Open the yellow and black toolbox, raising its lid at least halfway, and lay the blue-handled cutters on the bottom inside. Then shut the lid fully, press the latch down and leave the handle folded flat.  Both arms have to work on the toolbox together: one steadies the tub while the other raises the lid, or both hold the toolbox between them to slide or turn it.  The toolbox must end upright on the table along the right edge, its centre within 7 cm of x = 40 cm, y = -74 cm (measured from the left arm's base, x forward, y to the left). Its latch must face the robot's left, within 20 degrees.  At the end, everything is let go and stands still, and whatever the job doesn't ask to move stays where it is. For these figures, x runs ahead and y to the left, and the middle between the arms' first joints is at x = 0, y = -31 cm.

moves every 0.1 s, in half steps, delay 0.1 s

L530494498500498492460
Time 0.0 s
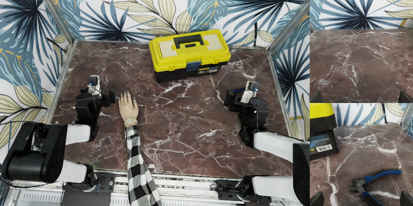C565 R594674347516539591598499483094 L441673354505531595600502494094

L558488495499496482460
L582482493499492476460
L554476497501490480460
L544468503503484478460
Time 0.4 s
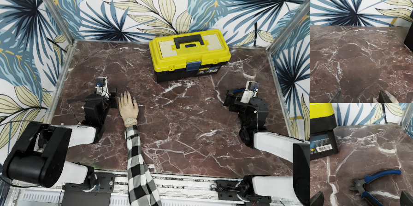C565 R594674347516539591598499483094 L452674352509534594600496491036

L547464507502480474475
L566460504502482470492
L548464505503486476500
L542466504503482476500
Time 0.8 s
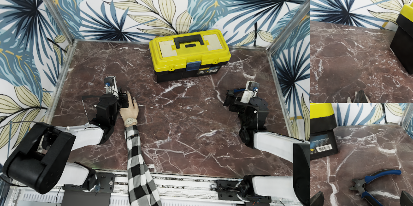C565 R594674347516539591598499483094 L464671351510534594599486495000

L548468503500480474500
L570464502500482472500
L550470505501486476500
L545484507499482476500
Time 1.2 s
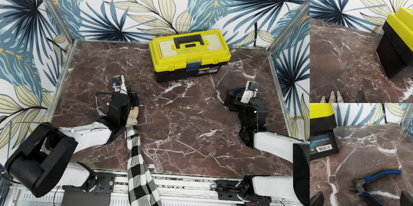C565 R594674347516539591598499483094 L477666351511532594596472498000

L549496509497482476500
L567494510496482474500
L579490511496484470500
L575492518498482466500
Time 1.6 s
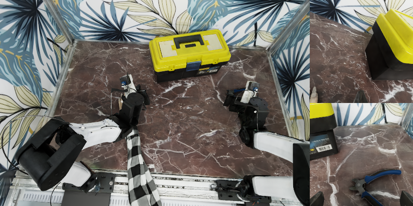C565 R594674347516539591598499483094 L485666351510533594593463503000

L559498517496482470500
L559504519496482470500
L565504520496482470500
L565502520498484472500
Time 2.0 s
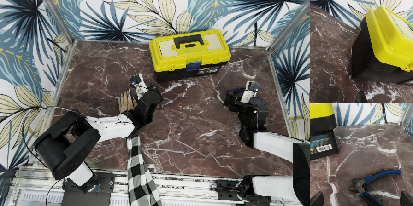C565 R594674347516539591598499483094 L498666354510533594586449509000

L566504524496484470500
L560506529496482468500
L537502542497486476500
L513504545497490486500
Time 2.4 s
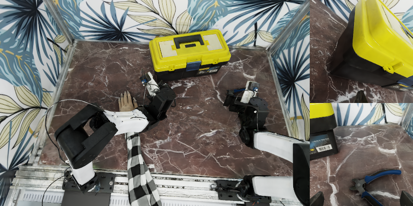C565 R594674347516539591598499483094 L511667358510532594575436514000

L487502549498492496500
L477500555
L477502557
L485502549
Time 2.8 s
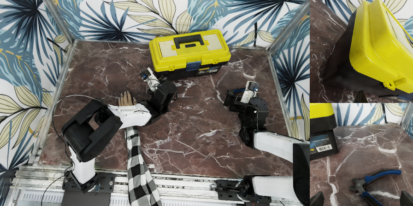C565 R594674347516539591598499483094 L508667365507532594573434517000

L494502540
L500502528
L498500528
L496500528
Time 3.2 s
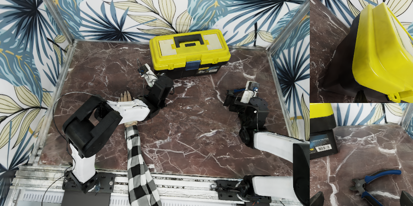C565 R594674347516539591598499483094 L507668369508533594573433517000

L492498531
L490498533
L490498531
L490498533
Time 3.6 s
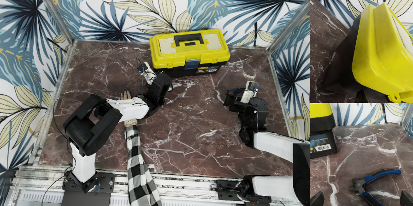C565 R594674347516539591598499483094 L506668371508533594573433517000

L494498526
L495498520
L497498516
L497498514
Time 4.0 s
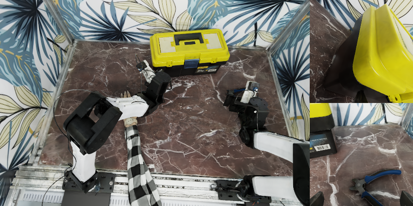C565 R594674347516539591598499483094 L505668373508533594573433517000

L497498514
L497498514
L497498512
L498498508
hold
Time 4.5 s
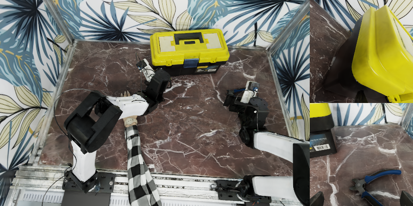C565 R594674347516539591598499483094 L505668375508533594573434517000

hold
hold
hold
R489494491497500514460 L519496475503496490540
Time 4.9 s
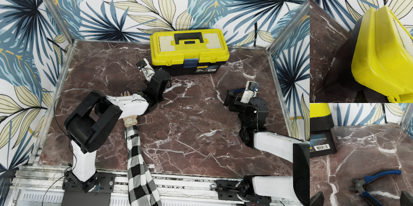C565 R594674347516539591598499483094 L505668375508533594574434517000

R481488481496498528460 L535492452507494480540
R479486479496498530460 L537492448509492475540
R470480474494498540460 L549492441510490469540
R466490468491498547460 L547492447512484463539
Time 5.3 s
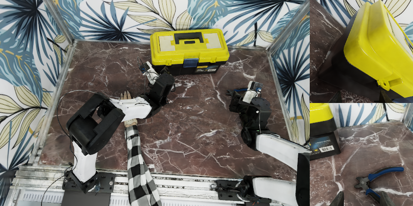C565 R592671344512541591598510482025 L511667370510530595568428515066

R460490462487496555476 L546494461514480457520
R458488460487496559493 L546500471513478453500
R455490459485496559500 L549494485515476449500
R453492457484496561500 L552482493517476447500
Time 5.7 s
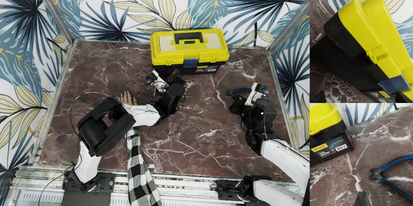C565 R588668340502544590594530483000 L519668365509525597556418516086

R453490457484496561500 L556478493519476445500
R455488459484496561500 L556480491519478445500
R455484459484496561500 L553486489517478447500
R458484460486496561500 L553490487515480447500
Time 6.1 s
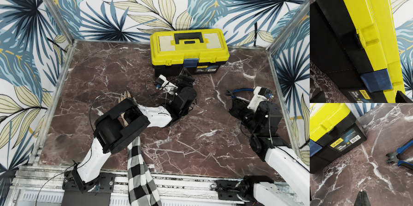C565 R581665333486548587580557482000 L531667366504514599530405512086

R456480461486496561500 L553490487515480447500
R458480460485496559500 L551492485515480449500
R466488468489496545500 L533496486512484461500
R470492470488498543500 L513498485507488476500
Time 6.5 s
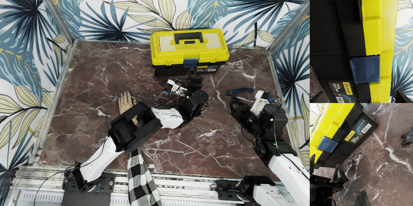C565 R576661329474546585565574481000 L539666366499506600510401507086

R470496470488498541500 L497498486503492486500
R472496470488498539500 L497496488501496490500
R481494477492498529500 L499496490502498492500
R483494481491498525500 L501498490
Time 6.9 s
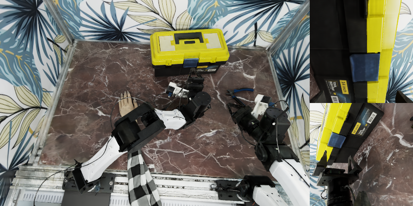C565 R572659325465543583549584478000 L540666366496505600503400505086

R485498481493498522500 L501498490
R483496481493498522500 L503500490
R483496481493498522500 L502500492
R483492481493496522500 L500502496
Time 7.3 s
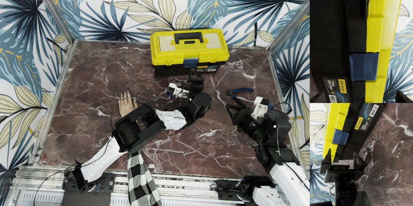C565 R570659324461541582542588476000 L540666365495504600501400504086

R485496483495496520500
R489500485495496514500
R493502490497498510500
R496500494498498506500
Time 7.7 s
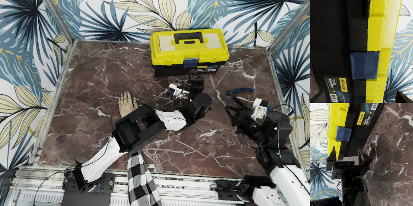C565 R569658322457539581535590475000 L540666364496504600501400505086

R496500494
R498498494 L500496500
R498498496 L500496500
hold
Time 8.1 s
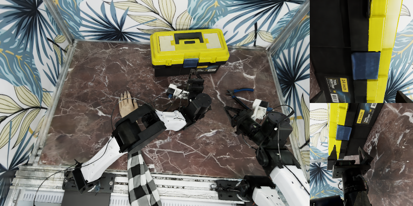C565 R568658322456539581534591475000 L540666364496505600501400505086

hold
L500496502
L500496502
L500496500
L500496500
L500496500
L500496500
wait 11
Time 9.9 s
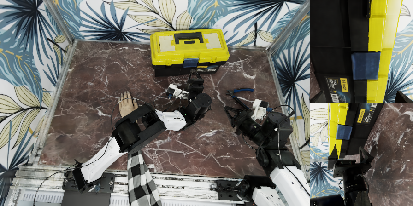C565 R568658321455539581533591475000 L540666364496505600501400505086

hold
hold
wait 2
L505500522502498502500
L511498543
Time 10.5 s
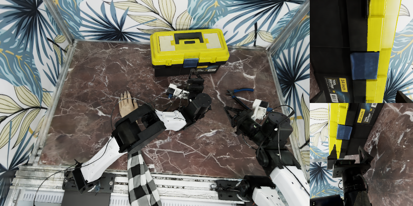C565 R568658321455539581533591475000 L540666364496504600502400505086

L517496557504498500500
L518512567504496502500
L513544547499498510500
L514560535495502512500
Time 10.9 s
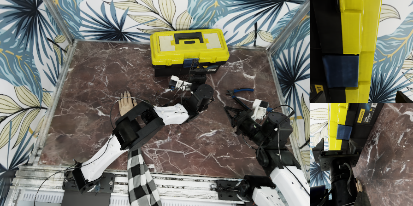C565 R568658321455539581533591475000 L541658372492499600496400499086

L514558531495504512500
L516542533496504508500
L512538535496504506500
L506542532496502506500
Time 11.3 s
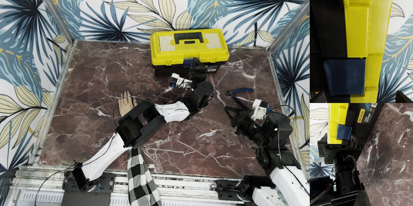C565 R568658321455539581533591475000 L542659376492500600499400499086

L508546530496502506500
L509550521494504508500
L511550519494504508500
L509548523494504508500
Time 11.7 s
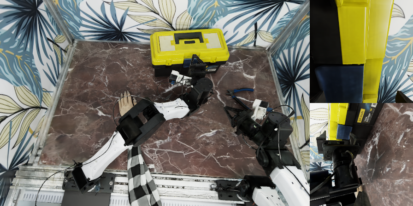C565 R568658321455539581533591475000 L542659379492499600499400499086

L507546522496502506500
L506546526496502506500
L502546528496502504500
L502546528496502504500
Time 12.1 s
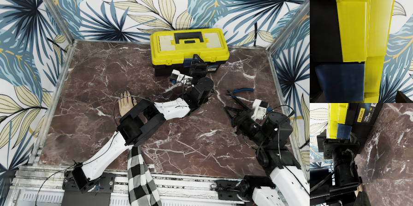C565 R568658321455539581533591475000 L543659379493500600500400500086

L500546526496502504500
L499546522496502504500
L497546522496502504500
L497546520
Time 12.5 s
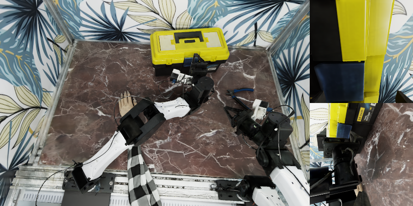C565 R568658321455539581533591475000 L543659380493500600500400500086

L497544518
L495534512
L500512502
L513490489
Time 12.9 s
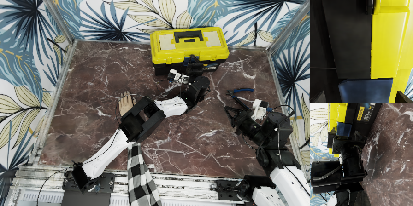C565 R568658321455539581533591475000 L540667385492502600504400502086

L513486489
L511486489
L509490489
L506492492
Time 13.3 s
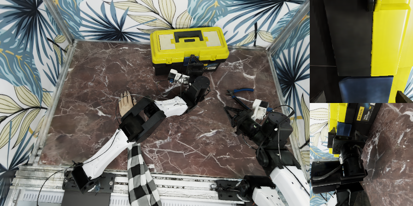C565 R568658321455539581533591475000 L541667384493502600503400502086

L502492498
L496492500
L496492502
L496492502
L496492500
L496492500
L496492502
L496492500
L496492500
L498492500
L498494500
L500494500
L500492504500504500494
L498490506500506500494
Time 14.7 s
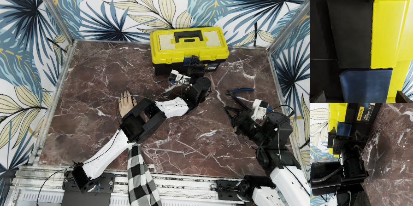C565 R568658321455539581533591475000 L542666383494502600503400502085

L498490508500508500500
L501492510500512500500
L499498512500512500500
L499504512500512500500
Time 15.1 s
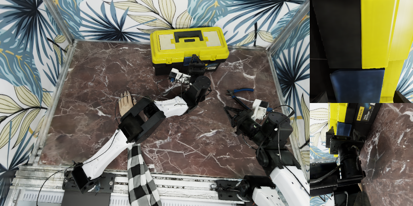C565 R568658321455539581533591475000 L543664384497501600502400501081

L500504508500508500500
L502504504500506500500
hold
hold
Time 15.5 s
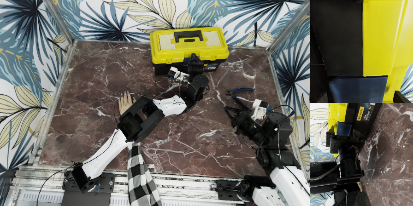C565 R568658321455539581533591475000 L542665385499501600502400501081

L502502500500504500468
L500502500500504500468
L498502500500502500483
L498498502500500500494
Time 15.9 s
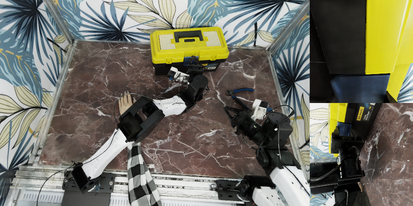C565 R568658321455539581533591475000 L543665385501501600502400501055

L498498502500500502494
L498498502500500502494
L498498502500500502504
hold
L498498498486500501500
L500498494472500500500
L499498490458500498500
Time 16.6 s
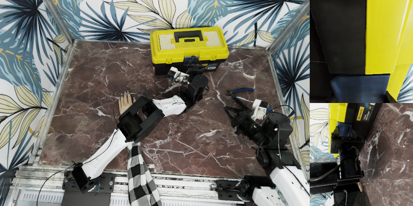C565 R568658321455539581533591475000 L543665385501504600501400504055

L499500488450500497500
L501500486448498499500
L501502484446498499500
L501508480454498501500
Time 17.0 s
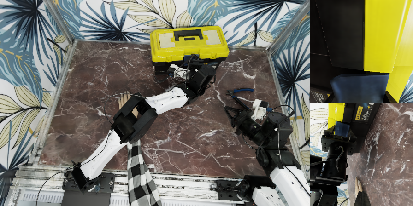C565 R568658321455539581533591475000 L543663385502525597499403525055

L499514478460500500500
L499526480472500502500
L499528484482500503500
L499528490488500505500
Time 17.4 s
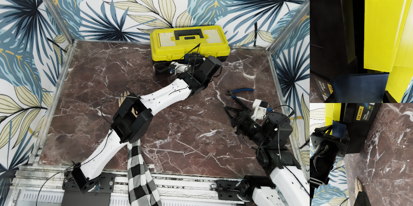C565 R568658321455539581533591475000 L543661383502541591497409541055

L500524492492500504500
L500518494494498504500
L498514496496498506500
L498512498498498506500
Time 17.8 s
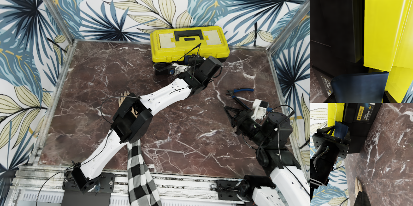C565 R568658321455539581533591475000 L543662382503543590497410543055

L500512500
L500512500
L498512502
L496512502
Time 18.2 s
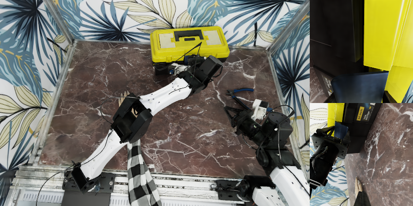C565 R568658321455539581533591475000 L543662382503544590497410544055

L496512504
L498510502
L498508502
L500504502
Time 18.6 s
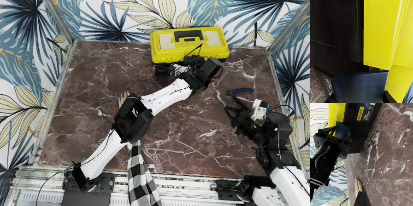C565 R568658321455539581533591475000 L543663382501544590497410544054

hold
hold
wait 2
L500498502510502499514
L498498504520502501511
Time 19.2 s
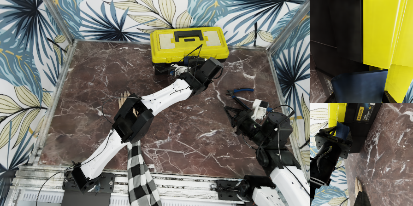C565 R568658321455539581533591475000 L543664382501543590499410543056

L498496506528500498506
L496482506532500494500
L496482504538500496500
L496480504544502495500
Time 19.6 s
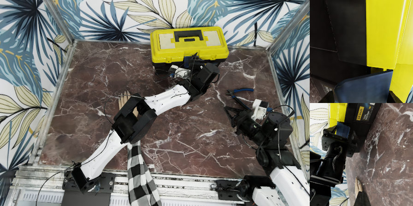C565 R568658321455539581533591475000 L543666383501528596503404528065

L496478504542500496500
L498476506538500494500
L502468506527500490500
L500466502516502491500
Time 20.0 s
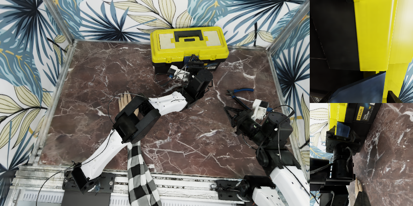C565 R568658321455539581533591475000 L542664384501512599505401512065

L500456496507502490500
L500440492503502488500
L501420486501502486500
L501402480499502486500
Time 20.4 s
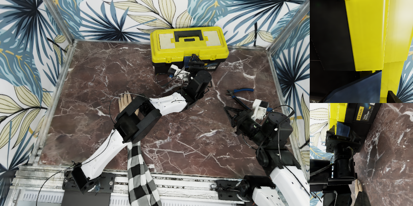C565 R568658321455539581533591475000 L542664384500511599509401511065

L503382476499502484500
L501364476501500478500
L503364480506500474500
L505368484510500469500
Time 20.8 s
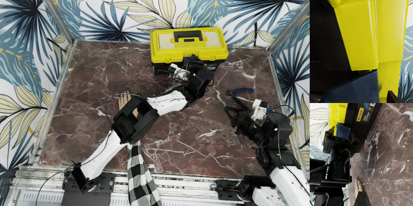C565 R568658321455539581533591475000 L541662383499517599515403517065

L507392486510502469500
L507410488510502471500
L507414490510502471500
L507416490510502473500
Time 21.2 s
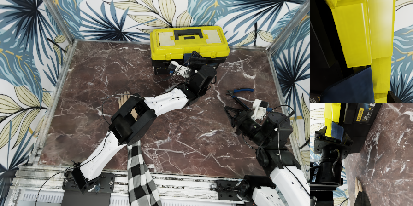C565 R568658321455539581533591475000 L541657383498517599513402517065

L507418490511502475500
L506428494509502477500
L506452498507502484500
L502482502504502492500
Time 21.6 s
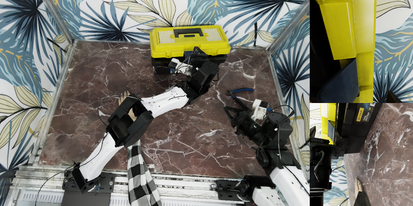C565 R568658321455539581533591475000 L542647381500513599503401513065

L500516504
L502534504496502506500
L500532502496502506500
L502532502496502506500
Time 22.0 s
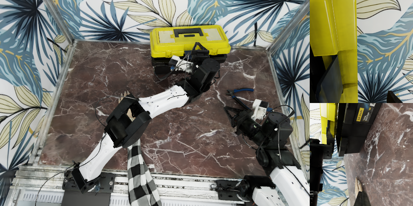C565 R568658321455539581533591475000 L542642381500510599499401510065

L502532502496502506500
L502530500494502506500
L502530500494500506500
L502528500494500506500
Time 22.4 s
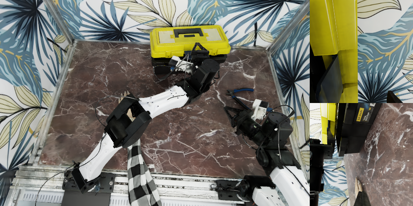C565 R568658321455539581533591475000 L542643381501510599498401510065

L502524502496500506500
L500524502496500506500
L500522500496500506500
L500516500
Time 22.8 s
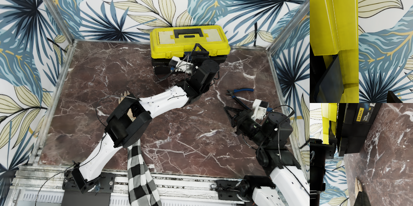C565 R568658321455539581533591475000 L543645381501511599499401511065

L500508500
hold
hold
hold
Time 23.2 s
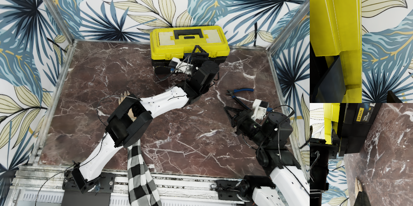C565 R568658321455539581533591475000 L543646381501512599501401512065

L500496500
L500496500500500500460
L500496500500500500460
L500492500502500498460
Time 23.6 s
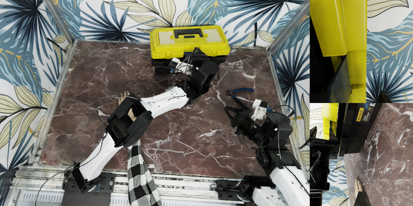C565 R568658321455539581533591475000 L543648381501513599503401513026

L500484500504500496475
L500484500504500496487
L498496498
hold
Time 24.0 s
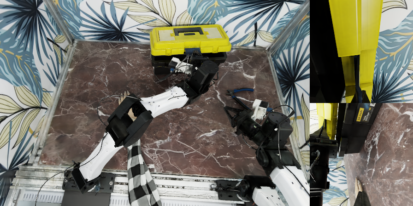C565 R568658321455539581533591475000 L542647382501511599499401511004

hold
L496498502500502504497
L494498506502504504497
L496498504502504504497
L498498500502504504497
hold
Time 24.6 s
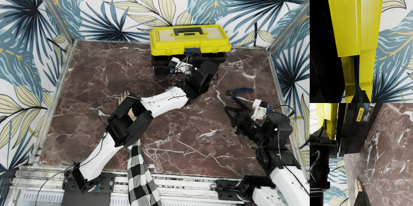C565 R568658321455539581533591475000 L542646382502510599500401510004

hold
L489498491500512504497
L479498479498518504497
L462496460498532504497
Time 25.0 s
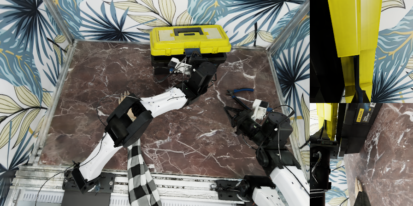C565 R568658321455539581533591475000 L541646380505509599500400509004

L451494449498538502497
L447492443500544504497
L451488443500548502497
L455486447500550502497
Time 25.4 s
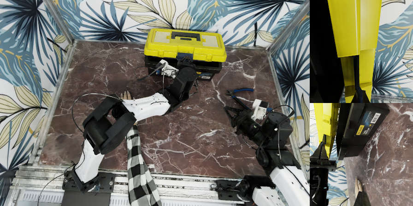C565 R568658321455539581533591475000 L530645371525511596502401511004

L457482448502550502497
L463476450502552502497
L467472450504554500497
R477498485500504500500 L473464450504556500498
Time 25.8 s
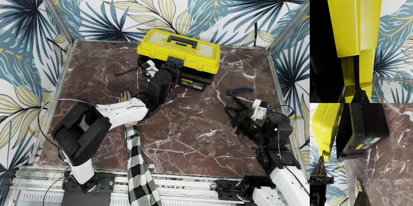C565 R568658321455539581533591475000 L521644365542513590505401512004

R454496473 L479458449506558498498
R440494461498508502500 L487452447506560498498
R444498461496516502500 L491446446508562496498
R458508466492522502500 L501440446508562494498
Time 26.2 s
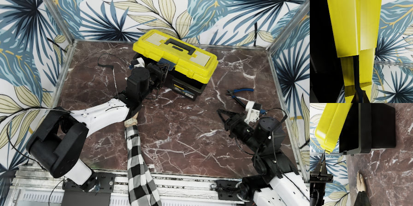C565 R556655315452536580535591480000 L511642361562517577509401514004

R474514473492526500500 L509438445510558491498
R491512484492528500500 L515436449509554489498
R506510496494526500500 L523438455511542487497
R506506498496524502500 L528438458511536485498
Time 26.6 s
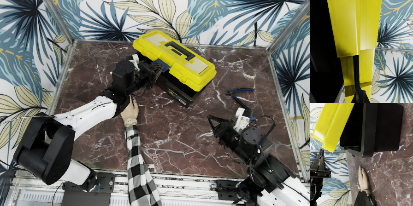C565 R550655311455538581535591477000 L507641358573519566513402514004

R502502496498520502500 L530436462511532485497
R494502492498514502500 L528436464511530485498
R496500494498512502500 L526434468511528483498
R498500496498512502500 L526434470511526483497
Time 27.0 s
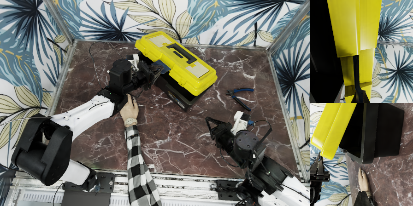C565 R548655309459538583533591475000 L507641356577520561514402514004

R496498496498512502500 L524432473511524483497
R492496494498510502500 L524430473511524483497
R494494496498510502500 L524430473511524483497
R500490500500508504500 L525430475511522483498
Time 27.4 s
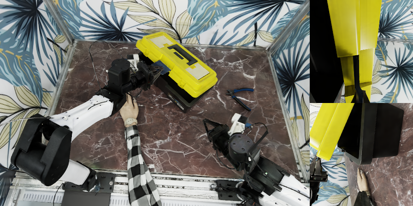C565 R546657308461539583534590474000 L507641356579520558515402513004

R504486504500508506500 L525430477511520483497
R504484504500508506500 L525430479511518483498
R502484504500506506500 L525430479511518483497
R502484504500504504500 L523432481511518483497
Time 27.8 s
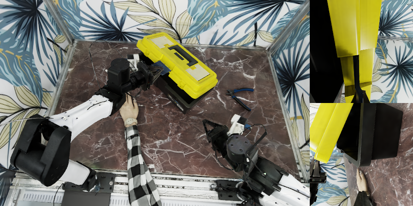C565 R546657307462539584533590473000 L508641355580520556515402513004

R500486502 L521440483511514483497
R500490500 L515454487509510487497
L508470494505504490498
L502484502502500494498
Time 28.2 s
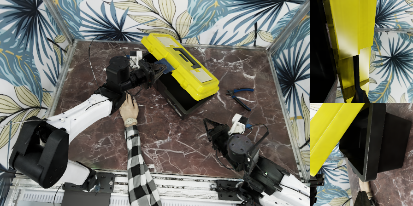C565 R546655308463539585531591472000 L511634352586512550510401508004

L496492506
L495498510500494498497
L495500510498492500497
L495502510498492500498
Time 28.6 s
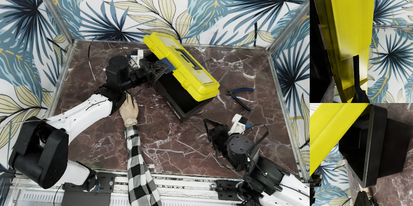C565 R546656308463539584532591472000 L511632351587511549509401506004

L493502510498492500498
L493502510498492500498
L493504510498494500498
L493502510498494500498
L494504508498494500498
L494504508
L494504506
L494504506
L496504504
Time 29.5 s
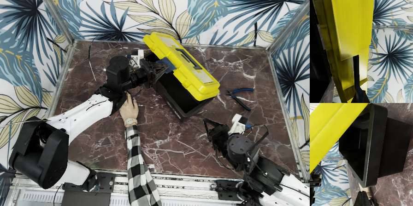C565 R546656308463539584532591472000 L512632351586510549508401506004

L496504502
L498504502
L498504502
R475504519 L498504502
R452510539 L498504502
R448508541 L498504502
R455496555504502506500 L498504502
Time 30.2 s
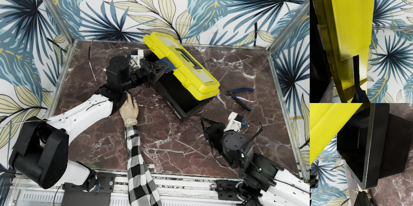C565 R542658311464543583535589469000 L512632352586510550508401507004

R462474568511502511500 L498504502
R468466566511502511500 L498504502
R474480562509500510500 L498504502
R475490552508498508500 L498504502
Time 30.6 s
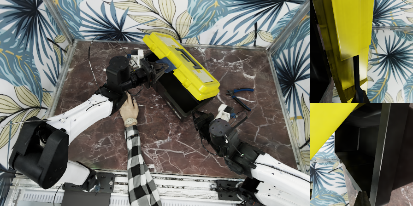C565 R536659319465542583534589469000 L512632352586510550508401507004

R482512539506498504500 L498504502
R489526523506496504500 L498504502
R497536510506498504500 L498504500
R504552504 L498504500
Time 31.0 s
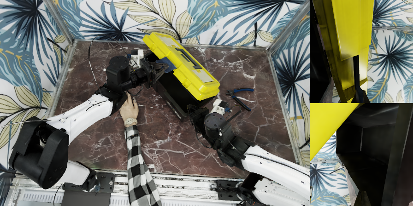C565 R533660324464540584532590471000 L512632352586510550508401507004

R506552500 L498504500
R506536500 L498504500
R510528497
R512528495
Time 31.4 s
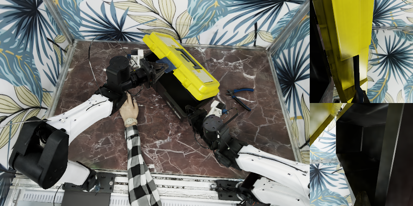C565 R532664325462537585530592473000 L512632352586510550508401506004

R514528495496500496500 L506494506
R514528495496500494500 L515486511496500502498
R514528495496500494500 L531468524494500504498
R514532493494500494500 L548456533496500506498
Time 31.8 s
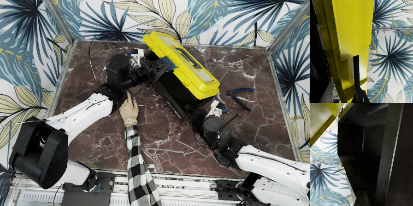C565 R532663325462535585529592475000 L512631353586512550509401508004

R514534493494498492500 L562452540496502506498
R512534493492500492500 L569460544496502508498
R510530493491500490500 L550478531496504506498
R508530494491500490500 L550476531496504504498
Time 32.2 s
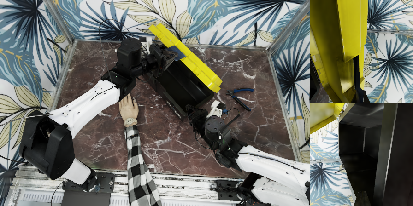C565 R533664326461534586528593475000 L521623359584517551513401511004

R508528492491500490500 L556472535496504504498
R508526492493500490500 L550476533
R508524494494500492500 L552478533498504502498
R506524494494500492500 L552478531
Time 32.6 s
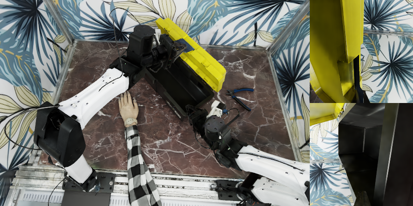C565 R533664326461534586528593476000 L528620365583522550518403514004

R506524494494500492500 L554478533500504500498
R506524494494500492500 L550480529500504500498
R506524494494500492500 L533484516
R506524494494500492500 L523486509504504496498
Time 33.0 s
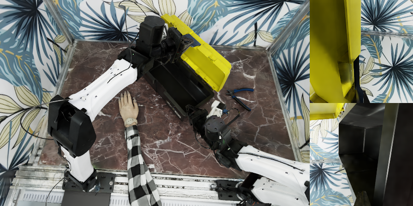C565 R533664326461534586528593476000 L534618369583526550521404516004

R509496485492500492500 L516488503506504494498
R513466479492500492500 L516488503506504494498
R513456477494500492500 L516488503506504494498
R516446463499492490500 L516486503506506494498
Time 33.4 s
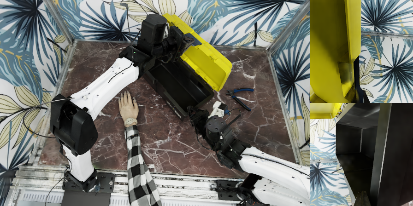C565 R535664324463539584532591472000 L534618370582527550521404517004

R517434451505482488500 L516488501506506494498
R511434455508482492500 L514488499506506494498
R511434447512474491500 L512490495506506496498
R514444439513468489500 L512490493506508496498
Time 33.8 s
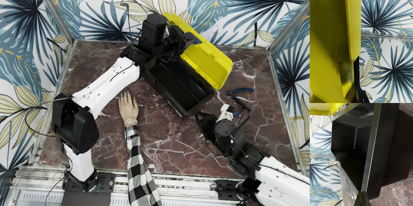C565 R540661316463545581542586472000 L534618371582526551520403517004

R511444447514470493500 L510490491504508498498
R524448459516466491500 L510490491504506498498
R532460470513462485500 L507490490504506498498
R545464487515458481500 L506490492504506498498
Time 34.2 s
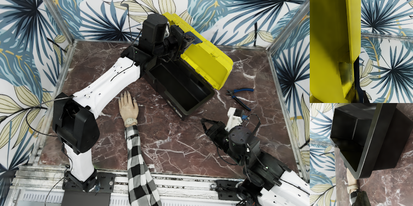C565 R546658308456548576554582479000 L535618371582525552519403517004

R542462496517450481500 L504492494504506498498
R539456510521442483500 L504492494504506498498
R533448520525436482500 L504492494
R505434518532442492500 L502492498
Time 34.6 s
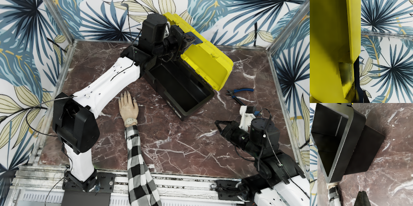C565 R561663308455559567567572481000 L535618371583525550519403516004

R503432524535440490500 L500492500
R516434529539438486500 L498494502
R520428537539454490500 L498494502
R526438541539452486500 L498494502
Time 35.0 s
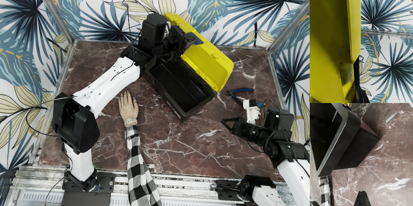C565 R568665311446563556574567495000 L535618370584524549519403516004

R532446538539448482500 L498494502
R530442540537458486500 L498494502
R539448544539458482500 L498494502
R545454541539452478500 L498496502
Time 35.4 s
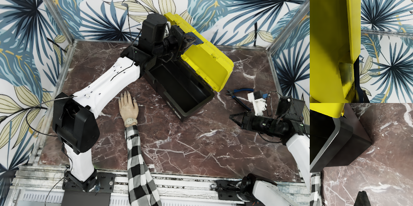C565 R575665314440565546577562513000 L535618370584524549519403516004

R537454542535462482500 L498496502
R547460545533460480500 L498496502
R551466541533456476500
R541464542529466482500
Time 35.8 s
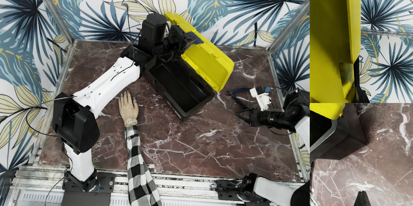C565 R582665318438568540579555529000 L536617370584524549518403515004

R547472543529466478500
R549478541527462474500
R563482556526456468500
R568490560526456466500
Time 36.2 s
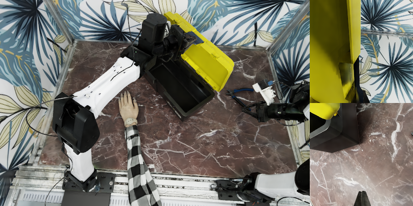C565 R590665323437571533576546546000 L536617370584523549518403515004

R559496557524454465500
R553498555522454465500
R548500559522454465500
R544504564520456465500
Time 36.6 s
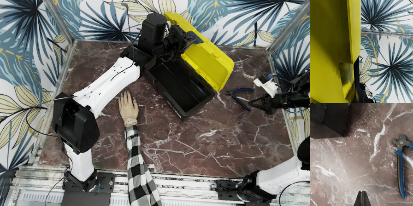C565 R600669332443579523568530566000 L536617371584523549518403515004

R534506566520456465500
R524508571520454465500
R516506569518456467500
R514502565516464471500
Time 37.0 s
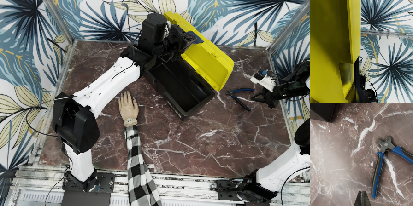C565 R605673339450585515557519580000 L535617371584523549518403515004

R513500557515470475500
R509492544513480481500
R506488540513484485500
R504486538513486487500
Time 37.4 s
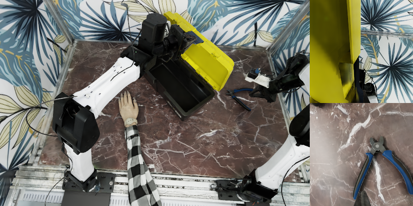C565 R607677344458590510545511588000 L535617371584523549518403515004

R503486544515486487500
R501488544513486487500
R501488544513488487500
R503486544513488489500
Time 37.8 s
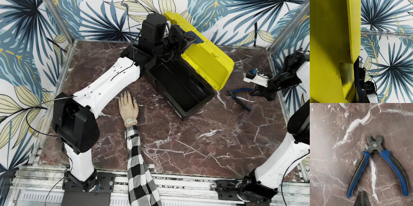C565 R608678346461592509540508591000 L535617371584523549518403515004

R502484542513490489500
R500482538514492493500
R498480532512496495500
R496478528512498497500
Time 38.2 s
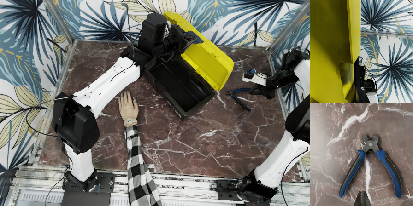C565 R609679348464593508536506593000 L535617371584523549518403515004

R496478528512498497500
R496478528512500497500
R496478528512500497500
R496480526510500497500
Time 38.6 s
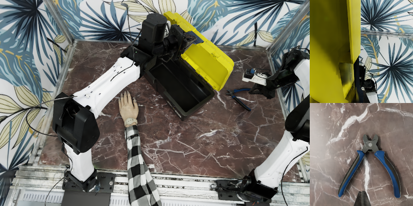C565 R609679349464593508535505594000 L535617371584523549518403515004

R497484520508502498500
R499490514
R500496508
R502496504
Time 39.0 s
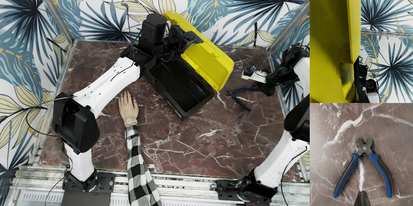C565 R608677352465593511535502594000 L535617371584523549518403515004

R500496504
hold
hold
hold
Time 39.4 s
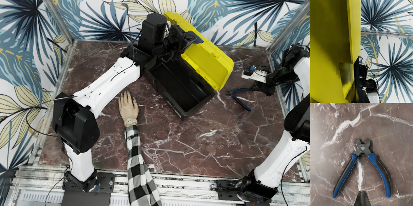C565 R608677352466593512535501593000 L535617371584523549518403515004

hold
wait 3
R486516505500500500540 L500496500498500500540
R473536510500502500540 L500492500498500502540
R463556512500502502540 L500490500498500502540
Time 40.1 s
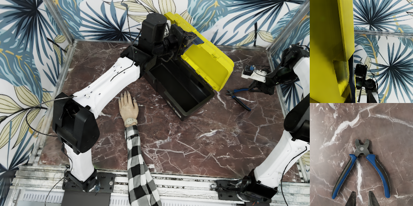C565 R608678353466593512535501593028 L535614371584520550517402512029

R461566512498504502540 L500514502490500507527
R477560513500506500540 L482536495485500511519
R489556511500506500526 L463546488483500513506
R498560504498504500511 L443552479481500513500
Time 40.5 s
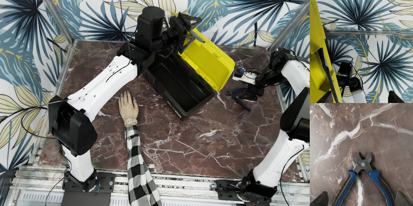C565 R601685355466593514536500593090 L534604369585513551512401506068

R500564500 L427560480479498515500
R500564496 L419582491477496517500
R500564492494502502500 L422602497475494519500
R500558492 L428618502471496520500
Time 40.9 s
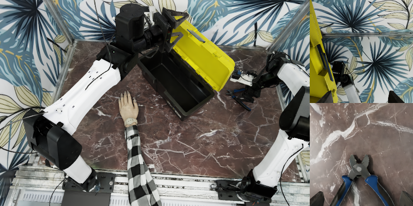C565 R601690356466593515537499593093 L519598365583509555510401502068

R500548492 L450618505471498518500
R500538492 L458610504473498518500
R499532490494500502500 L464606502473500516500
R497530488492500502500 L464604502473500516500
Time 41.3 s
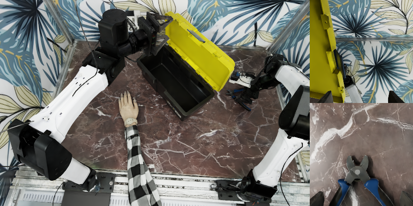C565 R602693356467593516537498593093 L511600364581511558511401503068

R497532486492500502500 L468600504473500516500
R497532486492500502500 L476598505473500516500
R497528486492500502500 L482600505471500516500
R500516492 L484604507469500516500
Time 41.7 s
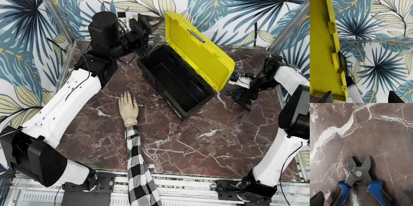C565 R601695355466593514537500593093 L505600364580510560511401502068

R500504498 L484604507469500514500
L484606507469500514500
L484606507469500514500
L490602509469502514500
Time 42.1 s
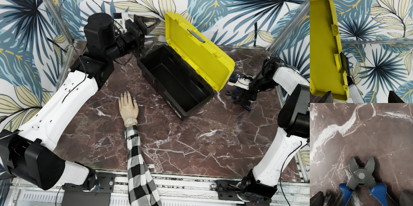C565 R601696355466593513537501593093 L502601363579510561511401502068

L496600508471502514500
L500600508469502514500
L500600508469502514500
L500600508469502514500
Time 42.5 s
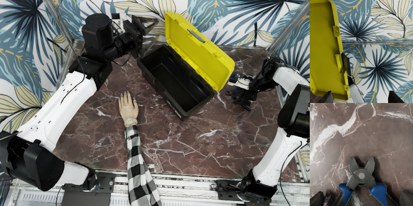C565 R601696355466593513537501593093 L501601363579510561511401502068

L500600508469502514500
L500596508469502514500
L502584508473502512500
L502568508477500509500
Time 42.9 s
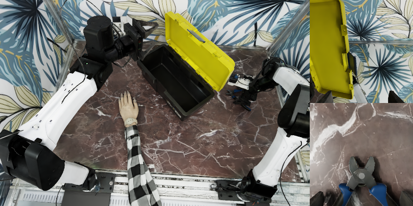C565 R601696355466593513537501593093 L501607364579516559515401507068

L502550504482500507500
L500526500490500505500
L500508498
hold
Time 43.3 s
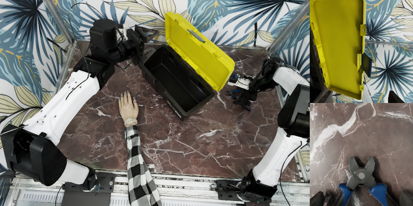C565 R601697355466593513537501593093 L501613364578523558518403515068

hold
L500496500
L500496500
L500496500
L500496500
L500496500
L500496500
L500496500
L500496500
L500496500
L500496500
L500496500
L500496500
R500498500500500500460 L500496502
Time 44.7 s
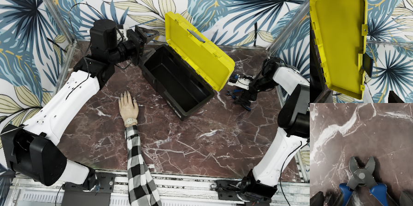C565 R601696355466593513537501593093 L501614364578523558518403515068

R500498500500500500460 L500496500
R502500498500500500460 L500496500
R502500506504500498460
R502500506504500498460
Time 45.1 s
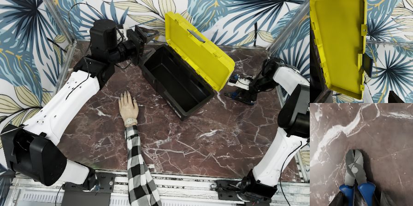C565 R601696354465593511537503593045 L501614364578523558518403515068

R502500506504500498460
R504500506504500498460
R504500506
R502500506
R502500506
R504500506
R504500506
R502500506
R502500504
hold
R511476489
R521454477
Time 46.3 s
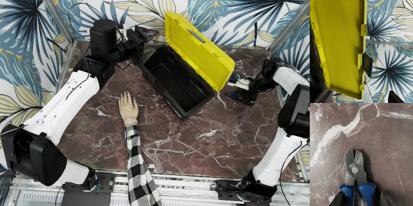C565 R601696354465593511537502593045 L501614364578523558518403515068

R527430450504506498490
R533404422504510498490
R534384398506516496490
R532378390508516496490
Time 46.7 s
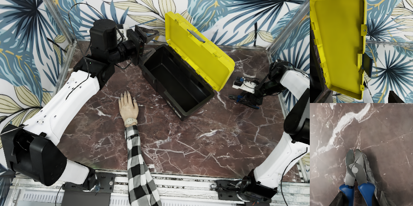C565 R605691346466593514541501591045 L501614364578523558518403515068

R511392387506518498490
R493406388502518498490
R466426404500518500490
R449436419498520500490
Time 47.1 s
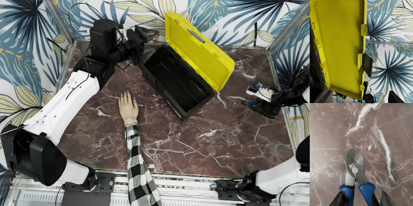C565 R608675330472593523550494586045 L501614364578523558518403515068

R444448437498522500490
R433456448498522500490
R425460454498522502490
R421462457498524500490
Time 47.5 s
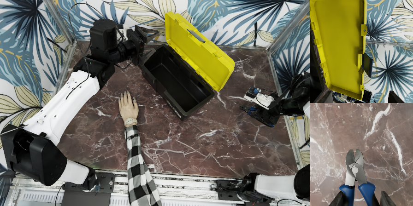C565 R600668321475593526557492582045 L501614364578523558518403515068

R442468469500520500490
R444470469500522500490
R442470467500526500490
R428468462500526500490
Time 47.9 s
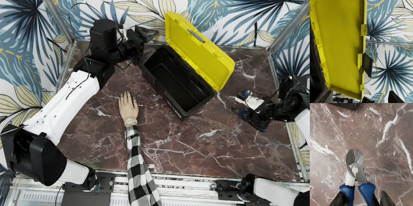C565 R589664316478593529562491578045 L501614364578523558518403515068

R446468471502522500490
R448470471500526500490
R446472471500528498490
R430470464500528498490
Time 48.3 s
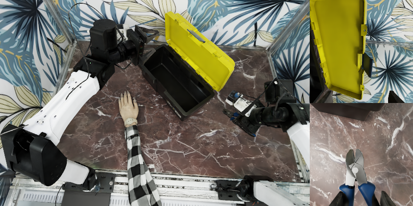C565 R576660311481593531568490573045 L501614364578523558518403515068

R454472473502526498490
R457472486502532498490
R450472499504534498490
R444470505506528498490
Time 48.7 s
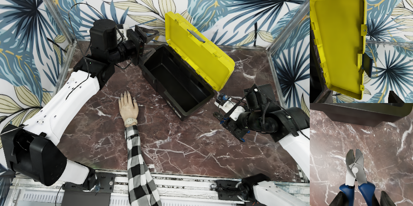C565 R567659307484593532572489568045 L501614364578523558518403515068

R444466531508524500490
R447466555508524500490
R453468557508518502490
R452470567510514503490
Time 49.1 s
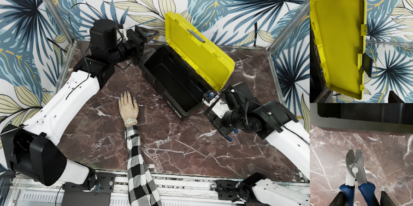C565 R557658309488594531576489564045 L501614364578523558518403515068

R452470575510510503490
R447468585512508503490
R441470592512506505490
R441472590512506505490
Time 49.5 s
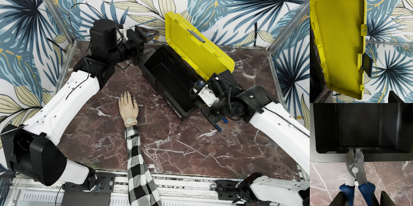C565 R550658319490595531579489561045 L501614364578523558518403515068

R443472588512504505490
R441472588512504503490
R441474588510504503490
R441474586510504503490
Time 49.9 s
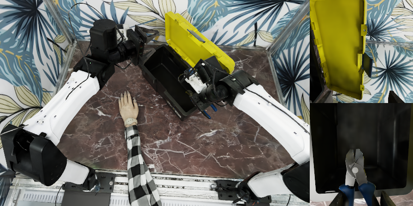C565 R541658332489594532580489560045 L501614364578523558518403515068

R445478581508504502490
R448480575506504502490
R450482573
R458502565
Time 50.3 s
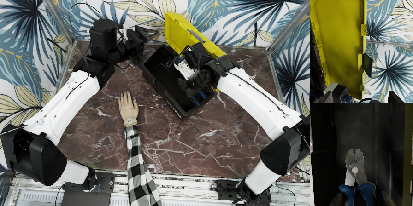C565 R532657345488593534580489558045 L501614364578523558518403515068

R463522558502502502490
R478548541498502502490
R486560537
R492542531504502506490
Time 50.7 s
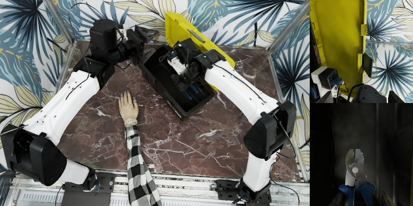C565 R528664352489594532580489559045 L501614364578523558518403515068

R492550529504502508490
R494560532505502510490
R494554530505502510490
R492558527504500508490
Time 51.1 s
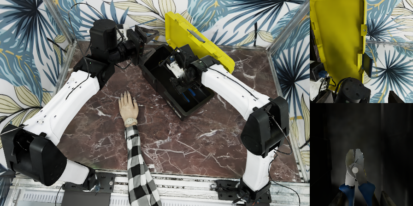C565 R528676354488594531581492558045 L501614364578523558518403515068

R487554525504500508490
R485532525506500508490
R487534523506500506490
R489534521506500506490
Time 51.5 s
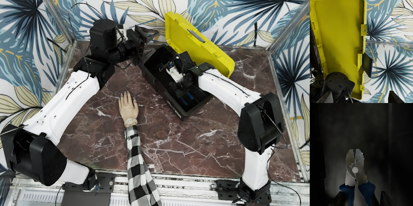C565 R527684355486594530581493558045 L501614364578523558518403515068

R491536519506500504490
R493528516
R493522516
R491516517504500504490
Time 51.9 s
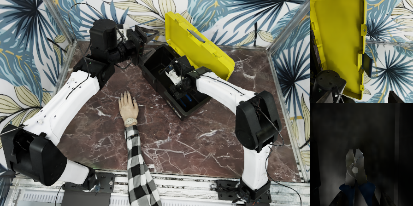C565 R527689355486594531581493558045 L501614364578523558518403515068

R493516516
R493520512
R495520510
R495520510
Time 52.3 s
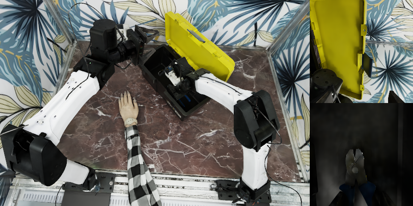C565 R526692356485594531581494558045 L501614364578523558518403515068

R495518512
R495514512
R495508510
R495502510
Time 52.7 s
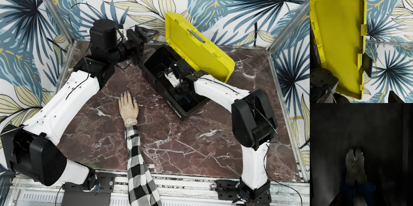C565 R526695356485594531581494558045 L501614364578523558518403515068

R495500510
R496500508
R496500508
R496500508
R496500506
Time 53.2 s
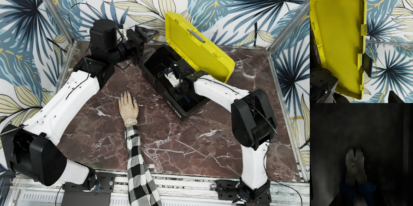C565 R526695357485594532581494558045 L501614364578523558518403515068

R498498506
R498496506
R498496506
R498496506
R498496506
R498496504
R498496502
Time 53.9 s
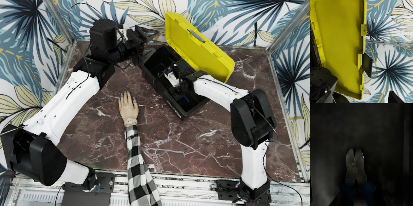C565 R525695357484593532581494558045 L501614364578523558518403515068

hold
hold
R500498500500500502518
R500498500500500500518
R500498500500500500516
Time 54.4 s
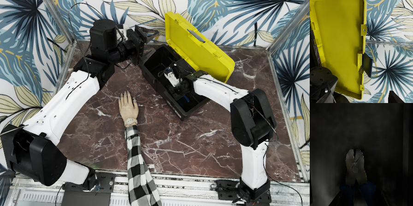C565 R525695358484593532581494558061 L501614364578523558518403515068

hold
R502502496
R504502496
R504472492
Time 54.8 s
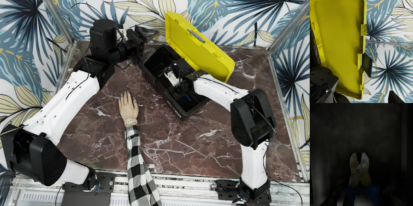C565 R525695358484593533581494558061 L501613364578523558518403515068

R503442488500502496500
R505428488
R507406486504502496500
R509388481506504496500
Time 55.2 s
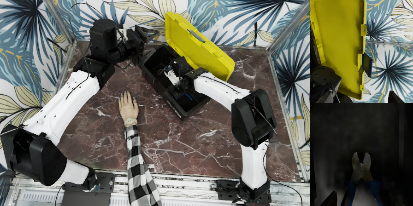C565 R525691357485594531581494558061 L501613364578523558518403515068

R509386479508504496500
R508384471508502496500
R508388461506502494500
R511390455504502492500
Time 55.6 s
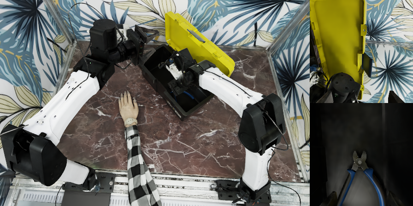C565 R526677356486593534582491557061 L501613364578523558518403515068

R510416463504502492500
R516416461504502492500
R521416455504502492500
R521408451504502492500
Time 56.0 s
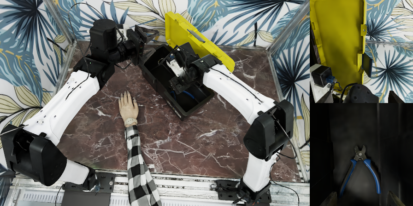C565 R527666352489593535581488557061 L501613364578523558518403515068

R530406438506502496500
R538412428508502500500
R546432425
R551456419502502502500 L522504505
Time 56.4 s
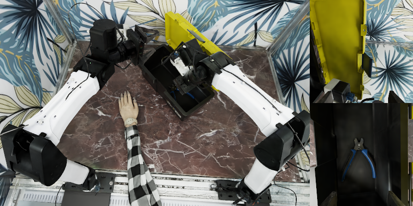C565 R531654346489592538581486557061 L501613364578523558518403515068

R553474417 L545506507
R555484413500500502500 L563512510498502498500
R539484440 L551522513
R537480444504500506500 L549538521492500500500
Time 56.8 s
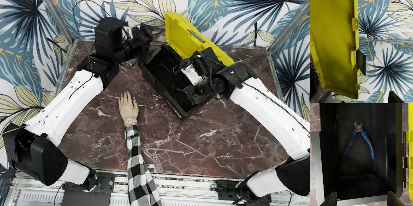C565 R539650332489592539581486556061 L509610363580520556517402511068

R541482440504500508500 L552540525492498502500
R550486423502498508500 L564534526
R539482444504500506500 L551530519
R541478447506498508500 L553532519496500500500
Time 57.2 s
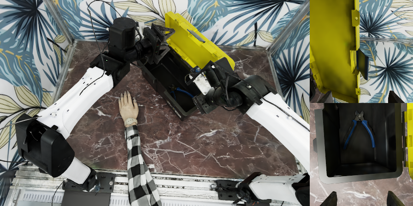C565 R546647323485590541582488556061 L517613364580522555518402512068

R547486443502498506500 L556532525
R558492432 L564532528
R566482438502500506500 L558534525
R575480445502502506500 L545534523494500500500
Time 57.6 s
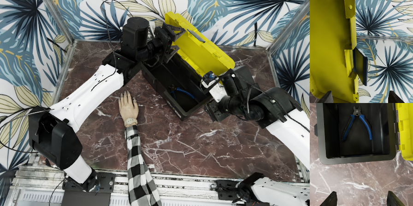C565 R553643316482588544583490554061 L525614366581521555518402511068

R573488452500502504500 L531530524494498500500
R572490464498504504500 L525528525494498500500
R572492472496504504500 L525532523494498502500
R575492478496506504500 L527534520492500502500
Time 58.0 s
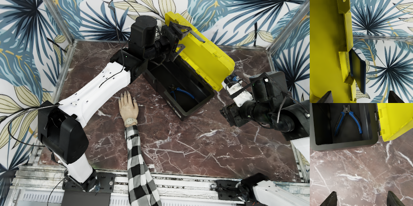C565 R565640313482586547587491548061 L528613368581520556517402511068

R575486482498504506500 L527538520492500502500
R571478484502502508500 L527540520490500505500
R572470490504502508500 L527544520490498505500
R537474490504496506500 L521544517490500505500
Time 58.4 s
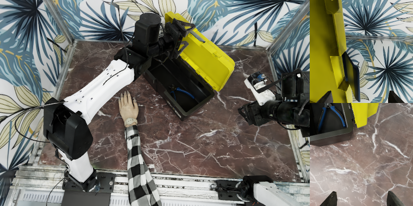C565 R581638313485587548592494538061 L531612370581519556516402509068

R535474490504494506500 L521548515488500505500
R542478492502496508500 L521548519488500505500
R560476496502502508500 L525546521490500505500
R540482496502498508500 L523548517490500505500
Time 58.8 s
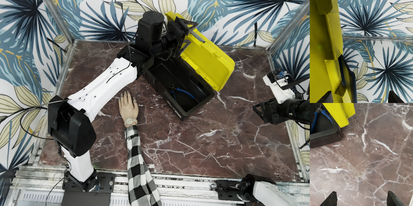C565 R591634314486585551594496533061 L533611372581519556516402509068

R526486494502494508500 L519550511488500505500
R520488493502494508500 L513548509488500505500
R522486495502498506500 L511546509488500505500
R516486495502498506500 L511546509490500505500
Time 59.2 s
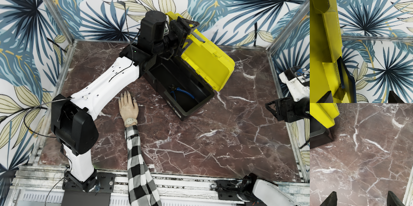C565 R599632314486584553595497530061 L534612372581519556516402510068

R510488495500496506500 L511546509490500505500
R506490496500496506500 L508544508490500505500
R504492496500496506500 L506530504492500504500
R502494494500496506500 L502514500
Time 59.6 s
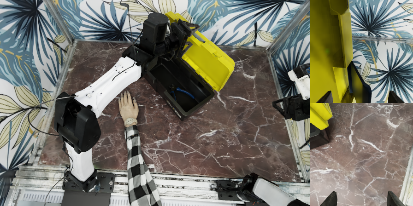C565 R604630315486583553596498528061 L535617374581522555518403513068

R504494494500498506500
R504494494500498506500 L500494500
R498494494500496504500 L500496500
R492496494500496504500 L500494500
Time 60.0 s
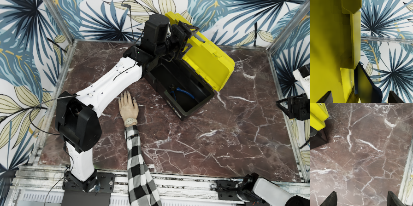C565 R606629315486583554596499527061 L536618373580524555519403515068

R488496493500494504500 L500494500
R488498493500496504500 L500496500
R488498493500496504500 L500496500
R488498495500496504500
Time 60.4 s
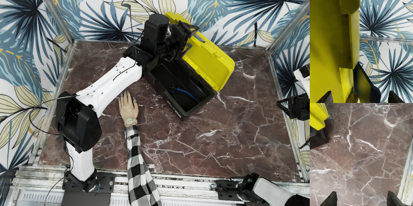C565 R606629315486583554596499527061 L536618374580524555519403515068

R490498495
R492498494
R494498496
R498498498
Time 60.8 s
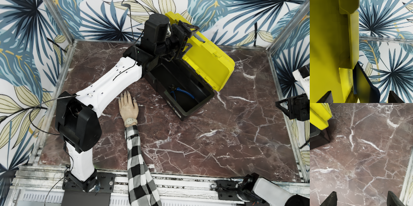C565 R605629314484583553596501529061 L536618374580524555519403514068

hold
hold
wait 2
L494496500502500500460
L488492503502500500460
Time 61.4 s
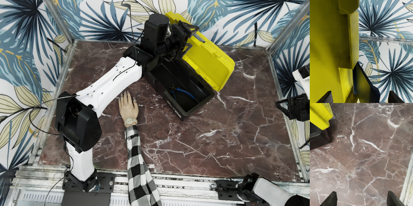C565 R605629314483583553596501529061 L536618374580524555519403514059

L490494503500500500460
L490494501500500500471
L494498498500500500481
L494492500
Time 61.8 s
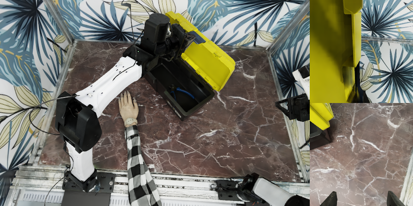C565 R605629314483583554596500529061 L535618373580525555520403515004

L494492500
L494492500
L479492489504496496498
L465494480506492494498
L442500463506492492498
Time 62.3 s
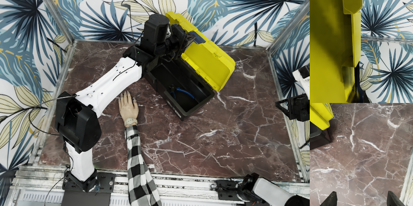C565 R605629314484583554596500529061 L534618372580522555518402513004

L429506452506494494498
L429510452506496494498
L431518454506498492497
L433526456507498490497
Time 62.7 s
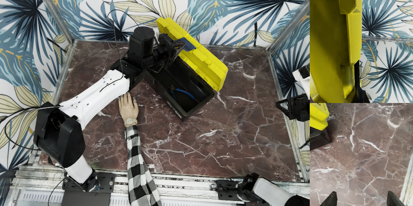C565 R605629314484583554596500529061 L524620364580518557514402511004

L431532454507498490498
L446524467506498492497
L450530471506498492497
L448538471506498492497
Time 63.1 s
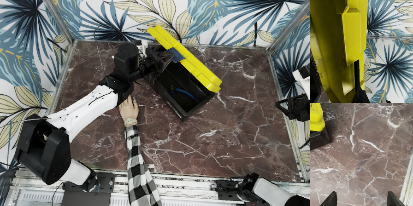C565 R605629314484583554596500529061 L515625358581513558510401508004

L438550464505498490498
L450540473504498492498
L457544479506498492497
L459550480505498490498
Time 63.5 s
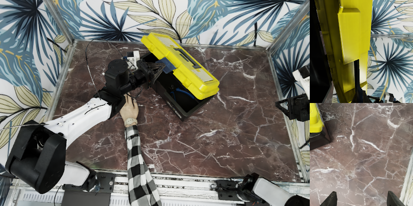C565 R605629314484583554596500529061 L508633352581509558507400506004

L453566477505498488497
L461554482505498490497
L469554490505498490498
L474556494507498488497
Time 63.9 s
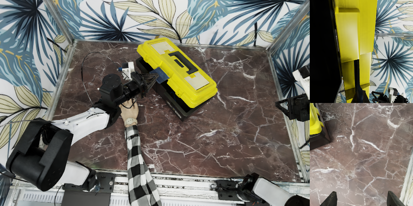C565 R605629314484583554596500529061 L503643348581505558504400503004

L476560493505498488498
L484570495507498486498
L496568498511498481497
L518550499509502483498
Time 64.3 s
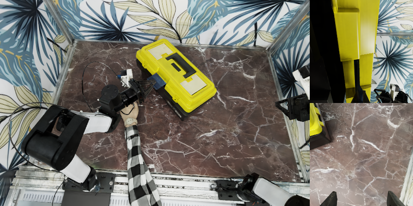C565 R605629314484583554596500529061 L500653347582495557496400497004

L536532496503506490498
L560518494498510496498
L586512495496516500498
L592512491494520500498
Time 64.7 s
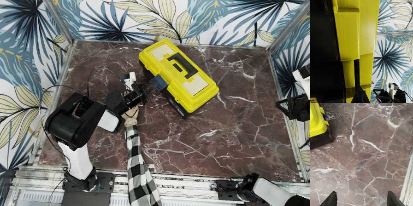C565 R605629314484583554596500529061 L504656348581489557491401493004

L597512484494524502497
L601514482494526502497
L597514482494526502497
L601516480494528502497
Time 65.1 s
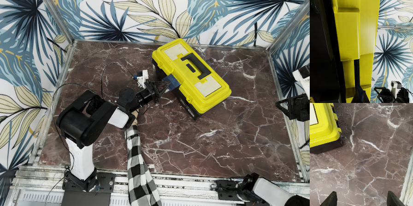C565 R605629314484583554596500529061 L517656349585489551491401494004

L603516476494528502497
L601516476494528502497
L605516472496530500498
L606516470496532498497
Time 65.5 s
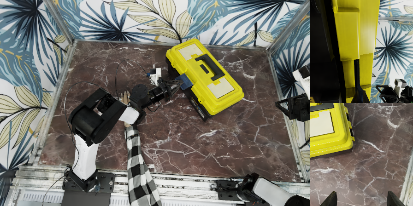C565 R605629314484583554596500529061 L532656350589488544490401494004

L602518470498532498497
L604516468496532498498
L608514466498534496498
L606514464496534496497
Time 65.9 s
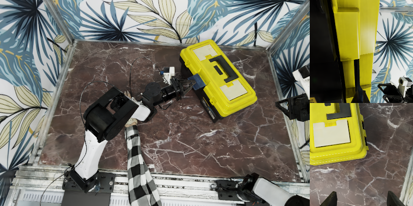C565 R605629314484583554596500529061 L544657350592486537487401494004

L608514460496536498497
L608512458494536500498
L606512460494536502497
L608514458494536502497
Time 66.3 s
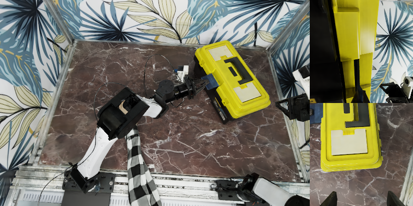C565 R605629314484583554596500529061 L558657351594483529484401494004

L610516455494536504498
L608518456494536504498
L603520454492534506497
L595520454492534506498
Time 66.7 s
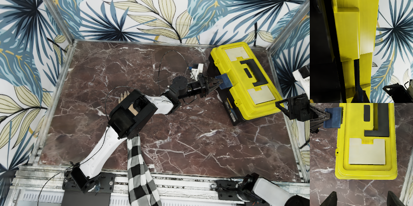C565 R605629314484583554596500529061 L574657351597482519482402495004

L583522455492530506497
L572522456492528506497
L562524456492526506497
L548524457492524506497
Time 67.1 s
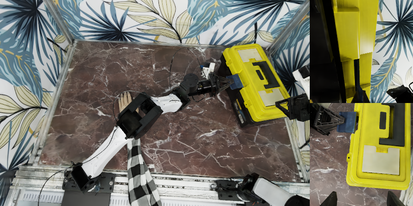C565 R605629314484583554596500529061 L582656351597482513482402496004

L544524457492522506497
L542524457494522506497
L544524457494520506497
L543526455492520506497
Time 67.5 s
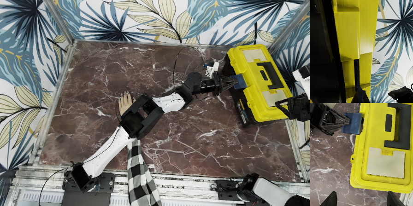C565 R605629314484583554596500529061 L586656351598482510482402497004

L541526455492520506497
L541526455492520506497
L537526456494520506497
L531526456494518506497
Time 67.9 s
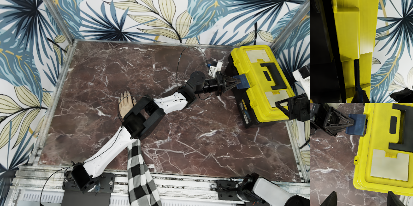C565 R605629314484583554596500529061 L589656351598482508482402497004

L525526456494516506498
L523526457492516506498
L523526457494516506498
L523526457494516506497
L521524457494516506497
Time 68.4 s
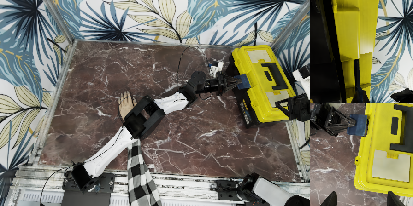C565 R605629314484583554596500529061 L590656351598482507482402498004

L520524461494516506497
L514520467494514506497
L509514475494512504498
L501508488494508502497
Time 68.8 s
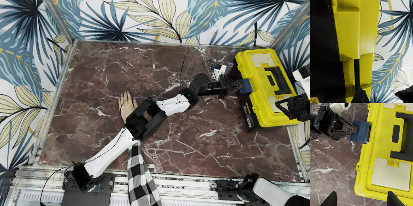C565 R605629314484583554596500529061 L592658347599483503483401499004

L498508498494504502498
L496508502
L496508504
L496508504
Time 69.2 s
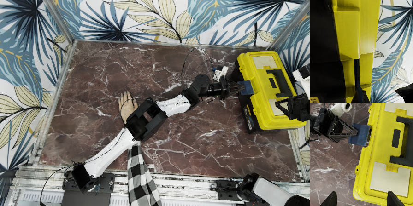C565 R605629314484583554596500529061 L593658345599484501484401499004

L496508504
L496508504
L496508504
L496508506
L498508506
L498508506
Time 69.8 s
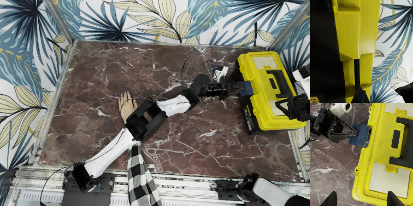C565 R605629314484583554596500529061 L593658344599483500483401500004

L498508506
L498508506
L498506506
L498506506
L498506506
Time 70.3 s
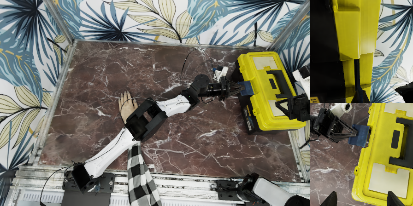C565 R605629314484583554596500529061 L593659344599483500483401500004

L498506508
L500506508
R505520522500500500460 L500506508496498502537
R513538543500500500460 L500504506496498502537
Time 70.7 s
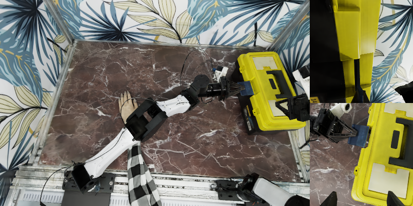C565 R605629314484583554596500529052 L593659344599484499484401503010

R515542547500500500460 L499496510508494500524
R520546561502500500478 L497490516524482495500
R518546567504500500493 L499500518526474496500
R514538561 L501504516526472498500
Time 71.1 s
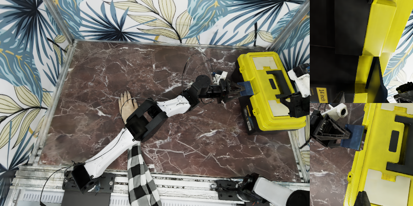C565 R608638321484584552596501528000 L593665343599490498490401513040

R514546559 L501502516524462505500
R513546553 L499488518524454507500
R508538542 L497468520526458502500
R504538530 L500436526532458498500
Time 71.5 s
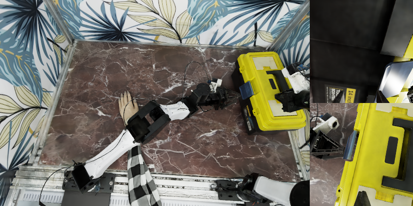C565 R610645327483584552596501528000 L593677341600500509499401516040

R499534522 L498410534536458492500
R497536516 L496400538536458492500
R497522514 L494398536535466490500
R497516514 L494402534533472490500
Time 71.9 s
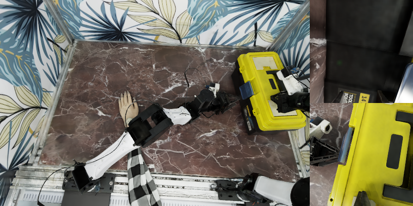C565 R611652329484583553596501528000 L594680341597506523503401514040

R497514512 L494408530531476490500
R495518510 L494412530531478490500
R492518508 L494410526531480490500
R494516508 L495406522531482490500
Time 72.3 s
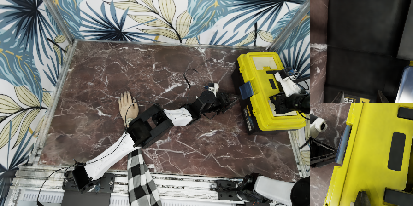C565 R611654329484583553596501528000 L594681342596508528504401514040

R494516508 L495406522529482490500
R492516504 L495404522529484488500
R492514502 L495402522531486488500
R490514499 L495402522531486488500
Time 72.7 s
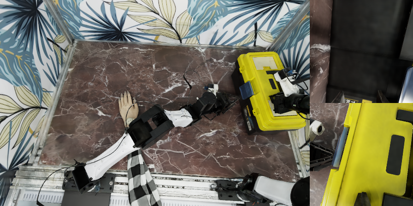C565 R612655331485582556596499528000 L594682342595509530505401514040

R490514497494500502500 L495400522531488488500
R490514497494500502500 L497406520529490488500
R490514495494500502500 L499428512523494491500
R490516495492500502500 L498444508519496489500
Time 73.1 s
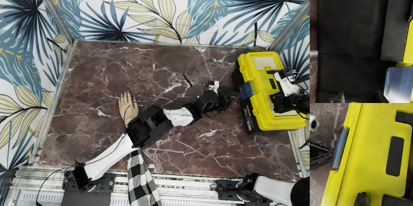C565 R612655331485581556596498528000 L593677343594507535505400508040

R492514492492500504500 L500444506515498487500
R491514490492500504500 L500446506511498487500
R493514490492500504500 L500446504509498485500
R494514492494500502500 L502448504507500486500
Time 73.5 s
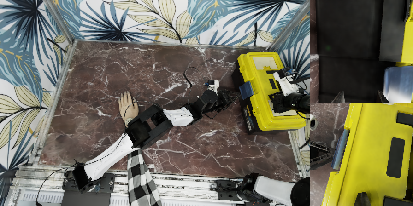C565 R612655331485581556596498528000 L593677344593507536506400504040

R494512492494500502500 L502450504507500486500
R494512492494500502500 L502472506505502486500
R494512492494498502500 L502492506505504486500
R493512490494498502500 L502498504505504488500
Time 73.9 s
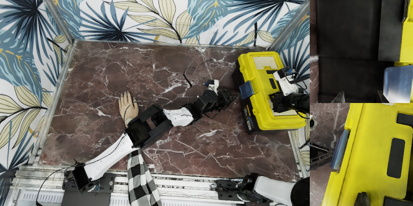C565 R612655332486581557596497528000 L593676345593506537506400503040

R493514488492498504500 L496500500505504488500
R491514486492498504500 L492508496504506492500
R491514484490498505500 L487520487500506496500
R493512486492500504500 L487542477494510506500
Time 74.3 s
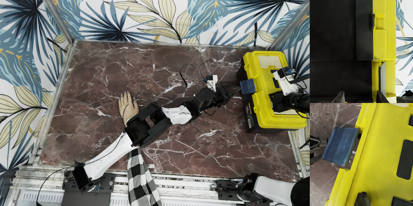C565 R612655332486581557596497528000 L591668348592493539494400496040

R493512486492500504500 L491574477487510517500
R493512486492500504500 L495610482480510527500
R493512486492500504500 L501648486474510538500
R493512486492500504500 L507670490470510542500
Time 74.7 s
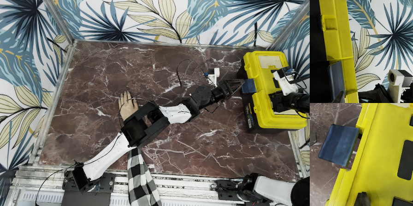C565 R612655332486581557596497528000 L588652347590478537481403487040

R493512486492500504500 L509672489470510542500
R493512486492500504500 L510668491470508542500
R493512486492500504500 L510668491470508542500
R493512486492500504500 L510668493470508542500
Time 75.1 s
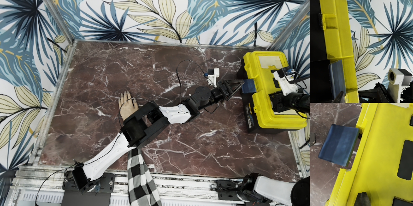C565 R612655332486581557596497528000 L588653346590478537482402488040

R493512486492500504500 L510660493472508540500
R493512486492500504500 L510644495474506538500
R493512486492500504500 L504626498478504533500
R493512486492500504500 L502598500482502529500
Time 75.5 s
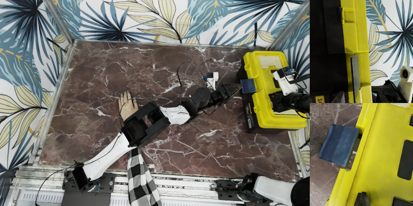C565 R612655332486581557596497528000 L588662345593487535488401493040

R493512486492500504500 L502558502487500521500
R493512486492500504500 L506526502491500513500
R493512486492500504500 L506516504493500510500
R493512486492500504500 L506514504495498510500
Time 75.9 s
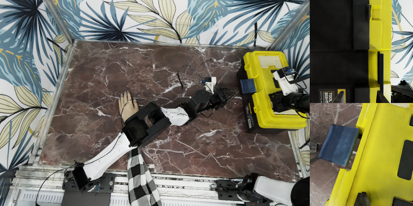C565 R612655332486581557596497528000 L588669344594494534495400498040

R493512486492500504500 L504512504495498510500
R493512486492500504500 L504510506494498508500
R493512486492500504500 L502508508496498508500
R493512486492500504500 L502508506496498508500
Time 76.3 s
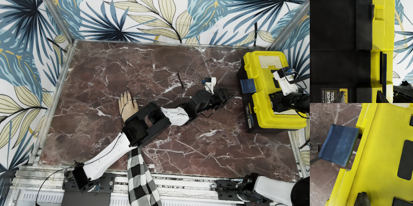C565 R612655332486581557596497528000 L588670344594496534496400499040

R493512486492500504500 L504504506496498506500
R493512486492500504500 L502498506
R493512486492500504500 L502490506
R493512486492500504500 L502486504
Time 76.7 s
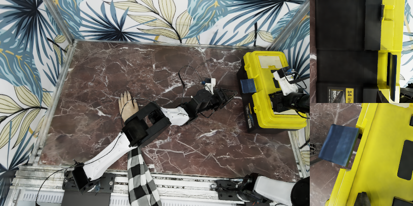C565 R612655332486581557596497528000 L589673344594500534500400501040

R493512486492500504500 L500486504
R493512486492500504500 L500488502
R493512486492500504500 L500488502
R493512486492500504500 L500490502
R493512486492500504500 L498490502
R493512486492500504500 L500492502
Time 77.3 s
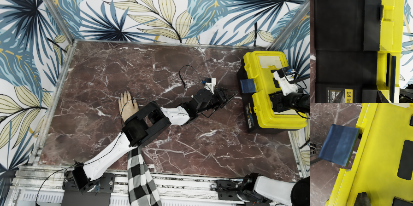C565 R612655332486581557596497528000 L589672344594500534500400501040

R493512486492500504500 L500492500
R493512486492500504500 L500492500
R493512486492500504500 L500492500
R493512486492500504500 L500492500
R493512486492500504500 L500492500
R493512486492500504500 L500492500
R493512486492500504500 L500494500
R493512486492500504500 L500494500
R493512486492500504500 L500494500
R493512486492500504500 L500494500
R492486492490504499500 L486494503
R490460497486508495500 L472494506
R482452507483516487500 L462496504
R485444523487524477500 L454504509
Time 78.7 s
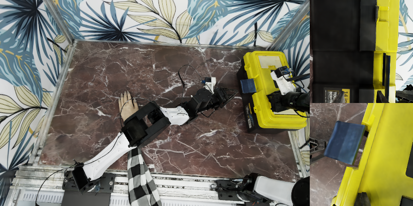C565 R609655331488587549596498527000 L587669345594499535498400501040

R475448544494530468500 L453512511
R467454558498534466500 L454518507
R466462566500538464500 L468520498498506502500
R470464574502542462500 L483518491498506502500
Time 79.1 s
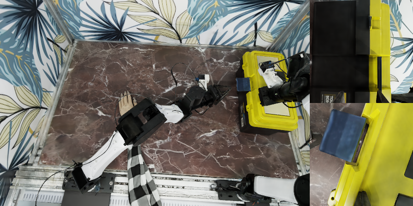C565 R602654333505593536597487520000 L581669348593498537498400500040

R474464576506542462500 L493516486498506502500
R474468574508542463500 L497518486498506504500
R482476565514534473500 L497520486498506504500
R487484559521526485500 L497520486498506504500
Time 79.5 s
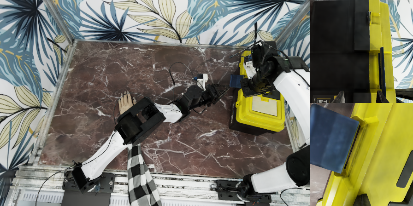C565 R596655339534592521593463509000 L580669348593498537498400500040

R493498551524518497500 L497518488498506504500
R491512551524512505500 L498512492
R491528551524508507500 L500504496
R491542551523506509500
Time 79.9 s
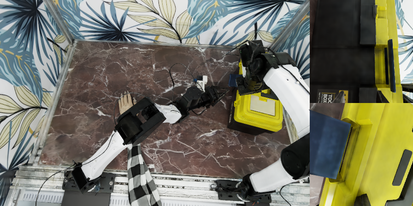C565 R596655339541589521591458503000 L579671346594499535499400501040

R491554551521504511500
R491562551517504513500
R489564551513502515500
R489572549509502517500
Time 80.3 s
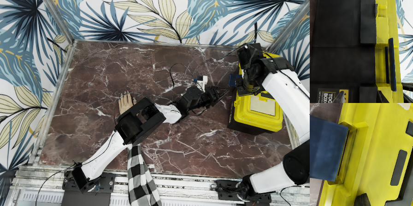C565 R596655340544586527589454500000 L579671346594499534499400501040

R500500500500500500500 L500500500
R500500500
R496500500
hold
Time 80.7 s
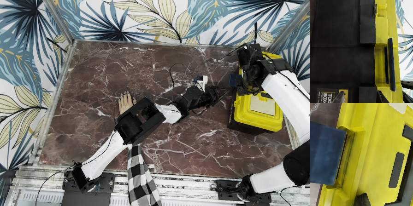C565 R597655341545584528588453499000 L579671346594499534499400500040

R498478500 L488498501
R500456502 L476496501
R500434506 L466492502
R499412520512502503500 L462486508
R502396528520502503500 L462484508
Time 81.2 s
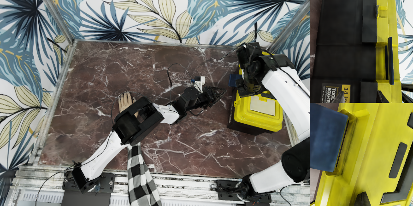C565 R597652337545587520588453504000 L575671346594501535501400502040

R502396530520502503500 L464486506
R490418537518504505500 L464488502
R479442543516508507500 L466488500
R463468552517512509500 L464488500
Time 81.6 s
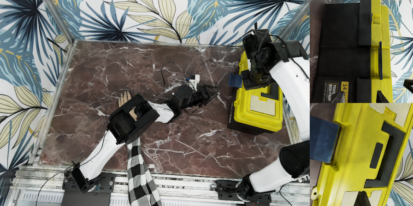C565 R595641339545587520589454503000 L569669347594501535500400502040

R453482561517516511500 L464486502
R467480552521516511500 L476490501
R469480550523516511500 L488492501
R473476546523516513500
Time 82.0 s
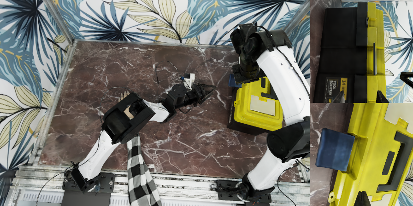C565 R590644343544589516590455502000 L564667347594500535500400501040

R469474554525516513500
R475474548525512511500
R479476543523512509500
R482474541523510509500
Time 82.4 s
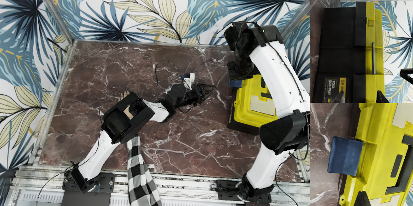C565 R585645346542590513591458497000 L564667347594499535499400501040

R483474545523510509500
R484478537521510509500 L500504500
R484478533519510509500 L500504502
R486476527516508507500 L500504502
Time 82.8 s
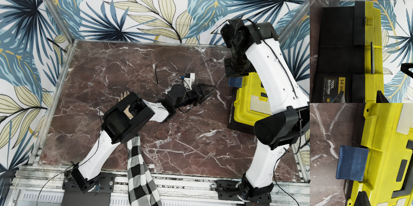C565 R583646350541590515591460492000 L564667347594499534499400500040

R485476525514508507500 L500506502
R491476517512506505500 L500504502
R498476508508506504500 L500506502
R504474502508504504500 L500504502
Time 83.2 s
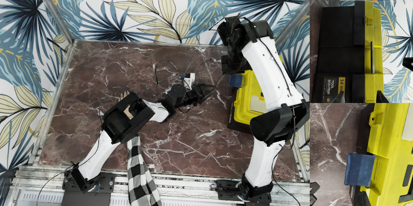C565 R580646353539590517592462490000 L564667347594499534499400500040

R504472502508504502500 L500506502
R506474500506504502500 L500506502
R506474500506504502500 L500504502
R506478498 L500504502
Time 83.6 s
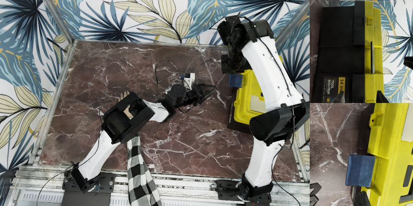C565 R580645354539590519592463488000 L564667347594499534499400500040

R508488492 L500504502
R507496490 L500504500
R507496488 L500504500
R507498488 L502504500
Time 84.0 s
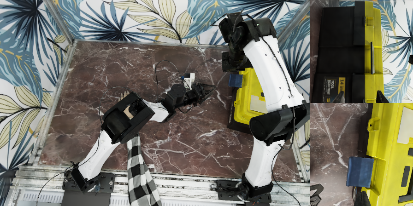C565 R580643355538590521592464487000 L564667347594499534499400500040

R505500488 L502504500
R505502486494500498500
R505502486494500498500
R505502486494500498500
R503502486494500498500
R503502486494500498500
R503502486494500498500
R505502486494500498500
R503500488
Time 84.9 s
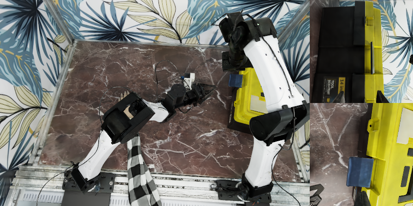C565 R580643355538590521592464486000 L564667347594499534499400500040

R503498488
R501496490
R503496490
R503496490
R503496490
R501496490
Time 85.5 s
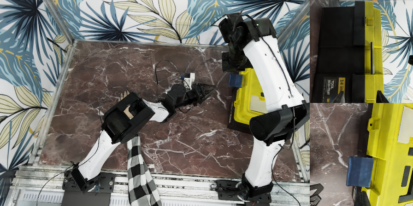C565 R580643355538590521592464487000 L564667347594499534499400500040

R501496490
R503496490
R503496490
R505518488
R505538486
R505558490
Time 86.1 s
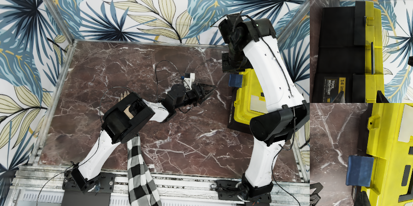C565 R581646351540591515592462489000 L564667347594499534499400500040

R501558516510500503500
R495556544524500507500
R490554565535500508500
R486546575539500510500
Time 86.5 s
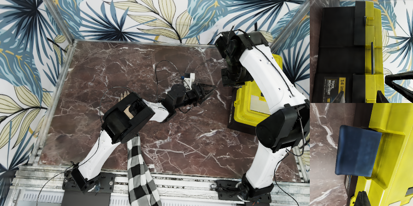C565 R583656342543590503590458494000 L564667347594499534499400500040

R485538579541498510500
R485532581541498510500
R488528577539498510500
R488518577539500510500
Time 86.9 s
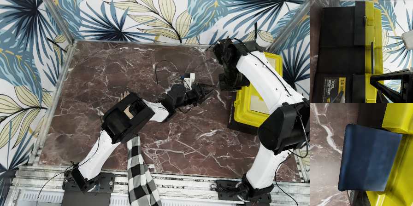C565 R583662343542590504590458493000 L564667347594499534499400500040

R490514573537498510500
R490512571537498510500
R490512569537498510500
R492514571537498508500
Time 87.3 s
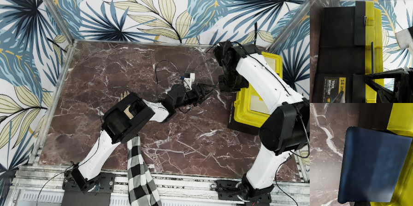C565 R584665343542591505591458493000 L564667347594499534499400500040

R492516571535498508500
R492516573535498508500
R492512573535498508500
R490508575537498508500
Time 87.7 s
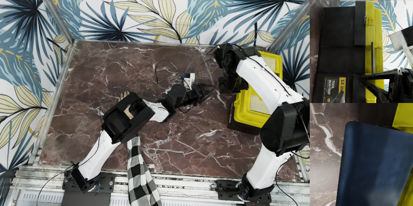C565 R585667342542591504591458493000 L564667347594499534499400501040

R490504577537498508500
R490502577537498508500
R490500577537498508500
R490500577537498508500
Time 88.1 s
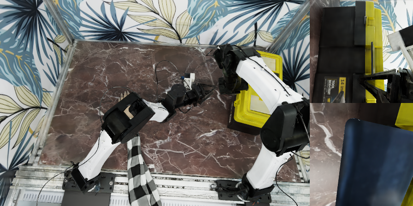C565 R585668342542591504591459493000 L564667347594499534499400501040

R490500575537498508500
R490500573537500508500
R488500571534500506500
R488498567532500506500
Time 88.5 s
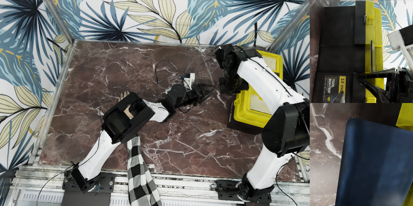C565 R585668343541591507591460493000 L564667347594499534499400501040

R488496561528500504500
R489496553524500505500
R488496543520500503500
R492498535516500503500
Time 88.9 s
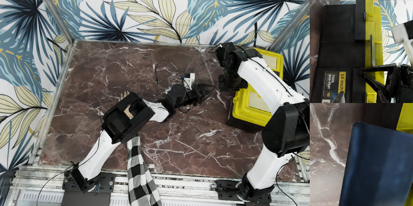C565 R584668348539591514592462490000 L564667347594499534499400501040

R494498526512500501500
R495498518508500502500
R497500510
R498500504
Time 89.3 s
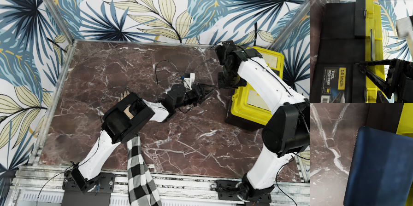C565 R584668351538591518592464488000 L564667347594499534499400501040

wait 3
R495498490
R491496483
R490494475
R490492467
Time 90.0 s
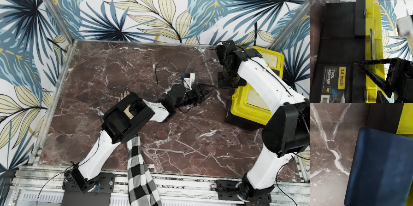C565 R584668351538590519592464487000 L564667347594499534499400501040

R490488459
R491486450
R503488450
R513492449
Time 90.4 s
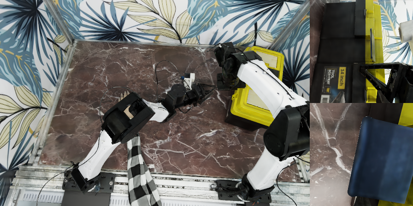C565 R583668349538590521592464487000 L564667347594499534499400501040

R521496451
R529498452494502498500
R531496456494500498500
R537496456494500498500
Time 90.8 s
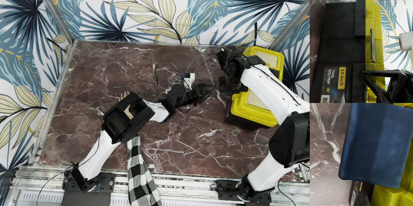C565 R584667346538590523593465486000 L564667347594499534499400501040

R543498451490500499500
R547502447488502499500
R543504447486500497500
R537506448486500497500
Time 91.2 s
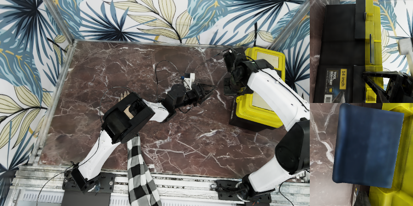C565 R588666343537590525593466485000 L564667347594499534499400501040

R533506452486500497500
R527504454488500497500
R527504454486500497500
R529502454486500497500
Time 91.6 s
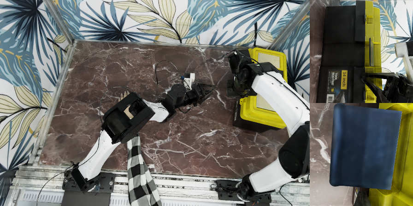C565 R591667342537590525593466486000 L564667347594499534499400501040

R531504452486502497500
R533504450486502497500
R527504454488502495500
R522502459488502497500
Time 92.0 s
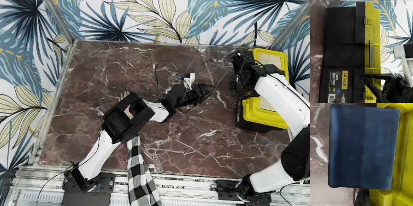C565 R593667340536590525593466486000 L564667347594499534499400501040

R518502461488500497500
R518502461488502497500
R518502461488502497500
R516502461488502497500
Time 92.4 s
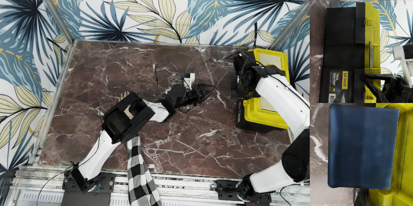C565 R594667340537590525593466486000 L564667347594499534499400501040

R514502465488502497500
R510504471488500497500
R505504480490500497500
R503504486494500498500
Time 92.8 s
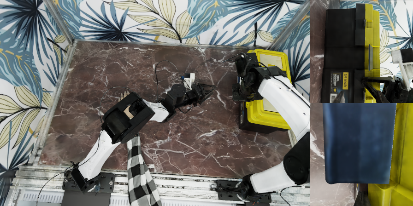C565 R595667337537590522593465486000 L564667347594499534499400501040

R502502492
hold
hold
hold
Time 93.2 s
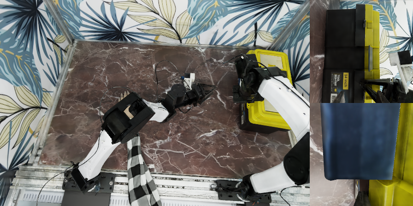C565 R596667335538590519592464487000 L564667347594499534499400501040

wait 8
R488490499504498500500
R478482493508498498500
R469472490512496497500
R463466488516496497500
R464456498518496499500
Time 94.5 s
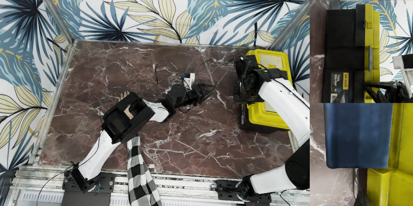C565 R595664333540589522592462487000 L564667347594499534499400501040

R468448506520496501500
R477440513522494501500
R479430519524492503500
R480428533524492503500
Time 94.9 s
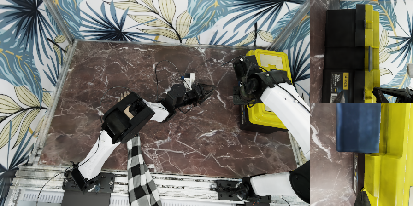C565 R593657331542586529591461486000 L564667347594499534499400501040

R481434543522492503500
R483456559514492503500
R486476569508494504500
R491494581502494502500
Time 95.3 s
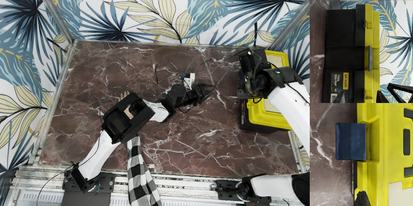C565 R592648336541583537591462484000 L564667347594499534499400501040

R493508583498496502500
R492510563498496504500
R489510557498496506500
R487508553500496506500
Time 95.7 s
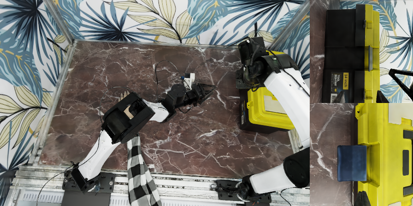C565 R594648345542583536591461485000 L564667347594499534499400501040

R485510557500496506500
R483522547496496506500
R482526537494496508500
R482526531496496508500
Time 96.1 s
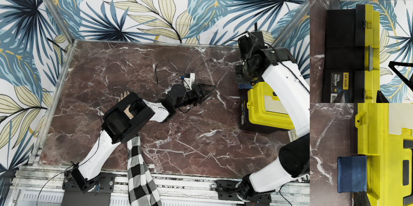C565 R594649350543583535590460485000 L564667347594499534499400501040

R481526525496496508500
R479526525496496508500
R479530525497498510500
R479530525497498510500
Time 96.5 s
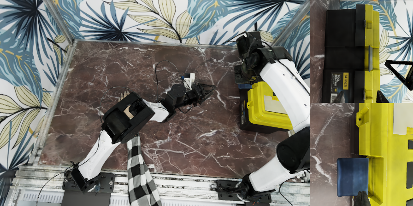C565 R594651350543585531590459486000 L564667347594499534499400501040

R479524523499498510500
R479516523503498510500
R479512523503496510500
R479512523503498510500
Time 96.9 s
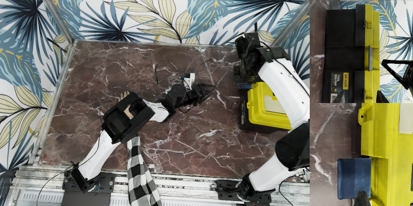C565 R595653350543585530590459486000 L564667347594499534499400501040

R479512523503498510500
R481510521502498508500
R485508517504498506500
R491502511
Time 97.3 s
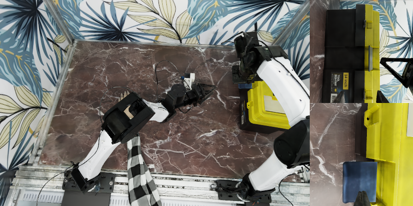C565 R593654352540587530592462487000 L564667347594499534499400501040

R494498508
hold
hold
hold
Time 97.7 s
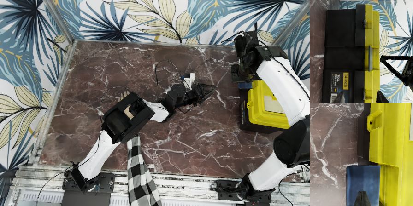C565 R592655353539587532592464486000 L564667347594499534499400501040

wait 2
R500512496496502498500
R500524494492502498500
R500536494490504501500
R500546494486504501500
R500548492486504501500
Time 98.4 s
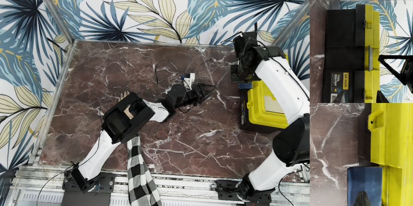C565 R592657354539587529592464485000 L564667347594499534499400501040

R500548492486504501500
R501544490486504501500
R505544490486504501500
R509544487486502501500
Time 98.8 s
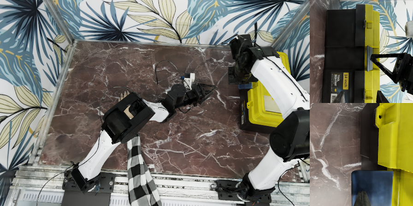C565 R592661354539588526592463485000 L564667347594499534499400501040

R511544487486502501500
R515538485486502501500
R523534485486502501500
R527530484486502501500
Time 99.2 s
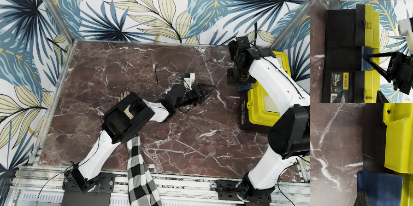C565 R593665354538590523592464485000 L564667347594499534499400501040

R529526482486502499500
R523522483488500499500
R523520483488498497500
R525518482488498497500
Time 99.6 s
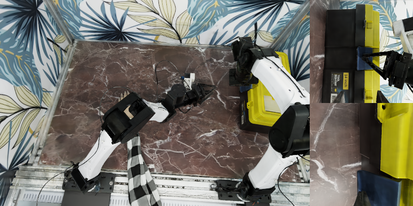C565 R595666354538590521592465484000 L564667347594499534499400501040

R525516482488498497500
R527516482488498497500
R527516482488498497500
R523514483488498497500
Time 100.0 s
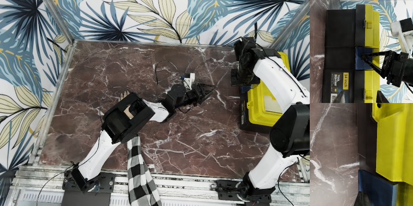C565 R597667353537591520593466484000 L564667347594499534499400501040

R519514483488498497500
R515514483490498495500
R515514483490498495500
R515514483490498495500
R515514483490498495500
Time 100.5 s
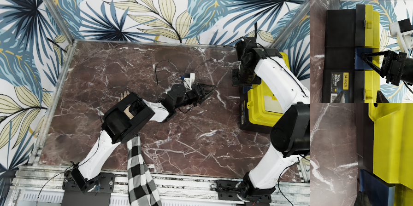C565 R598667353537591520593466484000 L564667347594499534499400501040

R513512485490498495500
R511508489494500496500
R510506491494500496500
R510504491494500496500
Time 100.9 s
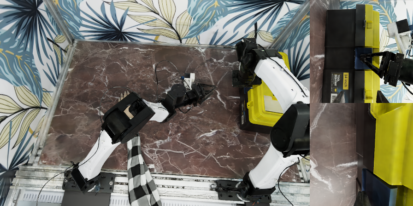C565 R598668353537591519593465486000 L564667347594499534499400501040

R510504491
R508502494
R508498494
R506498496
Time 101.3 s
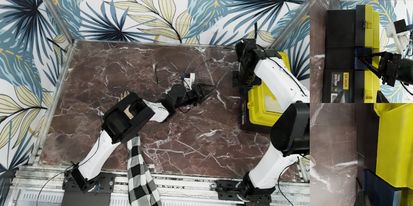C565 R599669352538591517593464487000 L564667347594499534499400501040

R504498496
R502496498
hold
hold
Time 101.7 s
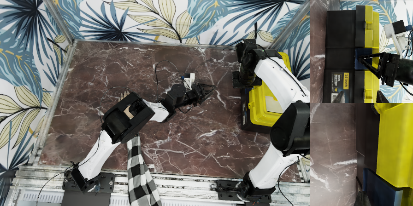C565 R599669352538591516592464487000 L564667347594499534499400501040

R484486501
R468478502
R452466505
R444460509
R430442506520496507500
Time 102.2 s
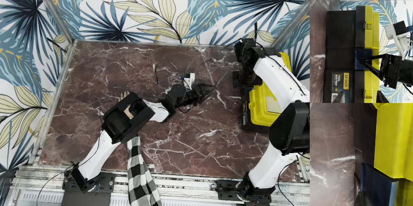C565 R599667350541590513591460488000 L564667347594499534499400501040

R424428500535490512500
R421410491547486515500
R423382492561484518500
R436398510555488519500
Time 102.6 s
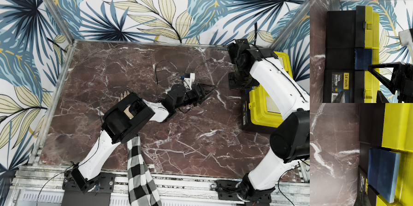C565 R592660346542589520591460489000 L564667347594499534499400501040

R451432523541492518500
R462470528527496514500
R461488524519496513500
R463488522517496513500
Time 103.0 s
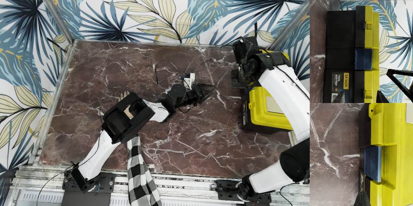C565 R590651345540586533592463486000 L564667347594499534499400501040

R461486522517494515500
R465486520515494513500
R475488514511496511500
R484488507508498508500
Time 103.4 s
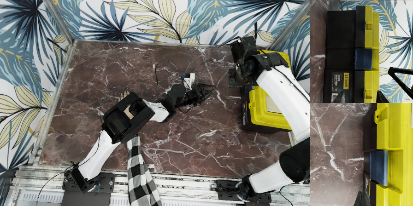C565 R586651347537585537593466486000 L564667347594499534499400501040

R492488502504500506500
R498490498
R500496498
hold
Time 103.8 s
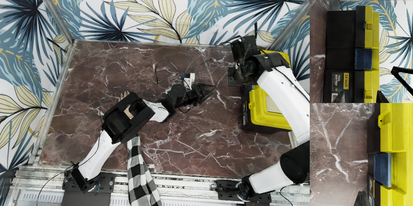C565 R585650348534585540594470485000 L564667347594499534499400501040

hold
R505474476505502510540
R507452451509504521540
R512434429514508531540
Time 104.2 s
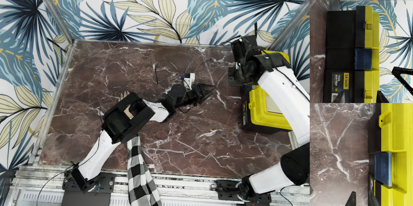C565 R584648347531585541595472485027 L564667347594499534499400501040

R513430419514508535540
R513442421510510535540
R510454423504508536526
R503484448498504526511
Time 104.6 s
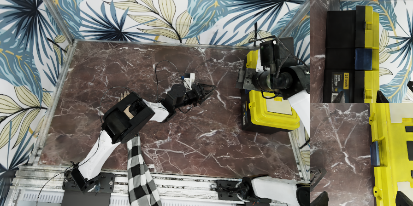C565 R586631334517583553597494478090 L564667347594499534499400501040

R500506470493502516500
R495520490490500509500
R500526498488500505500
R502524500490502501500
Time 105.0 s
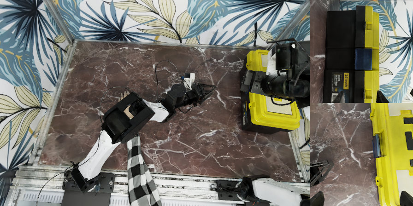C565 R586629330511584553598501478093 L564667347594499534499400501040

R504522500490502501500
R504520502492502498500
R504518502494500498500
R504510502
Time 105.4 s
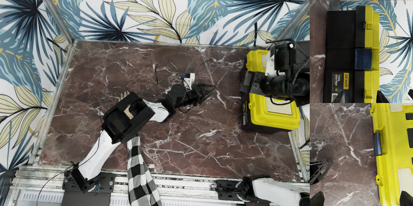C565 R586632330511586550597501477093 L564667347594499534499400501040

hold
hold
hold
hold
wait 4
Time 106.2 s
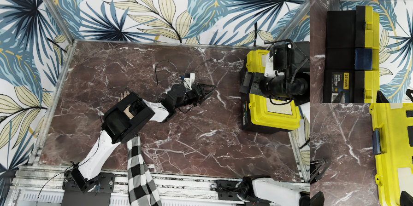C565 R587632330511586550597500477093 L564667347594499534499400501040

hold
hold
hold
hold
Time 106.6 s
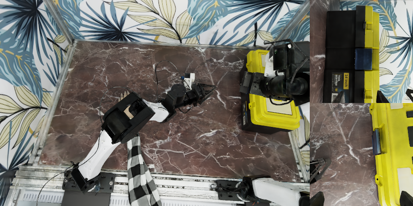C565 R587632330511586550597500478093 L564667347594499534499400501040

hold
hold
hold
hold
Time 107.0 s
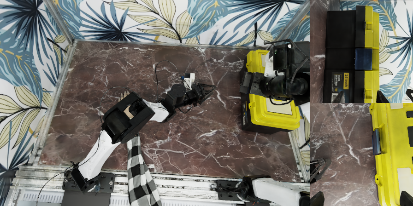C565 R587632330511586550597500478093 L564667347594499534499400501040

hold
hold
hold
hold
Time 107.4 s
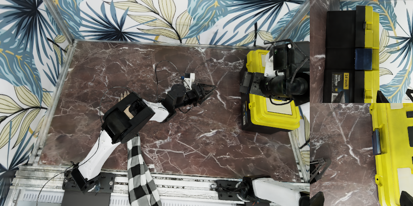C565 R587632330511586550597500478093 L564667347594499534499400501040

hold
hold
hold
hold
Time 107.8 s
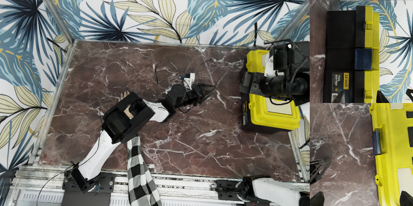C565 R587632330511586550597500478093 L564667347594499534499400501040

done
